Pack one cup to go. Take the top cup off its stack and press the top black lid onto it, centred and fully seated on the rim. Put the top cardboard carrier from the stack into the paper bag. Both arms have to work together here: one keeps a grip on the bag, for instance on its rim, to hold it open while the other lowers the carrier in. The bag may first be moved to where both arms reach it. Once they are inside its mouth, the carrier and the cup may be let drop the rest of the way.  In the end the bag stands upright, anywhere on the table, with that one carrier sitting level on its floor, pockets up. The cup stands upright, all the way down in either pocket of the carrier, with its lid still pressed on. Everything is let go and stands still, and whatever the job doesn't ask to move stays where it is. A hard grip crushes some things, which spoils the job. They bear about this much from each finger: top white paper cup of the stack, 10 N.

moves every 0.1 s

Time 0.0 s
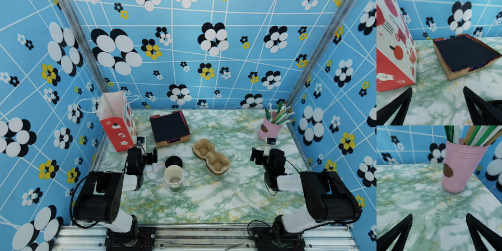C550 R598702378513541590599497487094 L446700380504542591600501496094

R488493494498496499500
R475486489495492498500
R466480484493488497500
R473484487494490497500
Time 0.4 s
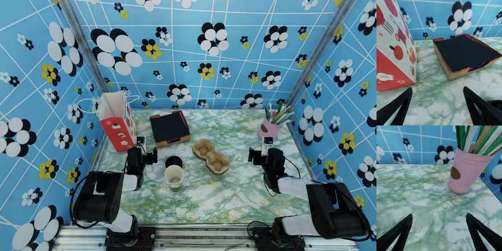C550 R591696375507542591600496495094 L446700380504542591600501496094

R475490486492490496500
R472494483489490495500
R464487481489487494500
R474486487492491496500
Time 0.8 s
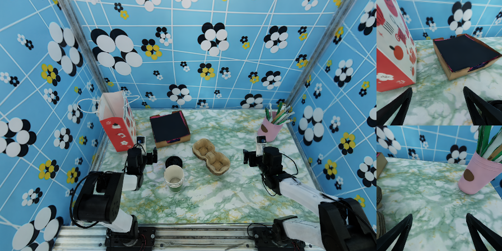C550 R581691371497548588599493508094 L446700380504542591600501496094

R477487485492491495500
R475492482490491494500
R467486479489488494500
R476486485493492495500
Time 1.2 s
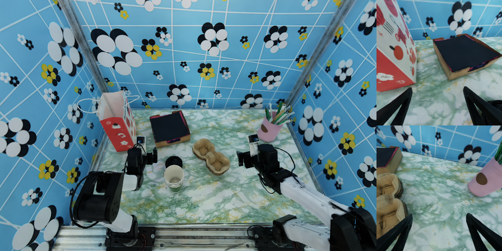C550 R570687367488554583597491521094 L446700380504542591600501496094

R479486484493492495500
R477490481491492494500
R469486479491489494500
R477485485494492495500
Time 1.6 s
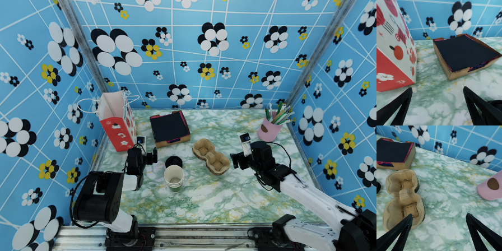C550 R560683362480561577594489533094 L446700380504542591600501496094

R479488484494493495500
R477491481492492494500
R468488479491489494500
R477491485493492495500
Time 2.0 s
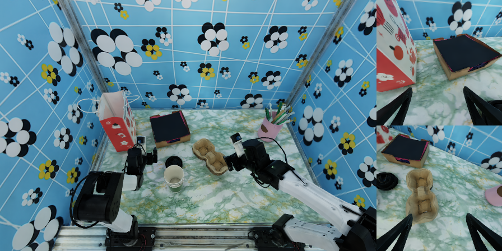C550 R550678358473565571589488545094 L446700380504542591600501496094

R478495485492493495500
R476497481491492494500
R466494479491490495500
R476493484493493496500
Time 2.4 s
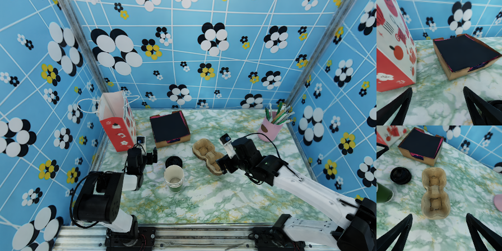C550 R540676353468571562582488556094 L446700380504542591600501496094

R477495484493493496500
R474497482492492495500
R465496478491489495500
R474497483493492497500
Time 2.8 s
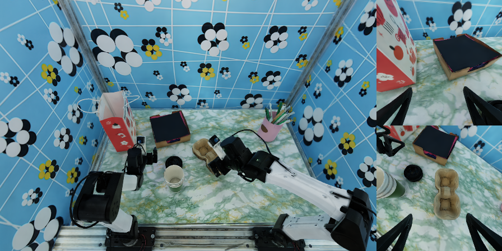C550 R530674348465576555575488565094 L446700380504542591600501496094

R475498482492492497500
R473500480491491496500
R463498477491488496500
R472499481493491497500
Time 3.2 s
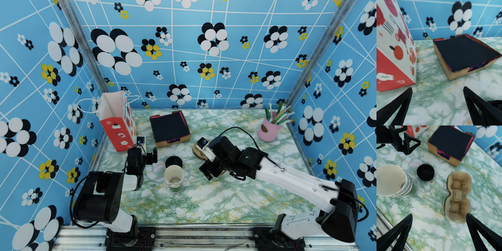C550 R519674344462580546568490573094 L446700380504542591600501496094

R474500481492491496500
R472500479491491495500
R466498478491489495500
R474500480492491496500
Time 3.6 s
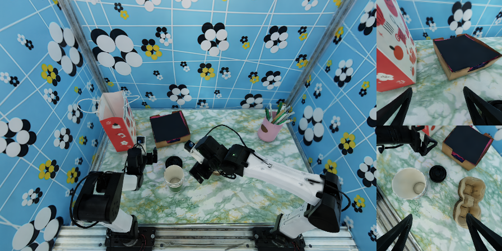C550 R509673339460584537560493580094 L446700380504542591600501496094

R481502481492492496500
R485502484493493496500
R483501484494493496500
R485501485495493497500
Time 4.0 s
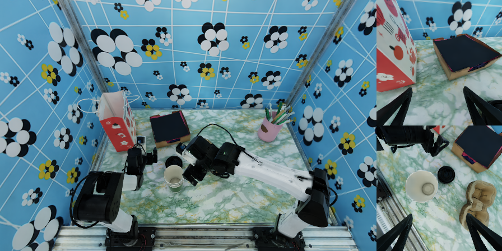C550 R502673336460587530554496584094 L446700380504542591600501496094

R488501487495494497500
R491501489496495497500
R492500490496495497500
R493501489496495497500
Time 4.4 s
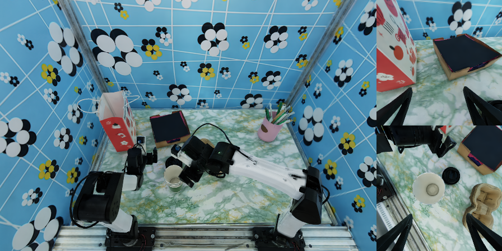C550 R499673334460588526551498586094 L446700380504542591600501496094

R493501490496495497500
R493501490497495497500
R495502491497496497500
R498502492498497498500
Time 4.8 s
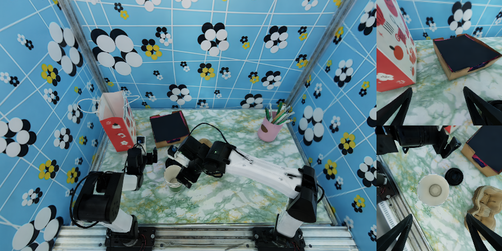C550 R496673333460588524549499587094 L446700380504542591600501496094

R500501494498498498500
R501501495498498498500
R501501495498498498500
R500501495498498498500
R500501496
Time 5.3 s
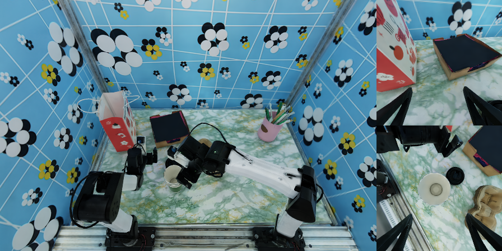C550 R496673332461589522548499588094 L446700380504542591600501496094

R500501497
R501501498
hold
hold
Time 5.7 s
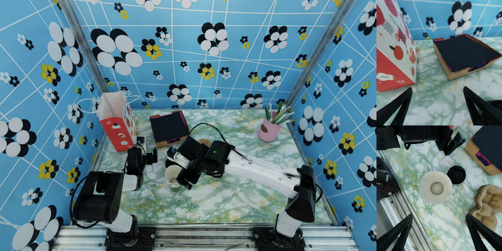C550 R497673331461590521547500588094 L446700380504542591600501496094

hold
hold
R491512502
R483525504501499501500
R476535505
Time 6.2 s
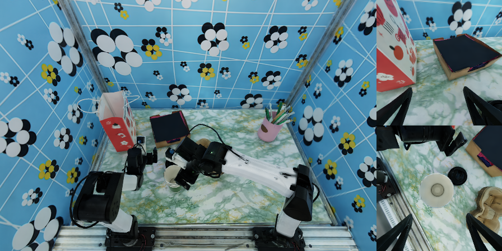C550 R494677332461590521546500589094 L446700380504542591600501496094

R475540506501499501500
R477531507
R478521509
R481511509
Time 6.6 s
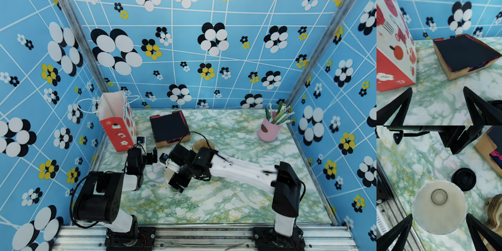C550 R488688333463591519545499589094 L446700380504542591600501496094

R481505510
R486499508501500503500
R491497505
R496498503
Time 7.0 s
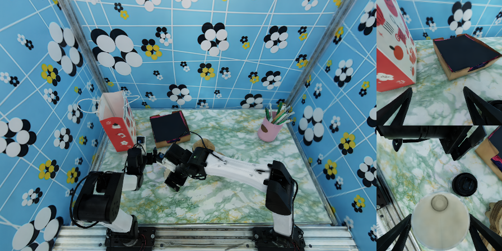C550 R484688335461590520545500589094 L446700380504542591600501496094

R498499502
R499500502501501501493
R499500502501501501493
R499500502501501501495
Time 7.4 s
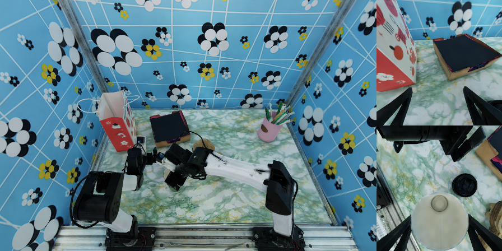C550 R484688335461590520545500589089 L446700380504542591600501496094

hold
hold
hold
R505496499499500497500
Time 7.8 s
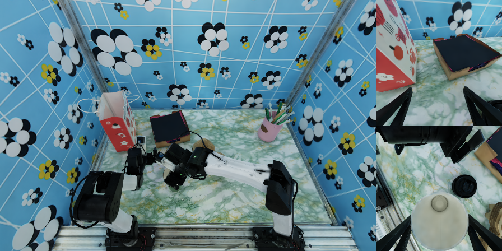C550 R483688335460589520545500589089 L446700380504542591600501496094

R510490496498500495500
R512476495497500494500
R512465495497500494500
R512456495497500494500
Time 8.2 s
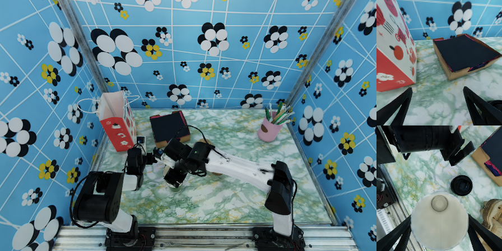C550 R484679335461590520545500589089 L446700380504542591600501496094

R514455494497500493500
R508455498499500496500
R501455501500500499500
R503474500
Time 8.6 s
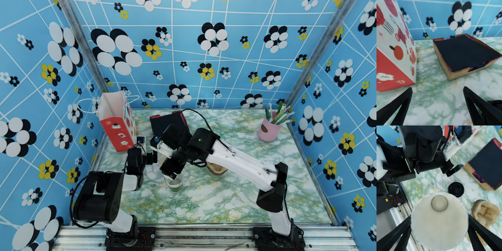C550 R481660336456587522545500589089 L446700380504542591600501496094

R507492498498500496500
R513508495497500493500
R510509497497500494500
R507506499498500496500
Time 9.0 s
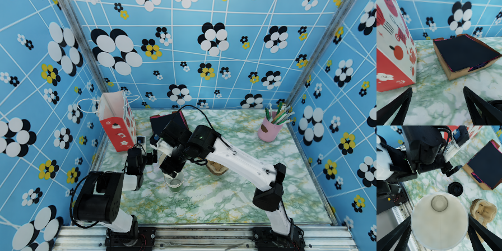C550 R482659336458588521545500589089 L446700380504542591600501496094

R506505499499500497500
R504503499
R502502499
hold
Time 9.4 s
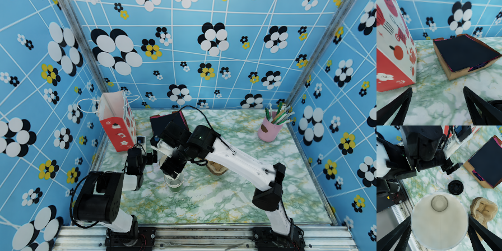C550 R483660335460589520545500589089 L446700380504542591600501496094

hold
hold
hold
R500497500
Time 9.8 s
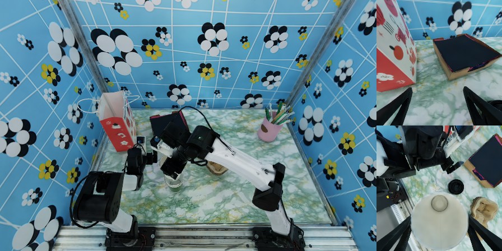C550 R483661335461590520545500590089 L446700380504542591600501496094

R500497500
R500497501
R513494494 L506499497495501501500
R526490488 L511498495490501501500
R537484482 L516495493486502501500
R528474487502501505500 L512492495488500501500
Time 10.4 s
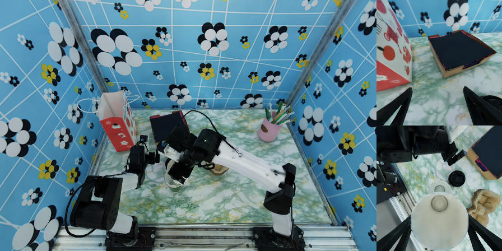C550 R492662331465592518545500590089 L450699380507548587600501492094

R527474488503501506500 L510497492485499502500
R529483487503501505500 L510504487482499502500
R537492483 L512503486480499503500
R527490488502501503500 L508500488485499502500
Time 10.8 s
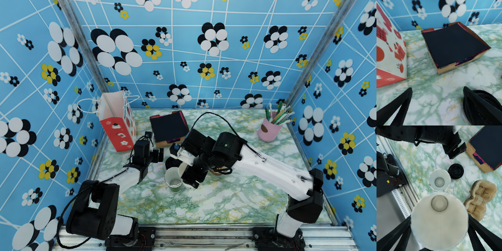C550 R503659325464591518545500589088 L455698378507560580599501490094

R520500492502501504500 L508500487484499502494
R516515494502501504500 L508502485482499503494
R519530492 L512498486481499503500
R510518496502501504500 L508498489485499502500
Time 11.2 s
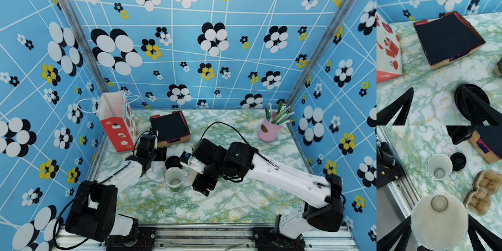C550 R512667321466592517545500589088 L460696377508570571599501488089

R502515500503501507500 L506504486484499503500
R497518502504501508500 L506511483481499504500
R501530500503501506500 L511509483480500504500
R499522501503501505500 L509505486484499503500
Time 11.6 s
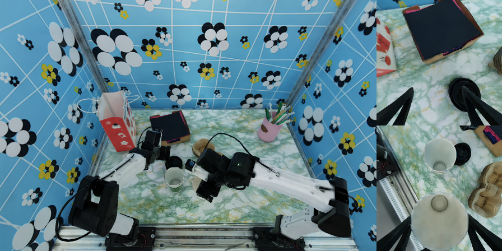C550 R515677319466592517545500589088 L464697374508580559599501486089

R496521503503501506500 L509505485482499503495
R494522504504501507500 L510507482479499504495
R496523503503501507500 L511507484480500504500
R495522504503501506500 L515509480477500504494
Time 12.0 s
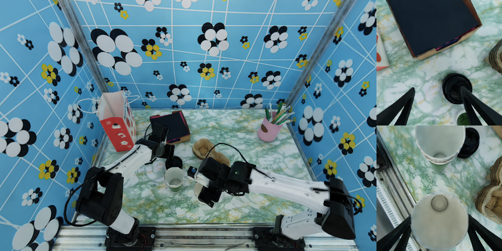C550 R517689319466592517545500589088 L469698373506588546599501485083

R491518505503501507500 L516512476473501504494
R489508505503501507500 L512510479478500503500
R490506505503501506500 L511510477478500503500
R491504505503501505500 L510510475478500503500
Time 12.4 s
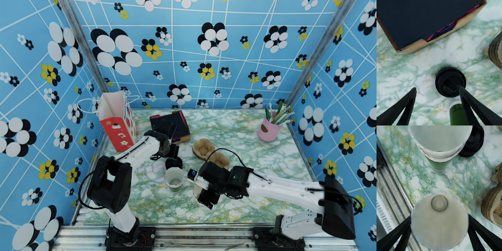C550 R516694319463591519545500589088 L475700370504596529599501483079

R493507504502501504500 L513508478478501503500
R495505503501501503500 L508506481483501502500
R495502503 L505505479484500502500
R495499503 L503504481486500503500
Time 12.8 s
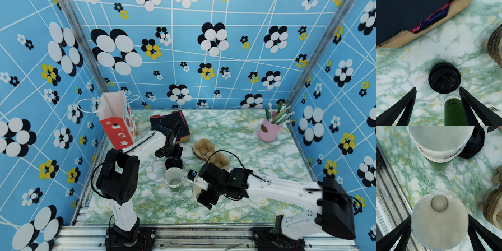C550 R515695319461590520545500589088 L478702368503599516598500481079

R496500502 L505504483486500503500
R497500501 L506504484486500502500
R498500501 L505503483486500502500
R498501501 L505503483486500502500
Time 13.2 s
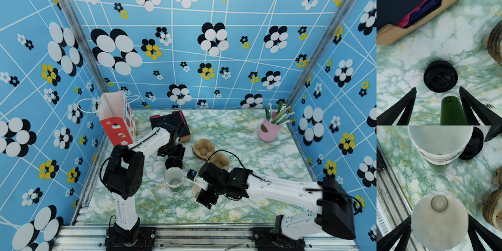C550 R515695320460590520545500589088 L481704367502600508598500481079

L503502484488500502500
R500501500500501500506 L501501484490500502500
R500501500500500500506 L498500486492500502500
R500501500500500499505 L497499488494500502500
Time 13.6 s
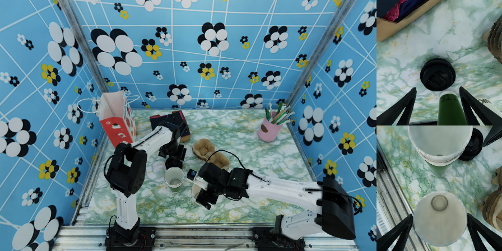C550 R514695320460589520545500589093 L482705366502600503598499480079

L498499489494500502500
L498499490495500502500
L498500491495499501500
L498500493497499501500
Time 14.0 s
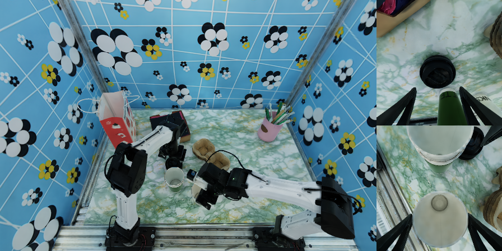C550 R514696320460590520545500589094 L482704364501600500598499480079

L499500496
hold
hold
hold
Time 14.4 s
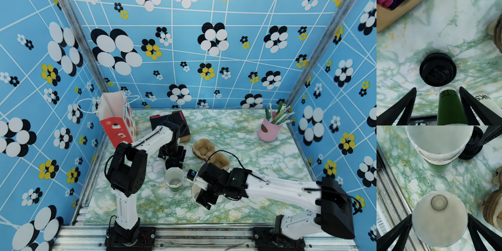C550 R515696320461590520545499589094 L482704363500600498598500481079

hold
hold
R499498500
R499498501
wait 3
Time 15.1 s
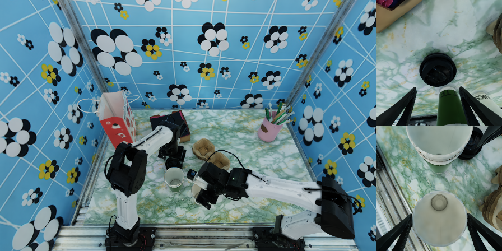C550 R514695320461590520545499589094 L482704363500600498598500481079

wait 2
R500485500 L501506505
R500470500 L503512509502501499500
R503460507500497502500 L503516508
R509459513499493502500 L501517505
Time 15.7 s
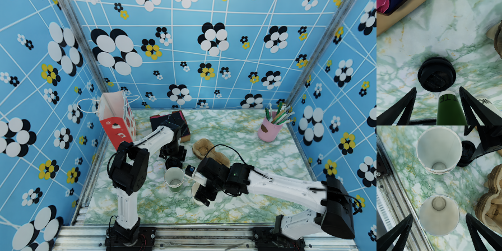C550 R513688321459589521545499589094 L483706365501600499598499481079

R514470511499492501500 L499515501
R517485516498486502495 L498517497
R518498519497480504495 L497518496498500501500
R515503518497480504500 L496517496
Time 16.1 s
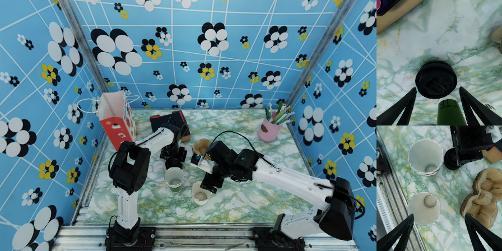C550 R519681332456588518539500592090 L483710365501600501598499481079

R513504521498477506494 L496513495
R509507521498473507495 L496509494
R506505517498475507500 L496506494
R508504521498475508494 L496505495
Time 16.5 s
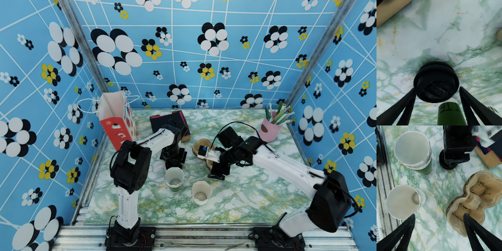C550 R525684343451587510523502597084 L483712365501600500598499481079

R508503521498473509495 L496504495
R506502517498475509500 L496504495
R509504519498475509495 L496504495498500501495
R510504517497473509495 L497502496498500501495
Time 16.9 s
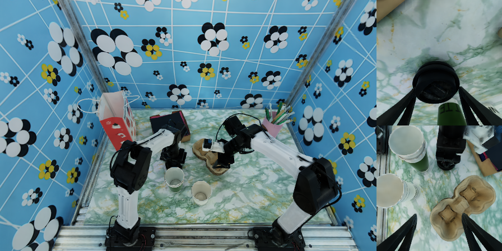C550 R529685354446584500504503600077 L483713365501600499598499481076

R507503514497475509500 L497501497499500501492
R510504516496476509492 L497501497499500501492
R511504511495477508495 L497501497499500501492
R510503511494478508494 L498500499499500501492
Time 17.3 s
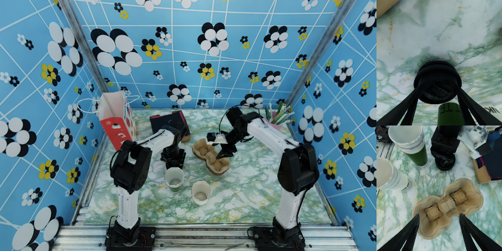C550 R533687365443581490484500599070 L483713364501600499598499481070

R507502500494483507500 L499500498499500501495
R506502494493485507500 L499500498499501500495
R505500492493487506500 L499500498499500501506
R504500497493489506500 L499500499
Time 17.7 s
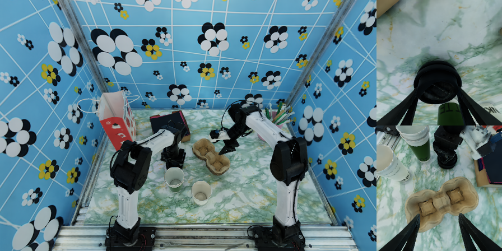C550 R535688370442580483470499596068 L483713364501600499598499481069

R504501497492491505500
R505502495492492505500 L498500499
R504501493492493505500 L498500499
R503501492491494505500
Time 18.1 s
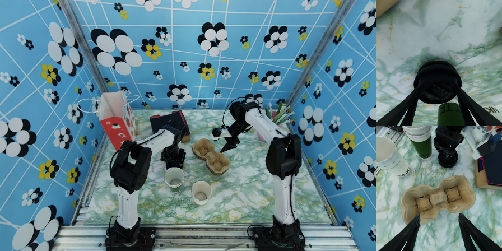C550 R537689373442579479464498593068 L482713364501600499598499481069

R502500493491494505500
R502501493491495504500
R501500490491496504500
R500500487491498503500
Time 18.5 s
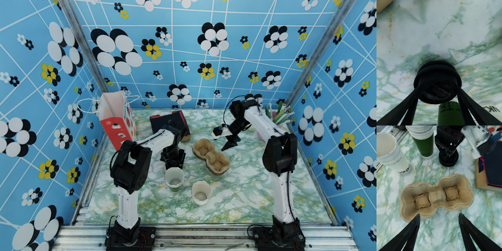C550 R538689375443578476459498591068 L482713363500600498598499481069

R499499487492499503500
R499499488492500503500
R498499488492500503500 L501500502
R498499488492500503500
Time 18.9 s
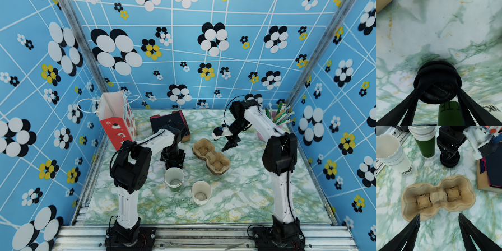C550 R538689374442577474458500591068 L482713363500600497598499481069

R499500490493500503500 L501500502
R499501493495500502500 L500500502
R500502496496501501500 L501500502
R500502498 L501500502
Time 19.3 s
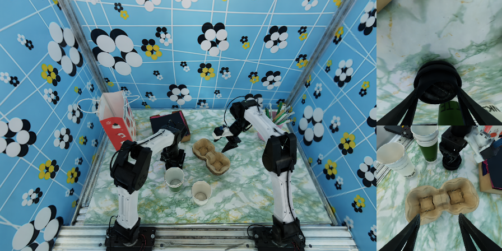C550 R538688372440575471458503591068 L482713363500600497598499481069

R500502498 L501500502
R501503499 L500500502
R501502500 L500500502
L501500502
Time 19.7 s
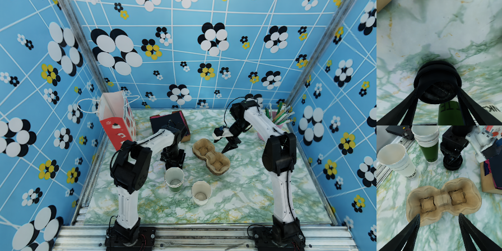C550 R538689371440574469459504591068 L482713363500600497598500481069

L501500502
L501500502
L500500502
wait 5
L501478501
L501455501
L504435498502501498500
L504425492501502498500
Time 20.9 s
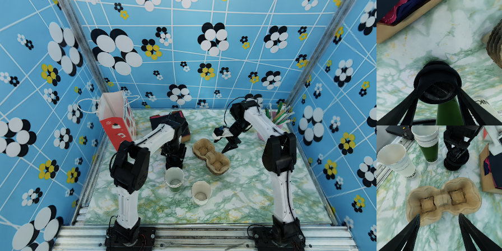C550 R538689371440574469459505591068 L484703367500600501598500481069

L504421482501503498500
L506418477501504498500
L512428461500509498500
L516439447498514499500
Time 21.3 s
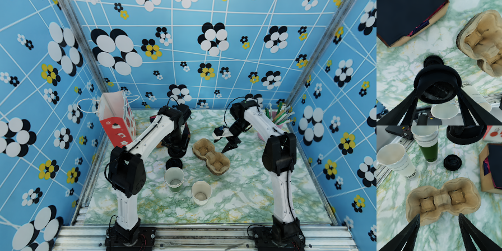C550 R538689372440574470459504591068 L488681365503600506597499475069

L515462438495516501500
L514477439495517502500
L511487443496516501500
L504493459496511501500
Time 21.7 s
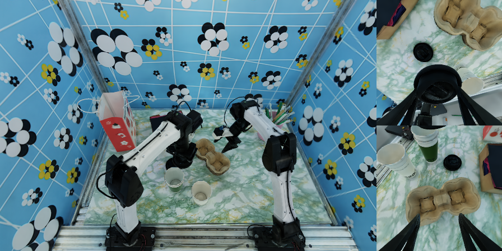C550 R538689372440574470459504591068 L495675351502600503592500460069

L505493461497511500500
L508494460498512500500
L510495452497514500500
L508493461498511499500
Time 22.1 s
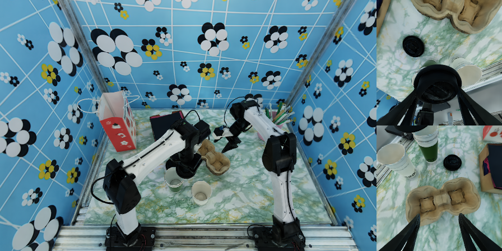C550 R538689372440574470459504591068 L500676338499600500584501446069

L506495463498511499500
L505499461498511499500
L506501456498512499500
L506499463499510498500
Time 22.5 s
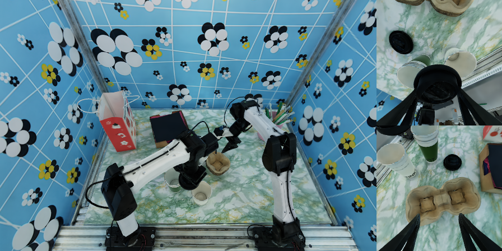C550 R538689372440574470459504591068 L502678327497600499576502435069

L503499472499508497500
L501501477500505496500
L500503478499505497500
L501502478500505496500
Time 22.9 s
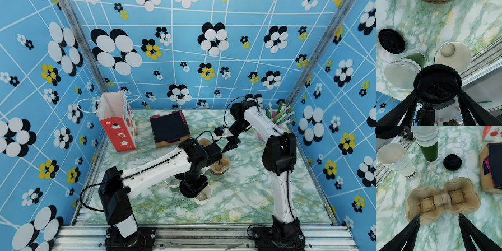C550 R538689372440574470459504591068 L503681320496600498571502430069

L501500482500504496500
L500499484500502496500
L500497486500501496500
L499498486499501496500
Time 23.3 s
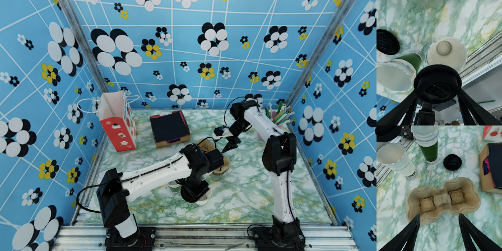C550 R538689372440574470459504591068 L504683317497600499568502427069

L499498487499502497500
L498498486499502497500
L499496488499501497500
L497495490499500497500
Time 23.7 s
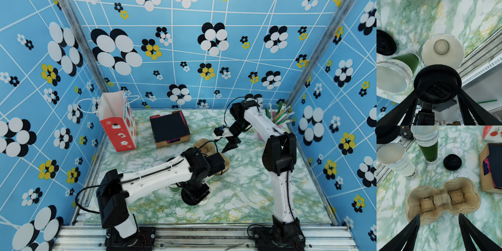C550 R538689372440574470459504591068 L505684315496600499566502425069

L497494493499499497500
L496494493499499497500
L496494493499499497500
L496494493499499497500
L497494494499499497500
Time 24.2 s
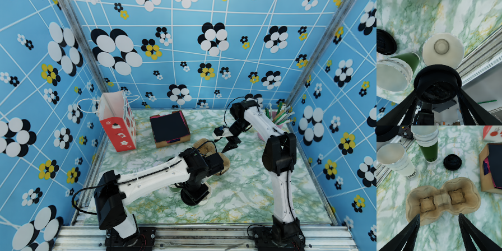C550 R538689372440574470459504591068 L504683315498600500567501426069

L499497495
L500500496
L500501497
L500501498
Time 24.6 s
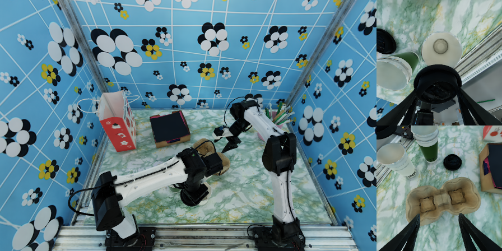C550 R538689372440574470459504591068 L504682314500600499567500426069

hold
hold
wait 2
L512503508
L524506517
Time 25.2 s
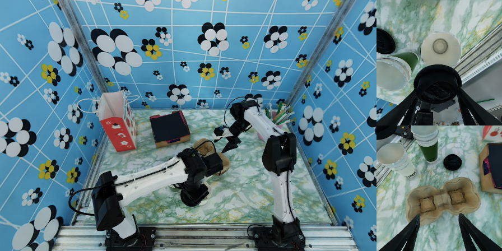C550 R538689372440574470459504591068 L505682314499600499567499426069

L529506520
L529506520
L525504519
L520505516502501497500
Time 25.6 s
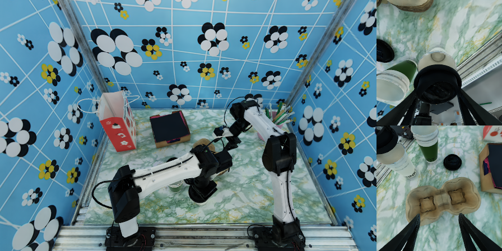C550 R538689372440574470459504591068 L513685318498600498567500426069

L514508513502501497500
L508511509
L506513507
L504515506
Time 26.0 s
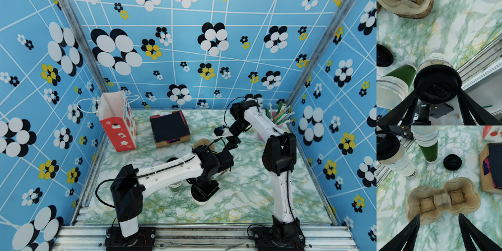C550 R538689372440574470459504591068 L515687319500600499567499426069

L504515507
L502515506500501500500
L501515505500501501500
L501515505
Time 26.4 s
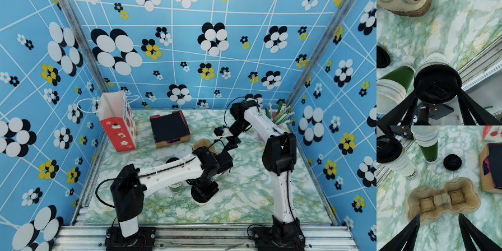C550 R538689372440574470459504591068 L515689319500600498567498426069

L501518505
L501520506
L501522506
L501525506
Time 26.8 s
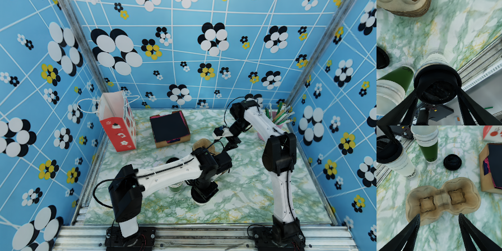C550 R538689372440574470459504591068 L515689319502600498567497426069

L500528506500500503500
L500528505500500504500
L500527505499500505500
L500527504499500505500
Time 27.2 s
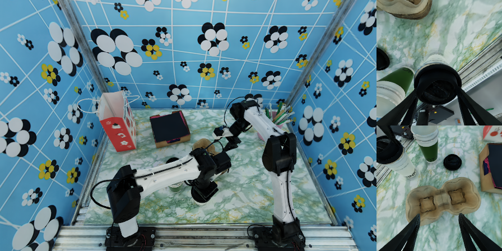C550 R538689372440574470459504591068 L515689319504600499567497426069

L499527505499500505500
L499527504499501506500
L499527504499501506500
L499527504499501506500
L499527504499500506500
L499511504499500506500
L499495504499500506500
L500494506499500505500
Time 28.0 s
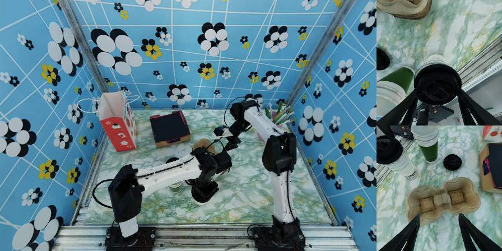C550 R538689372440574470459504591067 L515689319503600498567497426069

L499493507500500504500
L497496506500500503500
L498498505
L499500506
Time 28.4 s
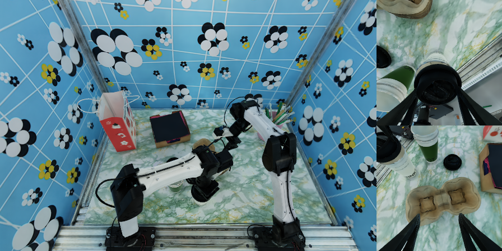C550 R538689372440574470459504591067 L515688319501600498567498426069

L500500506
L501500507
L501500507
L500500506
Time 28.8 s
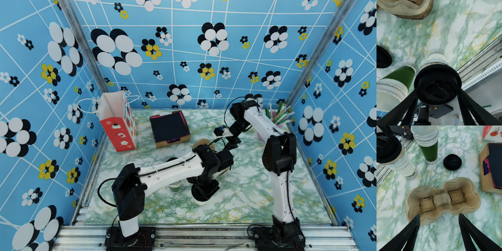C550 R538689372440574470459504591067 L515688320500600497567498426069

L499501504
L499500502
hold
hold
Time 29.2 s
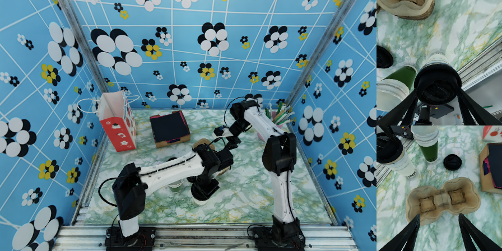C550 R538689372440574470459504591067 L515688321499600498567499426069

hold
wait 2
L502503501
L504505502501500499500
L504508503
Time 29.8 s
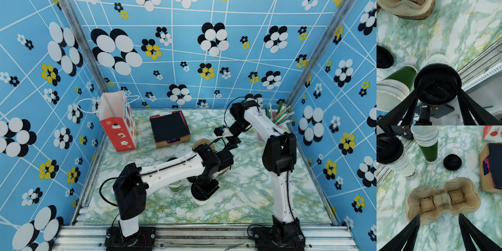C550 R538689372440574470459504591067 L515688321499600498567499426069

L504509502
L501512501
L498515499499500500500
L498515499
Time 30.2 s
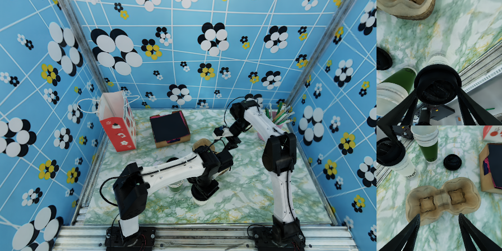C550 R538689372440574470459504591067 L515691321499600498567500426069

L500514500
L501514500
L500515500
L498517499
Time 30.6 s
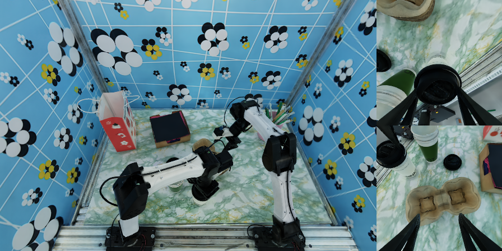C550 R538689372440574470459504591067 L516692321500600499567499425069

L498520499
L499519499
L499519499
L499519499
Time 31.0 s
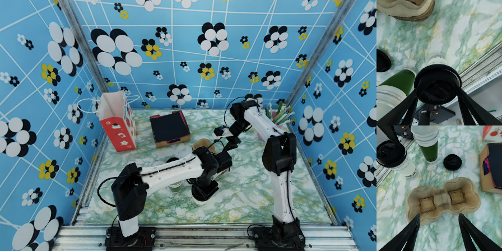C550 R538689372440574470459504591067 L515692321501600499567499425069

L498519499
L498519498
L498519499
L498519499
L499519499
L499509499
L498500499
L500494499
L500488499
L499489498
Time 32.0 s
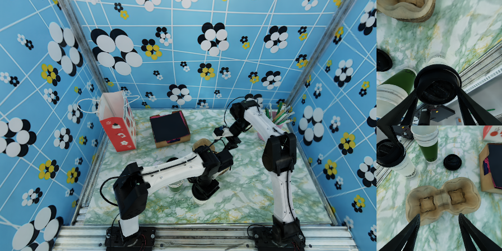C550 R538689372440574470459504591067 L516690322500600499567499426069

L498493498
L497498497499500501514
L498499498
L499499498
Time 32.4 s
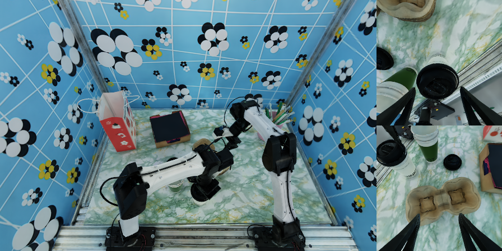C550 R538689372440574470459504591067 L515689321499600499567499426082

L500499498500500500492
L500499499500500500495
L500499499500500500493
hold
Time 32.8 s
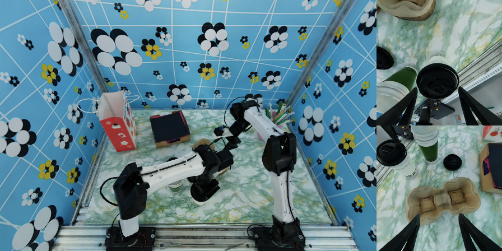C550 R538689372440574470459504591067 L515689321499600498567500426074

hold
hold
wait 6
L498477501
L495454503501499499500
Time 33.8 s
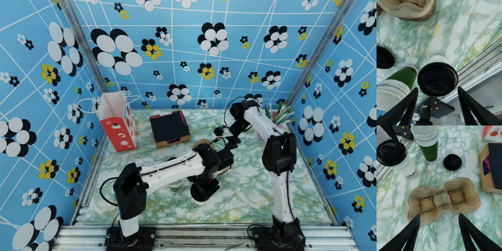C550 R538689372440574470459504591067 L516685322500600499567499426073

L483453508503495499500
L466467511504492500500
L451482513505490503500
L461488510504492502500
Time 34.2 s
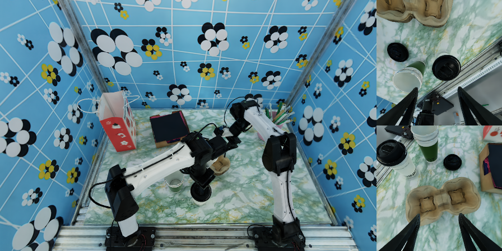C550 R538689372440574470459504591067 L508674326503600504572501431073

L464489511506493501500
L465491514507492500500
L459491517508491500500
L468490515507493499500
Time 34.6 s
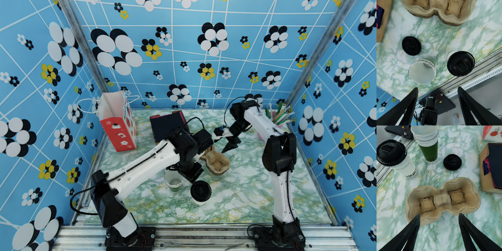C550 R538689372440574470459504591067 L497670331503599510579504439073

L469489515508494498495
L468491516508493498495
L462490519508492498500
L470491517508494498500
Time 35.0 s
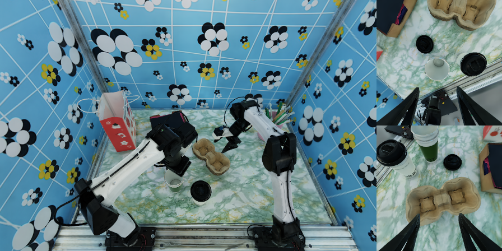C550 R538689372440574470459504591067 L486666336503599517585506448069

L472490517509494498500
L470491518509494499500
L465490520509492498500
L472492517508494498500
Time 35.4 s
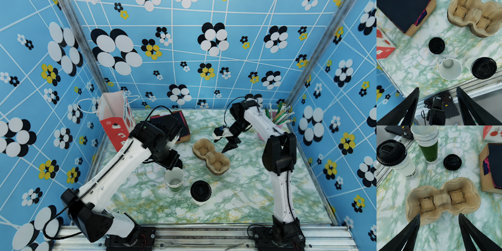C550 R538689372440574470459504591067 L476662341503597523590508457069

L473491517509495498495
L472491519509495498495
L466489522510493498500
L474491518509495498500
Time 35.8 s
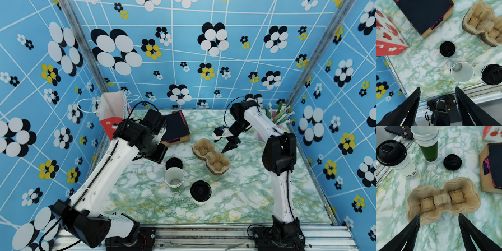C550 R538689372440574470459504591067 L465659346501595530594509466064

L475490517509496498500
L474489519509495497500
L467487523510493497500
L477488519510496497500
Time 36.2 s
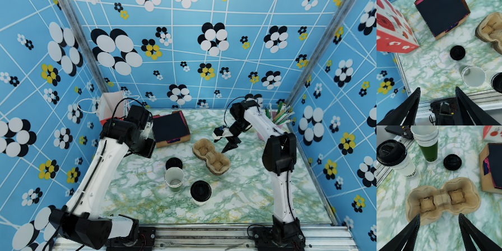C550 R538689372440574470459504591067 L453657351498594535597511477064

L479484521511497496495
L477481523513496495495
L470479526514494495500
L478482523512496496500
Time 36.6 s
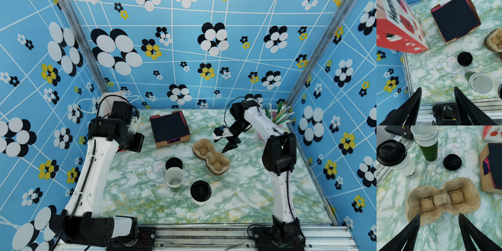C550 R538689372440574470459504591067 L443653355496591541599510487060

L479483524512497496500
L476483526513497496500
L469483529513495496500
L477486527512497497500
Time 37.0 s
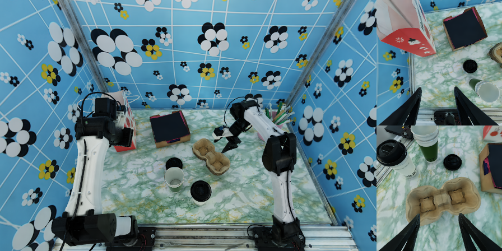C550 R538689372440574470459504591067 L433650359494588547600509496060

L478486529512497497495
L475486529513496497495
L467484532514494497495
L474486528512496498500
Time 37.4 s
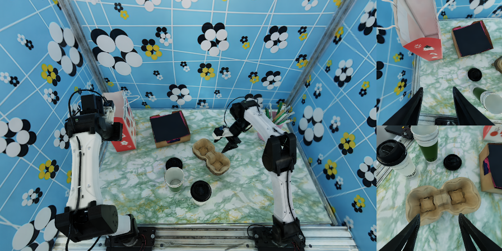C550 R538689372440574470459504591067 L423647365491585552600507506054

L474486529513497498492
L472487530513496498493
L466486532514494498500
L471488529513496498500
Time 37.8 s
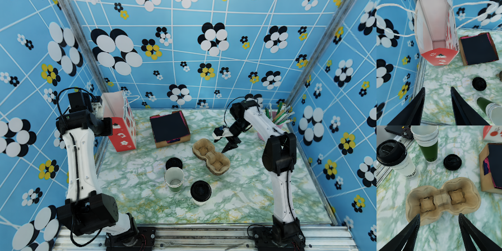C550 R538689372440574470459504591067 L413646370488582556599504514047

L476488528513497498495
L480488525512498499495
L481488524512498499495
L483489523511498499500
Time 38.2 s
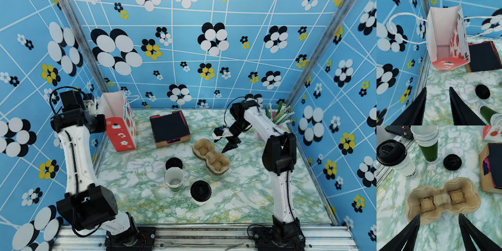C550 R538689372440574470459504591067 L407646374487579560598502519041

L485490521510498499500
L487490519510499499500
L489490518509499500500
L490490517509499500500
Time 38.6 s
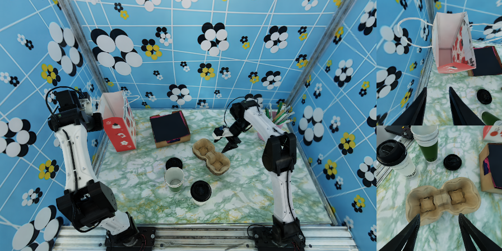C550 R538689372440574470459504591067 L403645376485577562598501522041

L490491517509499500500
L489491516509499499500
L491492515508499499500
L494492514507500500500
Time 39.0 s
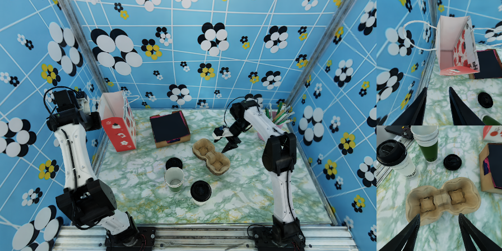C550 R538689372440574470459504591067 L401645377484576563597500524041

L497492513507501500500
L498491513507501500500
L498491512507501500500
L498491512507501500500
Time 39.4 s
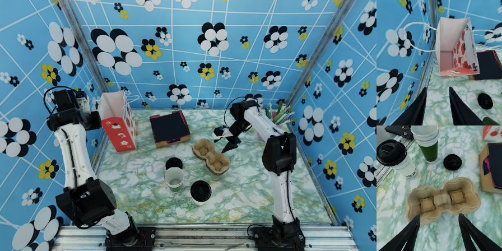C550 R538689372440574470459504591067 L400645378485575564597499524041

L498492510506501500500
L498495507504501500500
L499497504
L499499502
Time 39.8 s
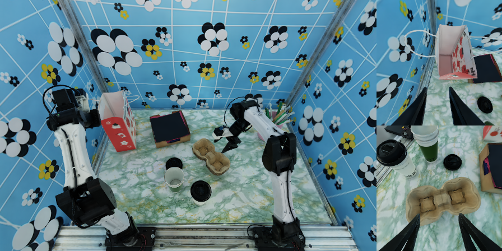C550 R538689372440574470459504591067 L400643380485572568597498523041

hold
hold
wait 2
R493508498502492503495 L497510510499499500495
R486516495504484505495 L494520522499498500495
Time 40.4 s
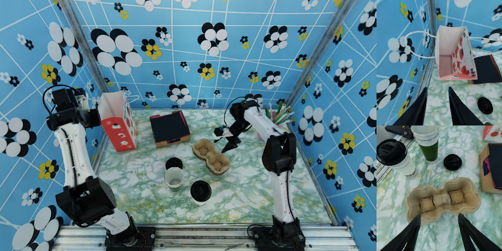C550 R538690372441574469457503590064 L399644382485572568597498523038

R487515496504486505495 L495519521
R483518492502485505500 L494522522
R479518491502484505500 L495522522500497502500
R478520492500487504500 L495524520500497502500
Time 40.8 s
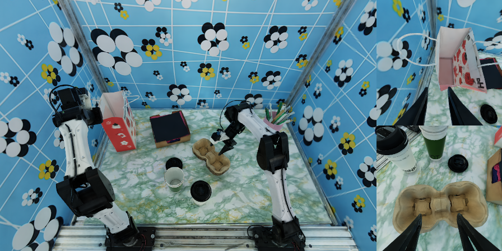C550 R533696371443573463444498583061 L398649389485571568597497524036

R480521491497491502500 L495528517498498501500
R488518491496496501500 L496525512498498501500
R493515495 L496521509
R496515498 L498516505
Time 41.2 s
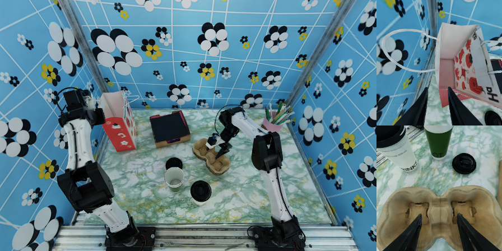C550 R530703369445573458440501580061 L396655393485572568597497525036

R496518498 L499512503
R495513499 L500510501
R495509499 L501510499
R497507498499499501495 L501510499497499501495
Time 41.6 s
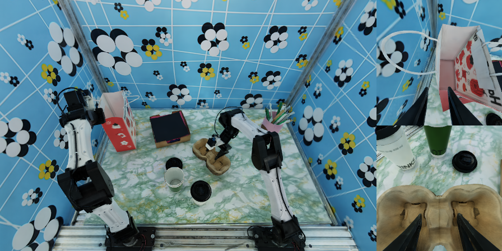C550 R530705370444572459440499580060 L396655394484571569597497525035

R497506497499499501495 L502511498497499501495
R497506496498499501492 L502509498498499501492
R498506496498499501492 L501506498498499500492
R498506496498499500492 L499501499499499500492
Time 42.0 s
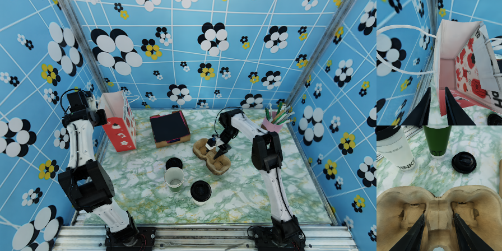C550 R529705370443572459440499580051 L397658394484572568597498526025

R499506497499499500492 L499501497499499500492
R500506497499499499492 L500501498499500500492
R500506498500499499492 L500501498499500500492
R502506499500499498492 L500501498499500500492
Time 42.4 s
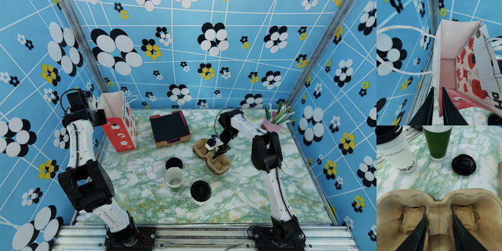C550 R529705369442570458440499580041 L396658394483572568597498526013

R502506500500499497492 L500501498499500500493
R503506501501500497492 L501501498499500500495
R503507501501500497492 L501501498499500500495
R503507501501500497495 L501501498499501499495
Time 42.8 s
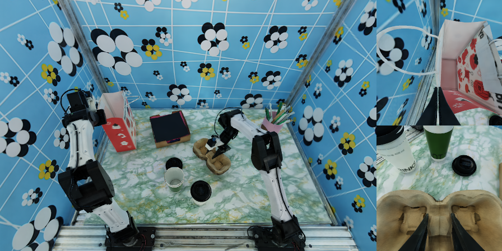C550 R529705369442570458440499580037 L396658394481572567596500527002

R503507501500500497495 L502501499
R503507501500500497506 L503500499
R503506501501500497500 L504500500
R503506501501500497500 L504500500
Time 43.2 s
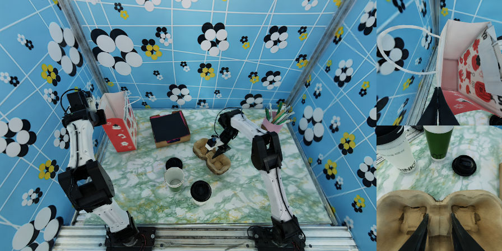C550 R529705369442570458440499580037 L396658394482572567596500527001

R503496499499500496500 L503487500500501499506
R504485496498500496500 L502473500
R503472498500500498500 L501461501
R502461500503500500500 L499453503
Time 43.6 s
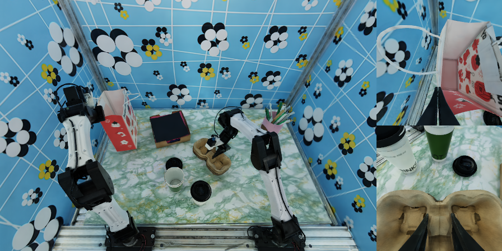C550 R528703369443570457439499579037 L396650393483573566596499526002

R502458501505501502500 L499467503
R503459499505501502500 L499485502
R504460496505501502500
R504457497506501503500 L498501503
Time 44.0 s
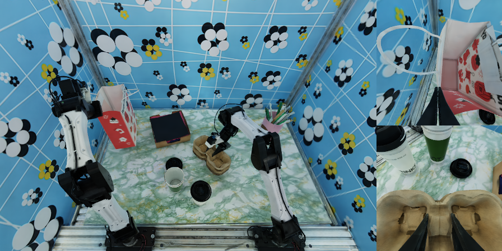C550 R528700370442571459439496579037 L397645392484574565596498526002

R504457497506501503500 L497497505
R504459497505501503500 L497494507504500501500
R503462496505501503500 L497494507504500501500
R503462496505501503500 L497494507504500501500
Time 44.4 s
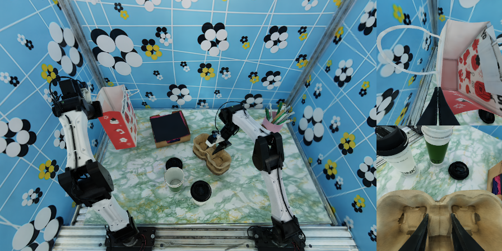C550 R528696370442571461439493579037 L397645393484574565597498526002

R503461496505501503500 L497494506503500502500
R503463496504501503500 L498495504503500501500
R503467496504501503500 L499496502
R503469496503501503500 L499497501
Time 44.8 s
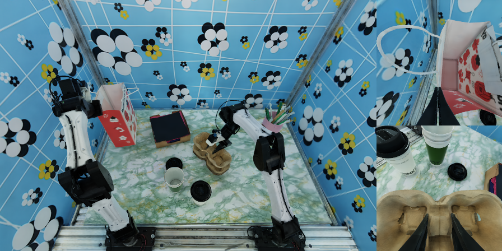C550 R528695370441572462439492579037 L397644394483572567597498526002

R503469496503501503500
R503469496503501503500
R503469496503501503500
R502472495502501502500
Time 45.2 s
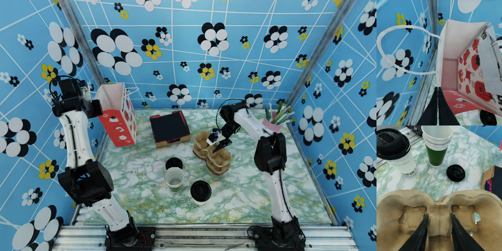C550 R528691370440572465439488578037 L396644394483572567597498526002

R502479495
R502489495
R503498493495501499500
R503502492494500498500
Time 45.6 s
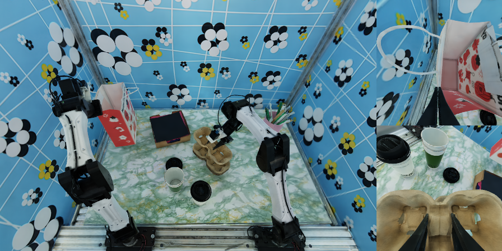C550 R528686371438572468440483578037 L397644394483572567597498526002

R503502491494500498500
R502502491494500498500
R503502491494500498500
R503502491494500498500
R503502491494500498500
R503502491494500498500
R503502491494500498500
R503502491494500498500
R503502491494500498500
R503502491494500498500
R503502491494500498500
R503502491494500498500
R503502491494500498500
R503502491494500498500
R503501492495500498500
R503500491495500498500
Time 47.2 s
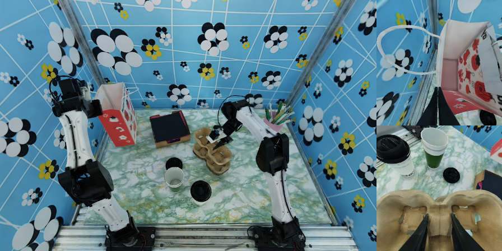C550 R528687371438572468440484578037 L397644394483572567597498526002

R503499492495500498500
R503498492496500498500
R503498492496500498500
R503497492496500498500
R503497492496500498500
R497484489495503500500 L506500486500501500500
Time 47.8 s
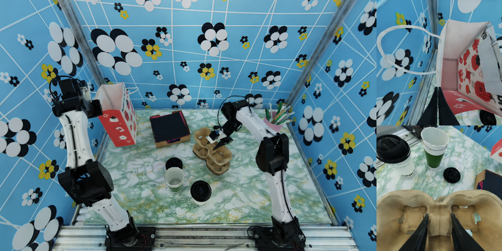C550 R528687371438572467440484579037 L397644394484572567597498526002

R491470486495507502500 L511500473500503500500
R486457483495510504500 L516499463500504501500
R488458485497508504500 L512492474502504502500
R484450486500509507500 L512493476502505502500
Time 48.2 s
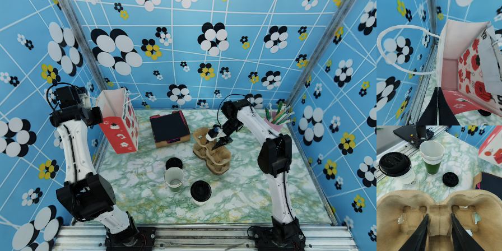C550 R525681368435569468446488583037 L401643383485572567597498525002

R482449488500510508500 L513500474501505501500
R480446489500512508500 L515506467499505501500
R482455496503509508500 L511502476500505501500
R480454498505509509500 L512498476501505502500
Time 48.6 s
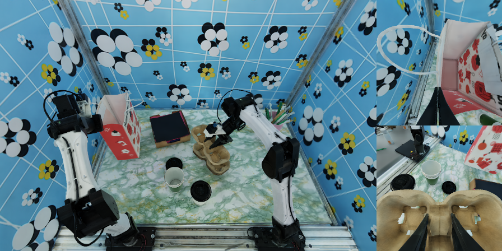C550 R522669362430565469454493589037 L405643373486572568598498522002

R478453501507511510500 L513502473500506501500
R475448502508512511500 L516506466499506500500
R477453507512509511500 L513503474499506500500
R474450511514510513500 L514503474499506501500
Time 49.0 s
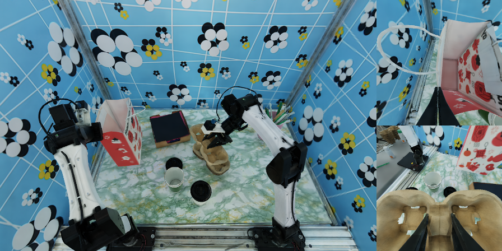C550 R518660357427563472463499593037 L408642363488571569598498519002

R473449513514511513500 L516505472499507500500
R469442512515512515500 L518509465497507500500
R473448512516509514500 L514506474498506500500
R473445512516510515500 L516505474498506500500
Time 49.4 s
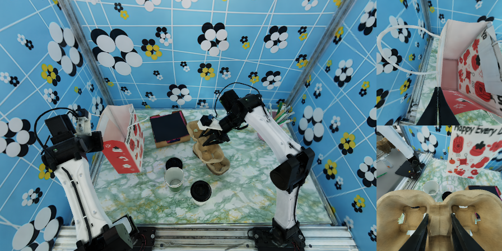C550 R514651355423561478472499596037 L412642353489570570599499516002

R471443512515512515500 L517509473498507499500
R468438510515514515500 L520511466497507498500
R473445512516511514500 L517508474497507499500
R472444512515513513500 L520507475498508499500
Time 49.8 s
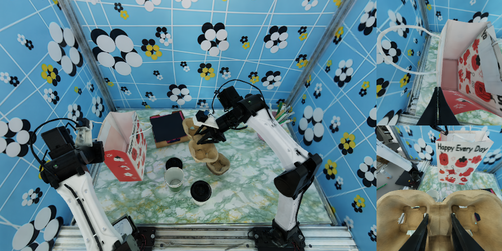C550 R508642351420557483481502598037 L417642343491570571599500513002

R470443513515515512500 L522510474497508498500
R465436511515517513500 L524512468497508498500
R470438511517514514500 L520509476497508498500
R468445509515516512500 L528514486497509498500
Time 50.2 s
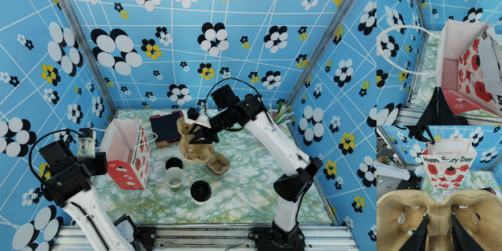C550 R501637348420559489491506599037 L422642333493569572600501509002

R465453508511519509500 L536519496497511497500
R465457509511517509500 L532521499497509497500
R465465510510515508500 L517519501497503498500
R469476516509515507500 L503517505
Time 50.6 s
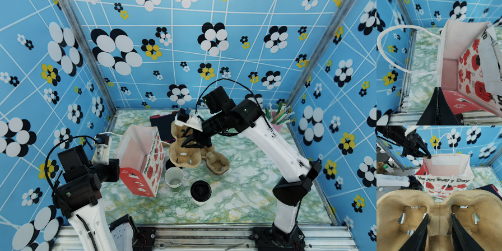C550 R495634342422563495502510599037 L433648331503571571600498497002

R470486519508514506500 L498517508
R471488519508512506500 L498514509500498501500
R471485518509510508500 L496509508
R475479521511508510500 L495508508
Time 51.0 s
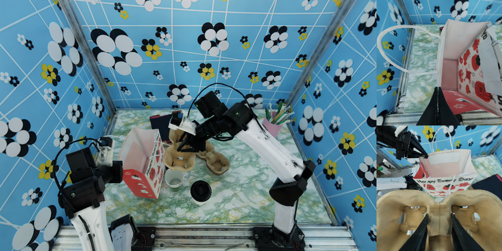C550 R492639340427569497510516598037 L434653332503572570600497498002

R478473523513506513500 L495508507
R479469524515505514500 L495509507
R479468523516504515500 L496509506
R479467523516503515500 L496509506
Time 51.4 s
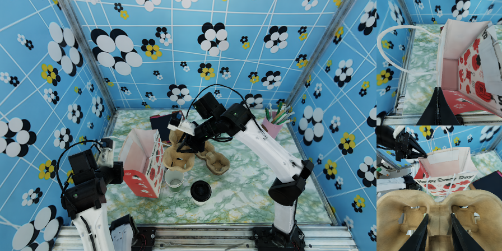C550 R492640341429570498513517598037 L434655332503571570600497499002

R479467523516503515500 L497509505
R479467521515502515500 L497507505
R479469519514501515500 L497503505
R481472517513501514500 L496501505
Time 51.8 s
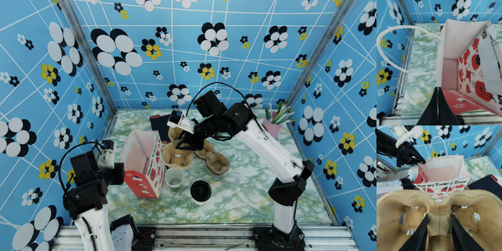C550 R490637343426568502515512598037 L434657332503571570600497499002

R483477515511500512500 L496501505
R486480512509500510500 L497501505
R489483509507500508500 L497501505
R491486507506500507500 L497502504
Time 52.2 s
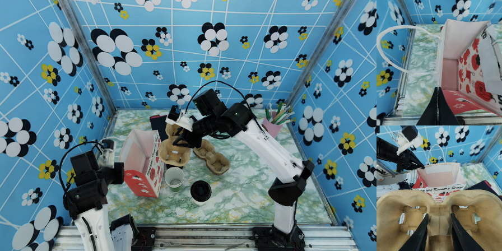C550 R488634345423564506514508599037 L434657333502571571600498499002

R493488506505500506500 L497502503
R495491504504500504500 L498502502
R498495502502500502500 L499501501
R500498500
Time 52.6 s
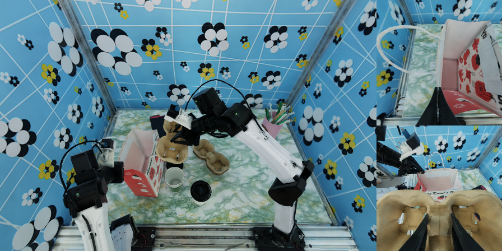C550 R486632347420560508514505599037 L433657334501571570600499499002

hold
hold
hold
R487503502502499503500
R472505506505498506500
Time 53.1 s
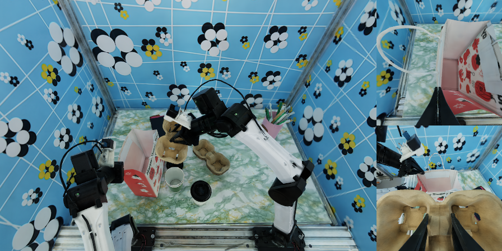C550 R485632347419559509513504599037 L433657334501571570600499499002

R465507508506497507500
R459510512507498508500
R454515517507498507500
R456519517506499506500
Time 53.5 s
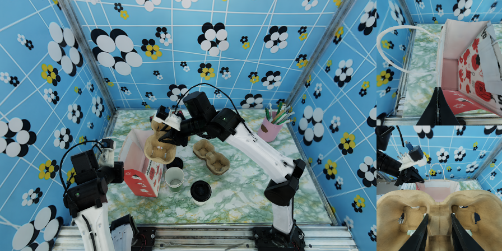C550 R473633348415551510510497599037 L433657334501571570600499499002

R455520516505499506500
R456515513506499508500
R464509511506500508500
R467509510505500507500
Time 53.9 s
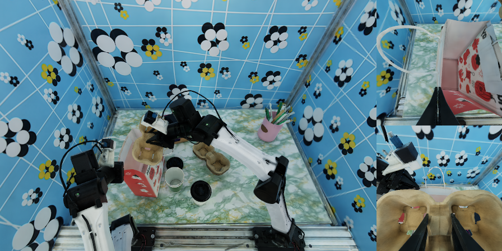C550 R462638350412546510508493599037 L433657334501571570600499499002

R471511509504501505500
R474515509503501503500
R478515508503501502500
R482514506
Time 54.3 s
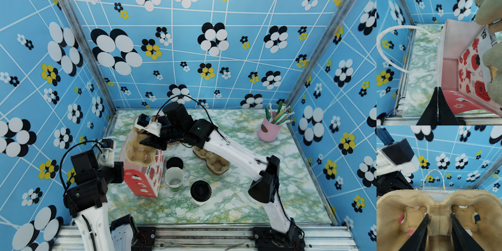C550 R455641351410543512508490599037 L433657334501571570600499499002

R486511506
R488511506502501500500
R488515506
R488518506502501498500
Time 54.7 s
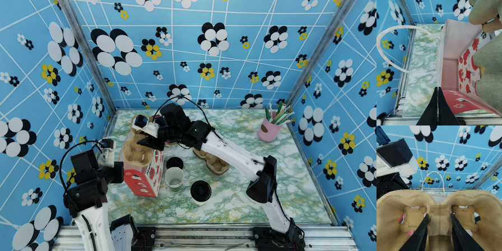C550 R453642351410542513508488599037 L433657334501571570600499499002

R489518505
R490515505
R491512505
R493512505
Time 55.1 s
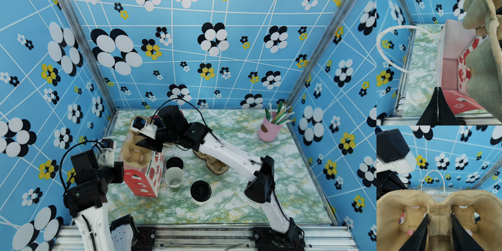C550 R451643351410542513509487599037 L433657334501571570600499499002

R494511505
R495509504
R495509504
R495510504
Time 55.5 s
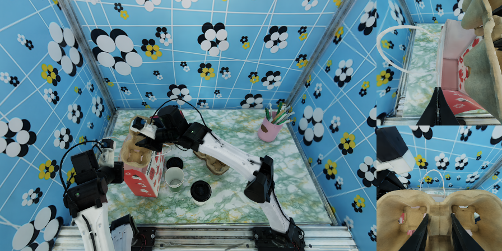C550 R451644352410542514509487599037 L433657333501571570600499499002

R496509503
R497506502
hold
hold
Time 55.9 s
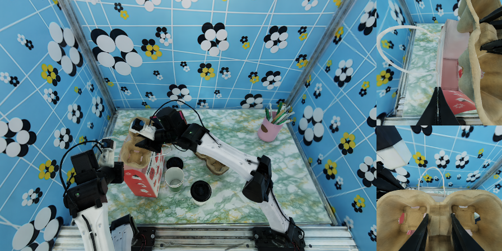C550 R450646352411543514509487599037 L433657333501571570600499499002

hold
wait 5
R498506500501501498500
R496513500502501496500
R495518498502502495500
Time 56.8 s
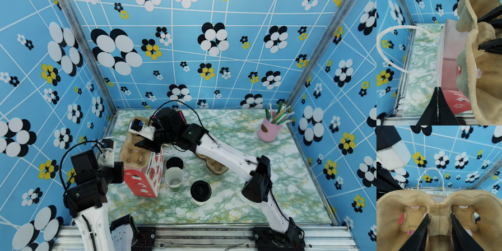C550 R449647352411543515509485598037 L433657333501571570600499499002

R495522497501502494500
R498524497500502493500
R500526498500502492500
R502527498499502492500
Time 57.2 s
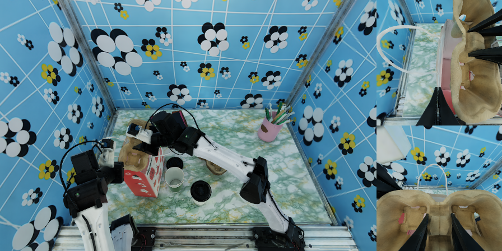C550 R447650351413545517510482598037 L433657333501571570600499499002

R504528498497502491500
R504528495496501491500
R504526492495501491500
R503522490494501492500
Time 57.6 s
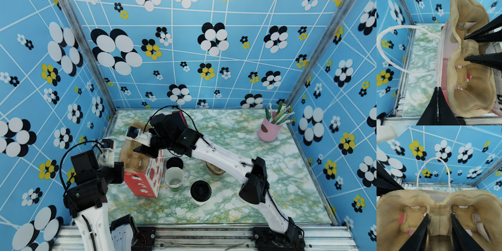C550 R447653350414549518510482598037 L433657333502571570600498499002

R502521488492501492500
R502522489490501493500
R502524490488501494500
R502524493487500495500
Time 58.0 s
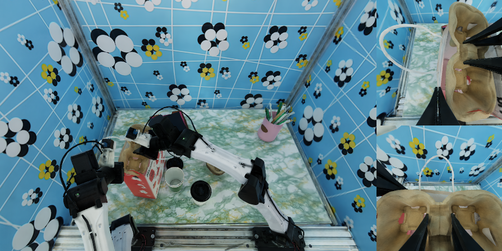C550 R447654349416551517511486598037 L433657333502571570600499499002

R502525495486500496500
R502526497485499497500
R502526497487499497500
R502525497488499496500
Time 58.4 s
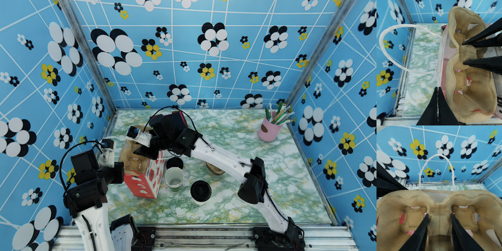C550 R447655349415551514511491599037 L433657333502571570600499499002

R501525496490499496500
R502525496490500495500
R502525497491500495500
R502525497491500495500
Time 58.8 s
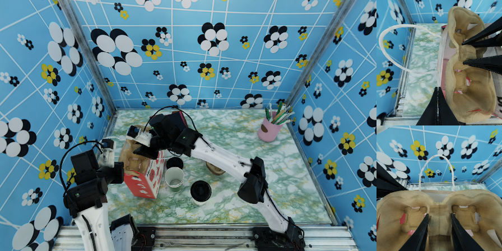C550 R447655349415550513511493599037 L433657333502571570600499499002

R502525497492500495500
R503523497493500494500
R504518499496501495500
R504516500497501495500
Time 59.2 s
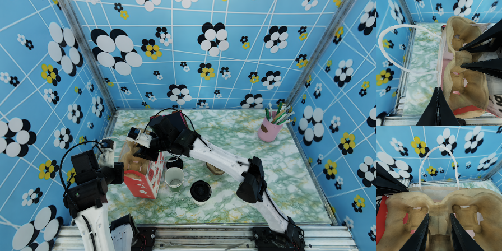C550 R447661348416554508510501599036 L433658333501572570600499499002

R503509500500501497500
R501490502503500501500
R500477502505500505500
R499475503506500505500
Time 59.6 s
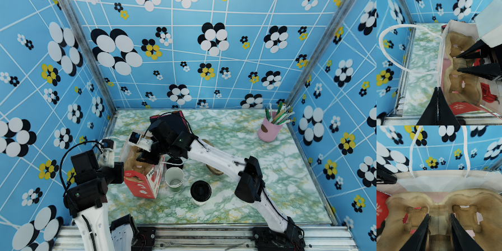C550 R448668347420559506511504599036 L433657333502572570600499499002

R499476502505500505500
R499477502505500505500
R500479502504500505500
R500481501504499504500
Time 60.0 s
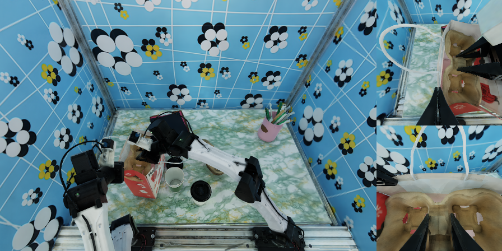C550 R447666348419558508511502599036 L433657334502571570600498499002

R500483501503499504500
R500487500502499503500
R500492500
R499496499
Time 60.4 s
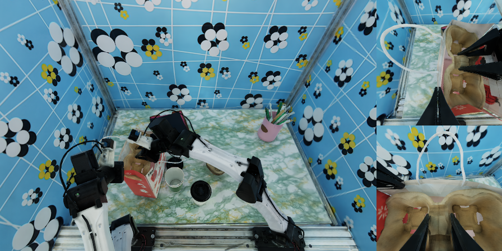C550 R448662348418556509510500599036 L433657334502571571600499499002

R499498499 L500502499
L500502499
L499502499
L499502499
L499502499
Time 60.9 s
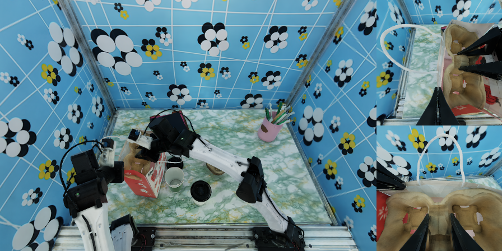C550 R447662348417556509510500599036 L433657334502571571600499498002

R500502499493500501500 L499502499
R500504499487500501500 L499502499
R499505498488500501500 L499502499
R500510499490500499500
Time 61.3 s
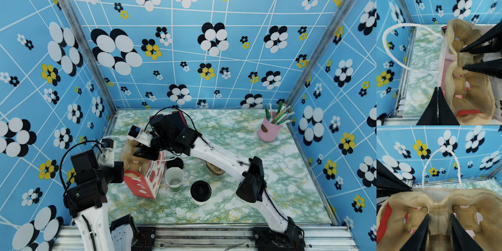C550 R447657347415552506509505599036 L433657334501571571600499499002

R500520499492501496516
R500522500493501495516
R500522500494501495511
R500523500494500495500
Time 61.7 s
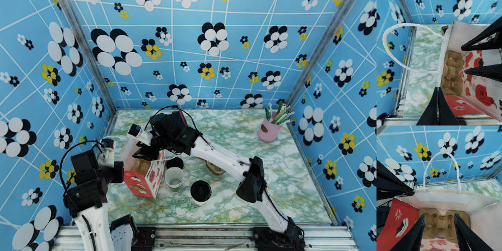C550 R447656347414551505510507599051 L433657334501571571600499499002

R500525501495500495500
R500524501496500495500
R500521501497500496500
R500515501498500497500
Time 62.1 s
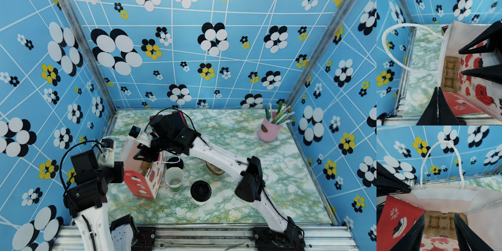C550 R447660347416554503510510599052 L433657334501571571600499499002

R500509501
R500505500
hold
hold
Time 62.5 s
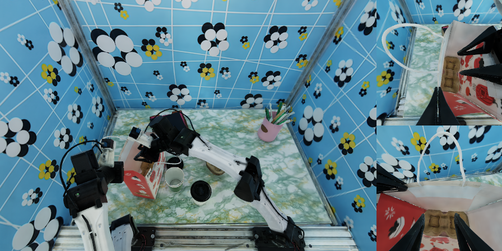C550 R447663347417555502510511599052 L433657334501571570600499499002

hold
hold
R500498500
R500497500
R500497500
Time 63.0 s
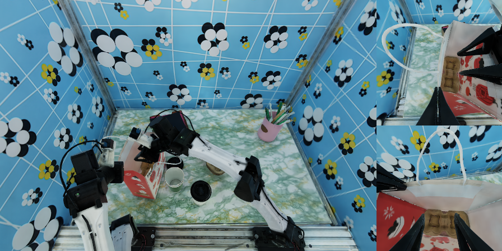C550 R447663347417555502510511599052 L433657334501571570600499499002

R500497500
R500497500
R500497500
R500496500
R500496500
R500496500
R500496500
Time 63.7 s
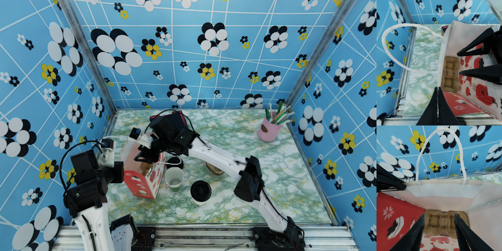C550 R447663347417555502510511599052 L433657334501571570600499499002

R500496500
R500496500
R500496500
R500496500
R500497500
R500497500
R500497500
R508484499502500501500 L501500500499501500514
R516471499504500502500 L501500500499501500510
R524459498506500503500 L500500499499500500506
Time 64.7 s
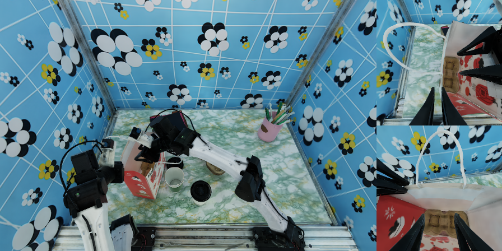C550 R448662347417555502510511599052 L433657334502571571600498498013

R521463499506500502500
R524462499506500502500 L498500500500499501511
R525467499506500501500 L498499501500499501511
R528468499506501500500 L498499501500499501507
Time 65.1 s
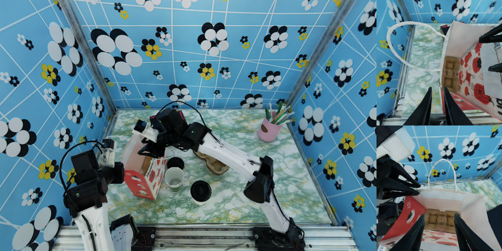C550 R455649347414551505509505599052 L434657333503571570600498498022

R523476499504501499500 L498499501
R528477500503503499500 L497499500
R533481502502505497500 L497499500
R540480504502507497500 L498499500
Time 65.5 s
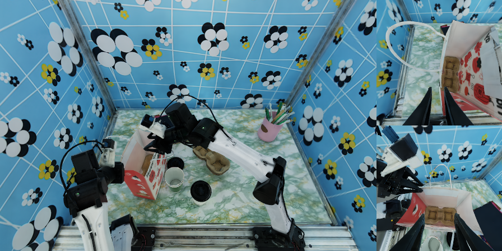C550 R463641347414551509512503599052 L434658333503571570600498498023

R531483504502506498500 L498499500
R534487504501507497500 L501484497500500501500
R537494505500509496500 L503470494501501500500
R544499507499511494500 L506456491
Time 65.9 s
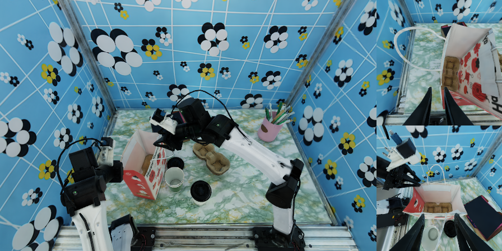C550 R473636348416551515519501598052 L433653333502572569600499499023

R534498507499509496500 L507467492502502500500
R534496507499510497500 L520476492501506498506
R537499506498510497500 L531483492499509497506
R544504507497512496500 L539477493500510497500
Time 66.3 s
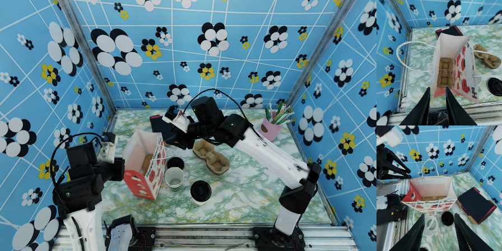C550 R484634350419554522527501596052 L441644331509571570599499489028

R535500507498510497500 L526480495502504498500
R535499506499510497500 L522481495502500497505
R537502505498511497500 L521481496501499497505
R544507506497512495500 L530474496502502497500
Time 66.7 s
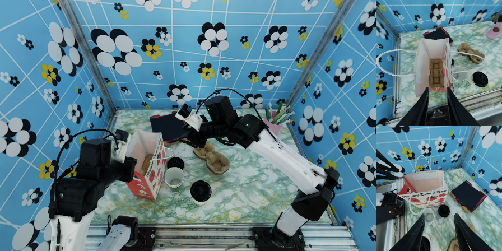C550 R495634351422555530536501593052 L453638329519571568597497476032

R536504506498510496500 L518479499502498497500
R535502506498510497500 L515481500502496497505
R537506505497511496500 L516481500502496497505
R544510506496512495500 L529475498503501497500
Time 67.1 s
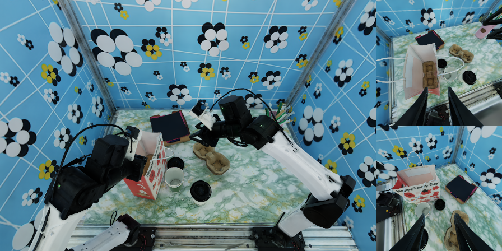C550 R507633353426557537545501589052 L463633327526570566595495468037

R536507506497510496500 L519480500503498497500
R536506504497510497500 L517482501502498498506
R537507504497510496500 L519483500501499498506
R543510504496512496500 L530478497502504498500
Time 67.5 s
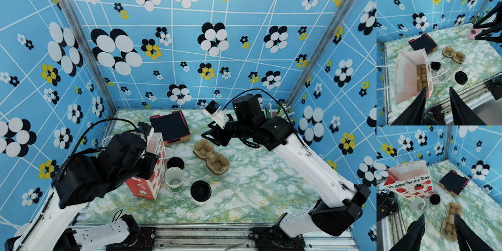C550 R518634355432559543554501584052 L473627326531569565592494463042

R535508504497510496500 L523484499501502498500
R535508503497509496500 L523490500500503500507
R538509504497510496500 L525494499498505501507
R545511505496511495500 L535493496498509501500
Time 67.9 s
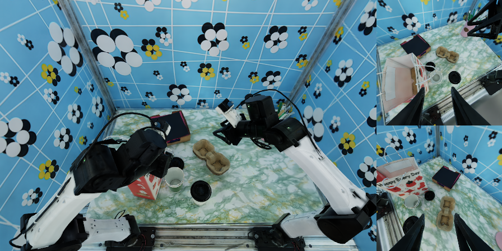C550 R530634358438560550563501578052 L484625326534572561589495456049

R534509502497509496500 L524494496499507500500
R533508501497508496500 L522502496497508502506
R536510502497508495500 L521507495495509503506
R544511504496510495500 L528511494494512504500
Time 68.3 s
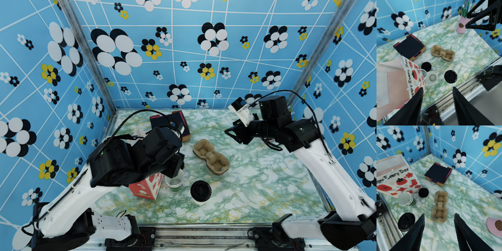C550 R542634360445562555571501570052 L492627326535575555586497449054

R533509501497507496500 L523509494495510503500
R531509499497506496500 L520513494494511504505
R533510499496506496500 L519516494494512505505
R541511501496508496500 L522522493492513506500
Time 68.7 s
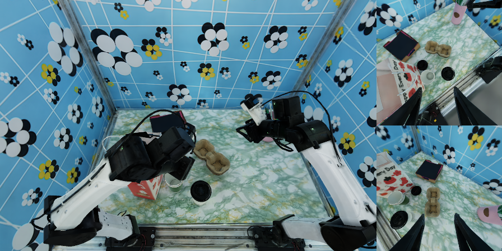C550 R554635362453564560578499562052 L498632324535581547581499442058

R530509500496506497500 L517518495494510505500
R513508495496501498500 L516525495492511506505
R501507494497498498500 L516530495491512508505
R498506494497497499500 L516531495491512508500
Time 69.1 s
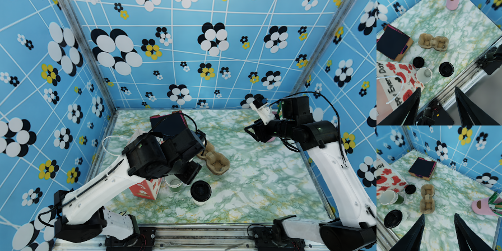C550 R561636362457566562582499558052 L502641323531588537575501434063

R498505495498498499500 L517536497491512509500
R498505496498498499500 L516539497490512509500
R498504497 L514535497491511508500
R498504497 L514537498490511508508
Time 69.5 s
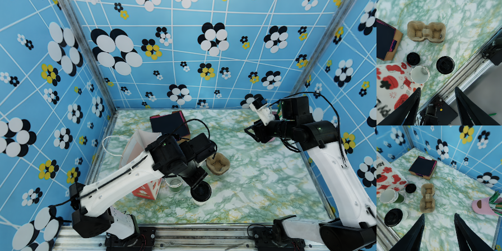C550 R561637362457567561581499558052 L506653322523594525568503427064

R498503498 L514539497490511508508
R499502499 L512537497490511508500
L513539497490511509508
L513537497490511509508
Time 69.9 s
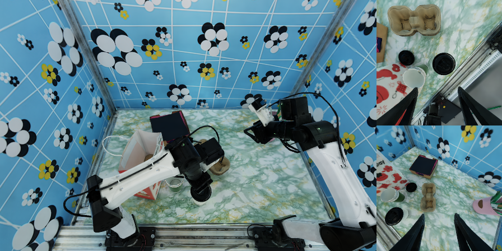C550 R560637361457567560581499559052 L509666322513598515560504420075

L511536497490510508500
L507525497492508505500
L506521497493507504500
L505517497494506504500
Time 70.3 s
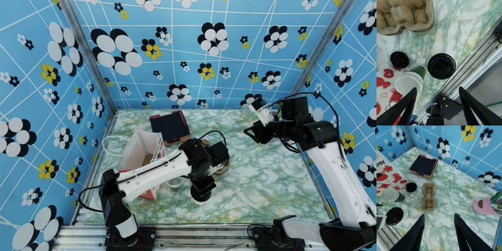C550 R560637361457567560581499559052 L512674321507599508554503416078

L505519497494505504500
L504518497494505504500
L503515497495504503500
L502513496495504503500
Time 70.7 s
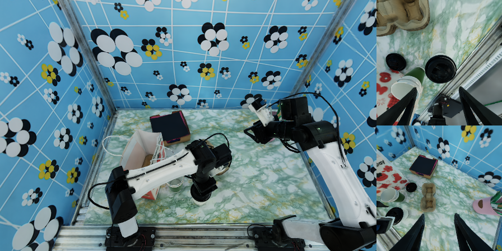C550 R560637361457567560581499559052 L513679322503600504551502414078

L502512496495503503500
L501513496495503503500
L502512496495503503500
L501510496495503502500
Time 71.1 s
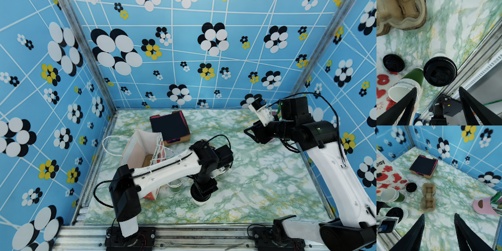C550 R560637361457567560581499559052 L514682322500600502549502413078

L500507496496502501500
L500504496496502501500
L499503496497501501500
L499503496497501501500
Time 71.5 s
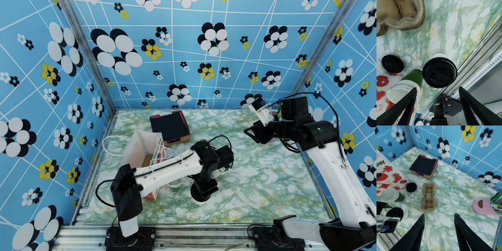C550 R560637361457567560581499559052 L514682321499600502548502412078

L499503496497501501500
L499503496497501501500
L499502497
L498501498
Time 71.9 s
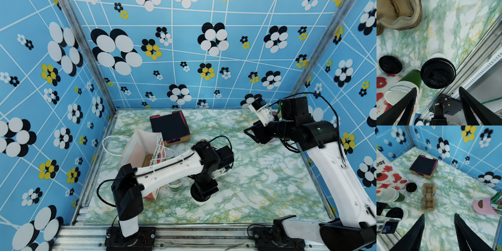C550 R560637361457567560581499559052 L515683321499600500547500412078

L498500499
L498500499
hold
hold
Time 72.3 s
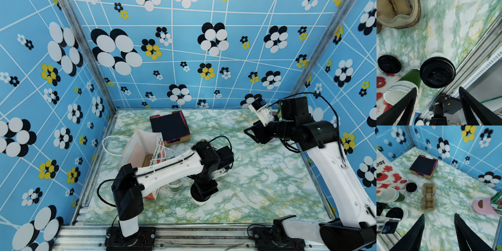C550 R560637361457567560581499559052 L514683320499600499547499412078

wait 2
L501506502501499499500
L503512503501500498500
L504516504501500497500
L506516505502500496500
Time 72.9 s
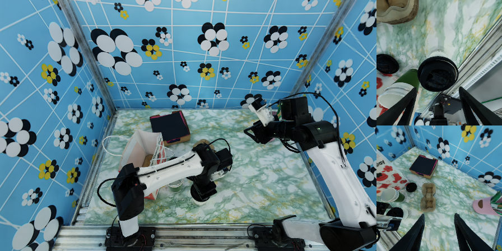C550 R560637361457567560581499559052 L513687320497600498547499412078

L506515504502500496500
L506515503502500497500
L505508502502500497500
L504503502502500497500
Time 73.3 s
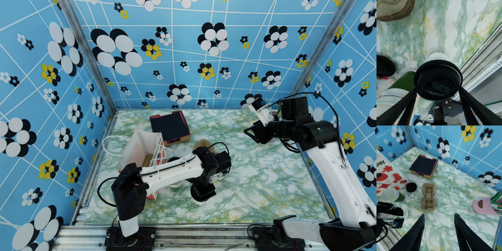C550 R560637361457567560581499559052 L513691320496600497547499412078

L504501502502500497500
L504501502502500497500
L504501502502500497495
L504501502502500497495
L504501502501500498492
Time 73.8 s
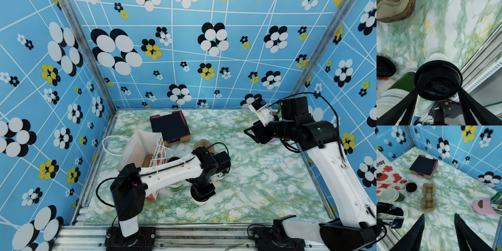C550 R560637361457567560581499559052 L513692320498600498547499412073

L504501502501500499492
L503501501501500499492
L502500501501500499492
L502500501501500499495
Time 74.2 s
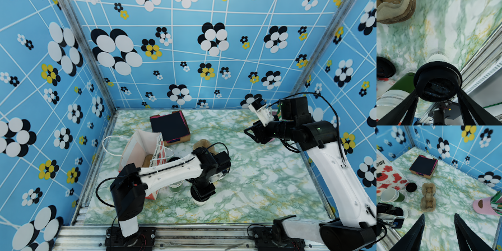C550 R560637361457567560581499559052 L513692320498600498547499412069

L502500501501500499495
L501476501501500499506
L500452502501500498500
L497430505505500492500
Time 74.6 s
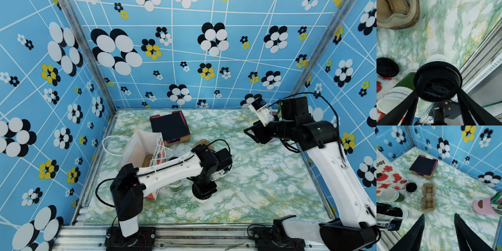C550 R560637361457567560581499559052 L516685322503600501547499412069

L488422504507500489500
L475423502508498488500
L470420503510497486500
L469420506512495483500
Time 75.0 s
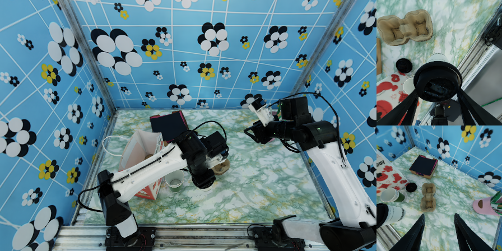C550 R560637361457567560581499559052 L513662325519598510550500413069

L468424508513493483500
L466430510513491483500
L466434512514489484500
L466437512514488484500
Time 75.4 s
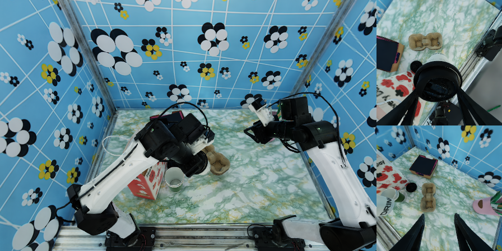C550 R560637361457567560581499559052 L504641329535590525558500419069

L466437513514487483500
L466436513514486482500
L466436513514486482500
L477454506510490487500
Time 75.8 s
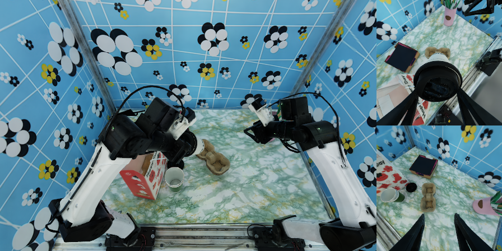C550 R560637361457567560581499559052 L494623336544578544570500429069

L487473499506495492500
L494489495502499496500
L497493496
L497493496
L498493495
L498493495
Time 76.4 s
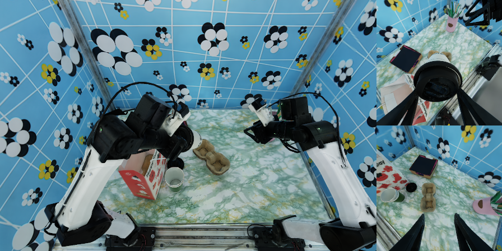C550 R560637361457567560581499559052 L493620336546576547572500430069

L498494496
L498495497
L499497499
hold
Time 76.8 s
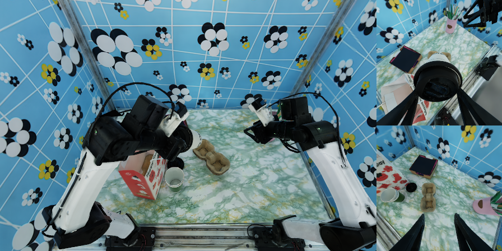C550 R560637361457567560581499559052 L492619335547575547572499430069

hold
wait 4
L486496505501494499500
L472493510503488499500
L463490512504484498500
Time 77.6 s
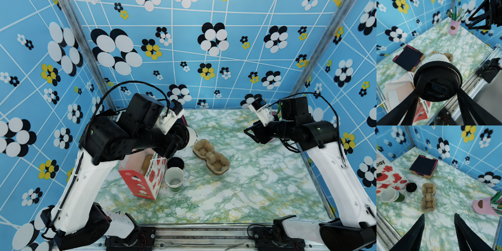C550 R560637361457567560581499559052 L488617337545573551576498435069

L458489510504483498500
L457491510504482498500
L459494510503483499500
L459499508501483500500
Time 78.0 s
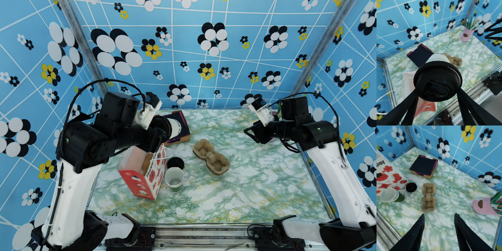C550 R560637361457567560581499559052 L474613340536569563587498452069

L458504506499483501500
L459508505498484502500
L460514501496485502500
L461519499495486502500
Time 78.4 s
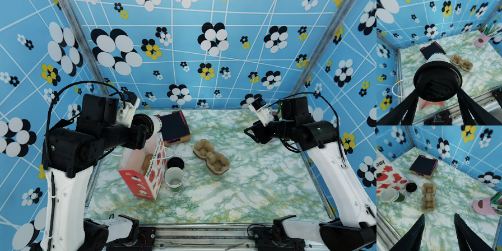C550 R560637361457567560581499559052 L459614342522569569596498472069

L462520497494487502500
L475530494491492503500
L487538492488497504500
L496542491486501504500
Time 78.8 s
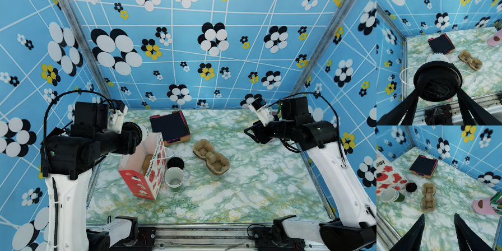C550 R560637361457567560581499559052 L450623339513576564599498483069

L497543492486501504500
L497544491485501504500
L497543491486501504500
L497543493485501504500
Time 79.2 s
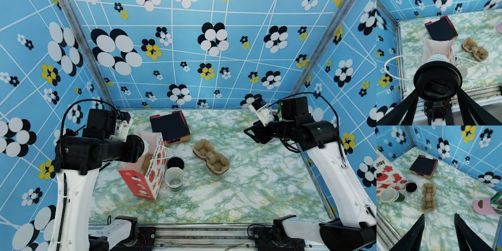C550 R560637361457567560581499559052 L450636336511585551599497484069

L497545494483501505500
L497542496483501505500
L497544496481502505500
L497547496478501506500
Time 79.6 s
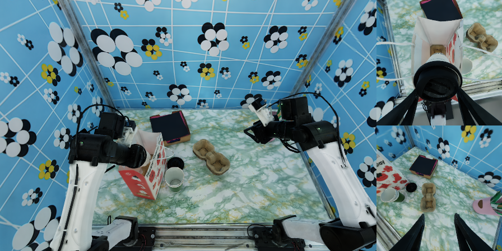C550 R560637361457567560581499559052 L450648335510593536599496484069

L497540496481501506500
L496538495481501506500
L496534493482501506500
L495533492482501506500
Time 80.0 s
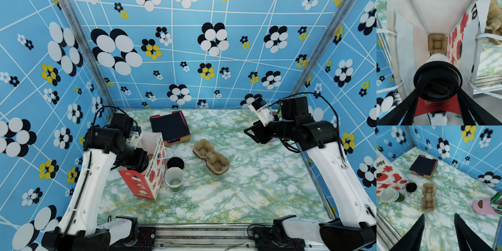C550 R560637361457567560581499559052 L450659335507598521599497483069

L495527492484501505500
L495523492487501505500
L495520491488501504500
L495520490489501504500
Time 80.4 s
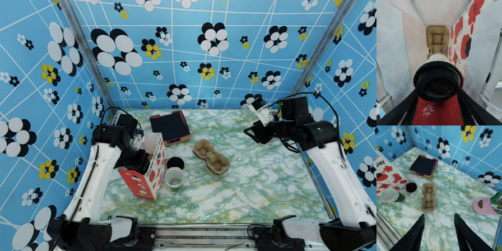C550 R560637361457567560581499559052 L450664335505599512599497484069

L496519491489501504500
L496518491490501504500
L496517492490501504500
L496518492490501504500
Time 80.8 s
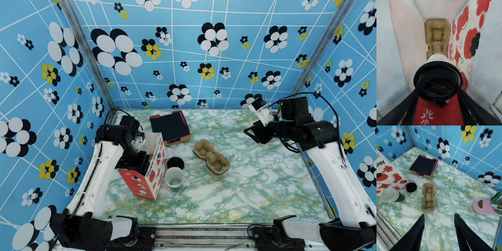C550 R560637361457567560581499559052 L450667334505600506599496484069

L496516493491501504500
L496513494492501504500
L496510494494501504500
L496508494495501504500
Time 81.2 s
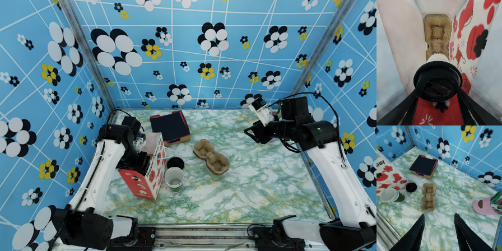C550 R560637361457567560581499559052 L450669334504600503599497484069

L496507494495501504500
L496507494495501503500
L495507494495501503500
L496507494495501503500
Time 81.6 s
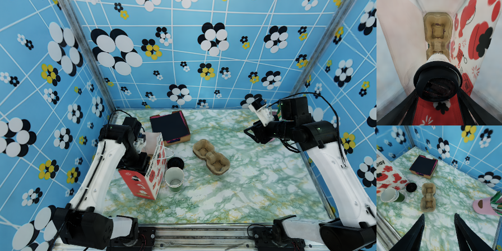C550 R560637361457567560581499559052 L449670334502600501599498483069

L497505495496500502500
L498502496
L499500497
L500500497
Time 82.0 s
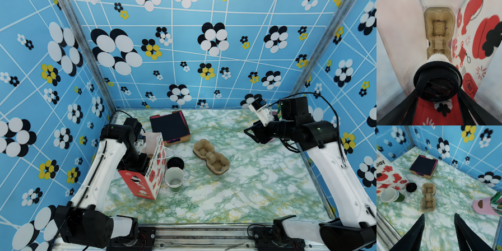C550 R560637361457567560581499559052 L448671333501600499599499483069

hold
hold
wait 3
L502504502
L504508503502500500500
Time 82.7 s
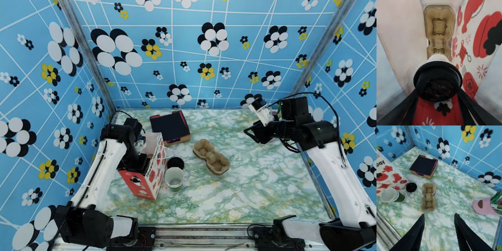C550 R560637361457567560581499559052 L449672332501600498599499483069

L504513504
L503514506503500499500
L501513508505499499500
L501513508505499499500
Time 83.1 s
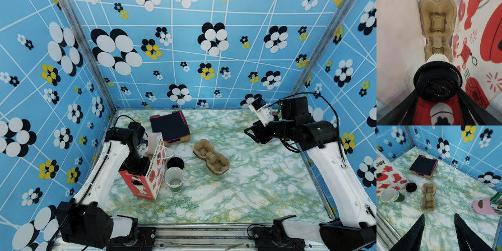C550 R560637361457567560581499559052 L449677332500600495598499482069

L501513507506499499500
L501512507506499499500
L501511508506499499500
L501509508506499499500
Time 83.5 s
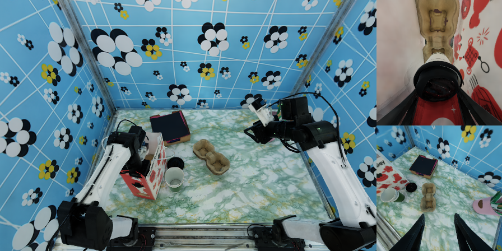C550 R560637361457567560581499559052 L449682332500600495598499482069

L501508508506499499500
L500507506505499499500
L500506505504499499500
L500506504504499499500
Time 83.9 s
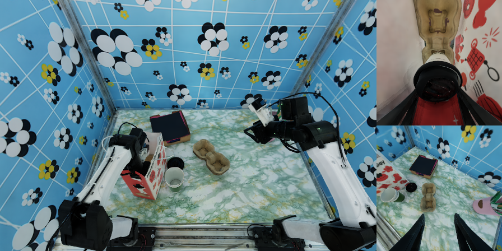C550 R560637361457567560581499559052 L449685332500600495598499482069

L500505504504499500500
L500502503504499500500
L500499504504499499500
L500498504504499499500
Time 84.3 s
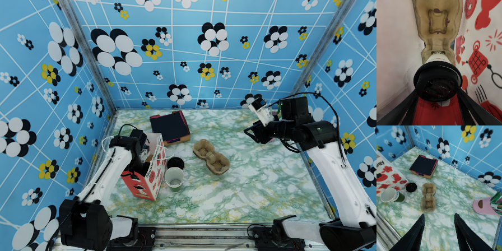C550 R560637361457567560581499559052 L449687332500600495598499482069

L500498504504499499500
L501498504503499499500
L501498503503499500500
L501498503
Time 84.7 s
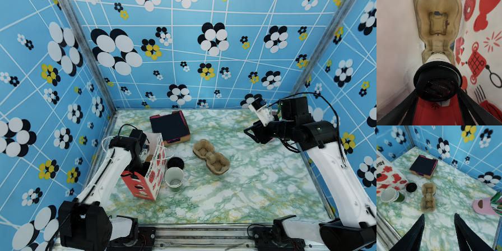C550 R560637361457567560581499559052 L449686332501600497598499483069

L500499502
hold
hold
hold
hold
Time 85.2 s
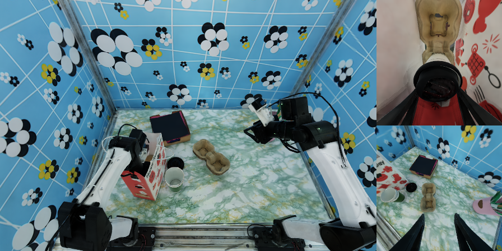C550 R560637361457567560581499559052 L449686332501600498599499483069

L500500500500501500514
hold
hold
L500500499500501500492
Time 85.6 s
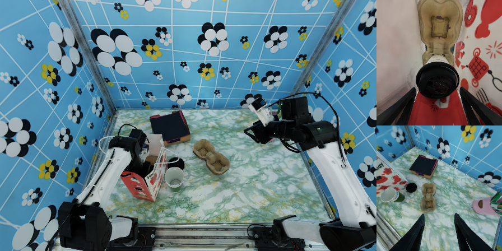C550 R560637361457567560581499559052 L449686333501600499599499483080

L500500499500501500495
L500500499500500500494
hold
hold
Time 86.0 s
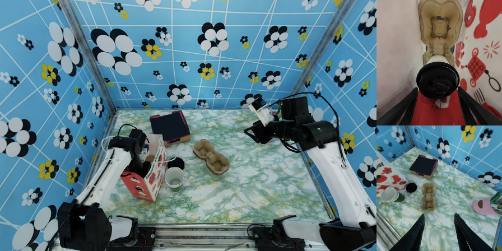C550 R560637361457567560581499559052 L449686333501600499599499483073

hold
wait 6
L500496501
L500493502
L501490504499500500495
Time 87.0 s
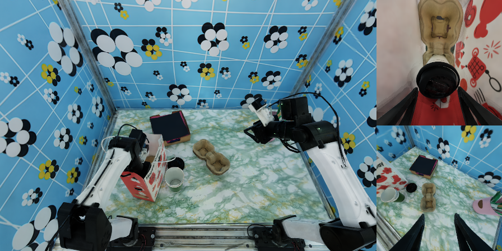C550 R560637361457567560581499559052 L449686332501600499599499483072

L501487507499500500495
L500480507499500500492
L499475505499500500492
L498466504501500499492
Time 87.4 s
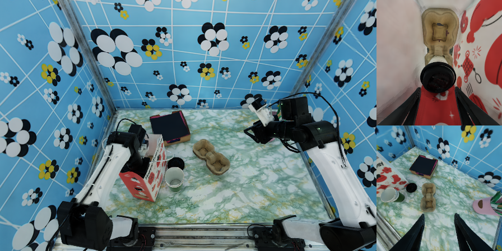C550 R560637361457567560581499559052 L450680335501600501599499483061

L498460503503500499492
L499453505508501498492
L500448507513500497492
L500447505517500496492
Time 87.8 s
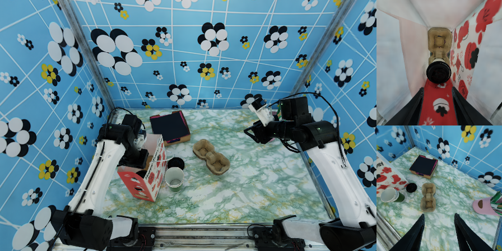C550 R560637361457567560581499559052 L450665338503599513598500482050

L499446501520500496494
L498448496521500496500
L499449495521500495500
L499451494521500495513
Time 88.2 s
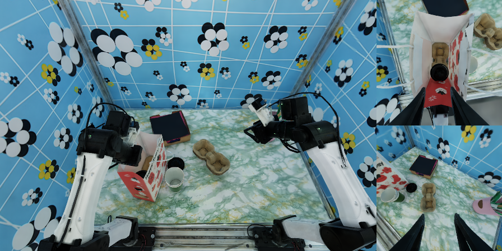C550 R560637361457567560581499559052 L449649336506594535599500483048

L499452493521501495513
L500458493520501495528
L500462493518501496521
L502475498512501497512
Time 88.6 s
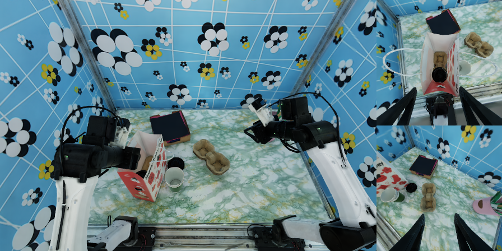C550 R560637361457567560581499559052 L448638333509586551599500483078

L502484503507501497500
L503492506504501498500
L503493507503501498500
L503493507503502498500
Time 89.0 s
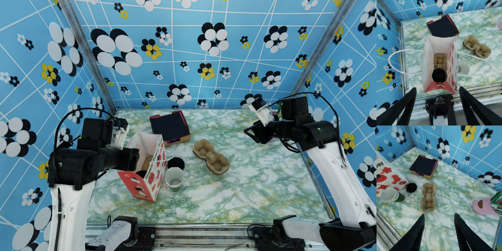C550 R560637361457567560581499559052 L448635331509583555599500483079

L502493507503501498500
L502494506503501499500
L502495505503501499500
L501496504
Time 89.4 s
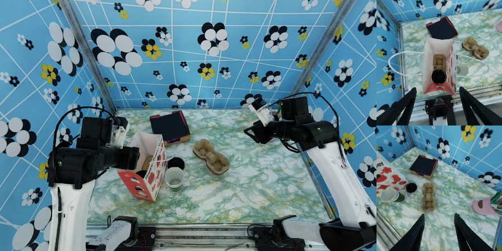C550 R560637361457567560581499559052 L448634332511582556598499482079

L501497503
L500498502
hold
hold
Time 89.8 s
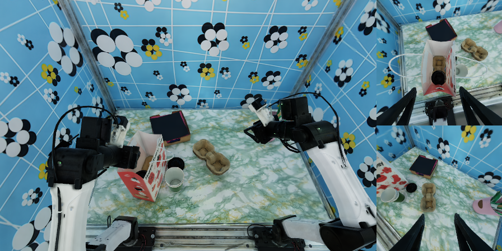C550 R560637361457567560581499559052 L449633333512581557598499482079

hold
hold
hold
hold
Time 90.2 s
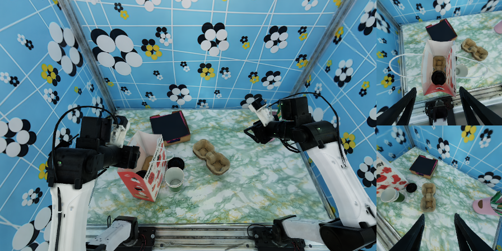C550 R560637361457567560581499559052 L449633333512581557598499482079

hold
hold
hold
hold
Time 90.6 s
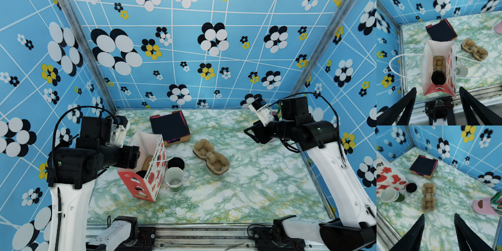C550 R560637361457567560581499559052 L449633333512581557598499482079

hold
hold
hold
hold
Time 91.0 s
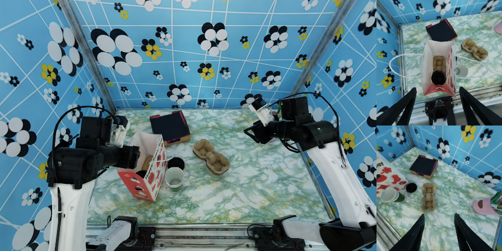C550 R560637361457567560581499559052 L449633333512581557598499482079

done
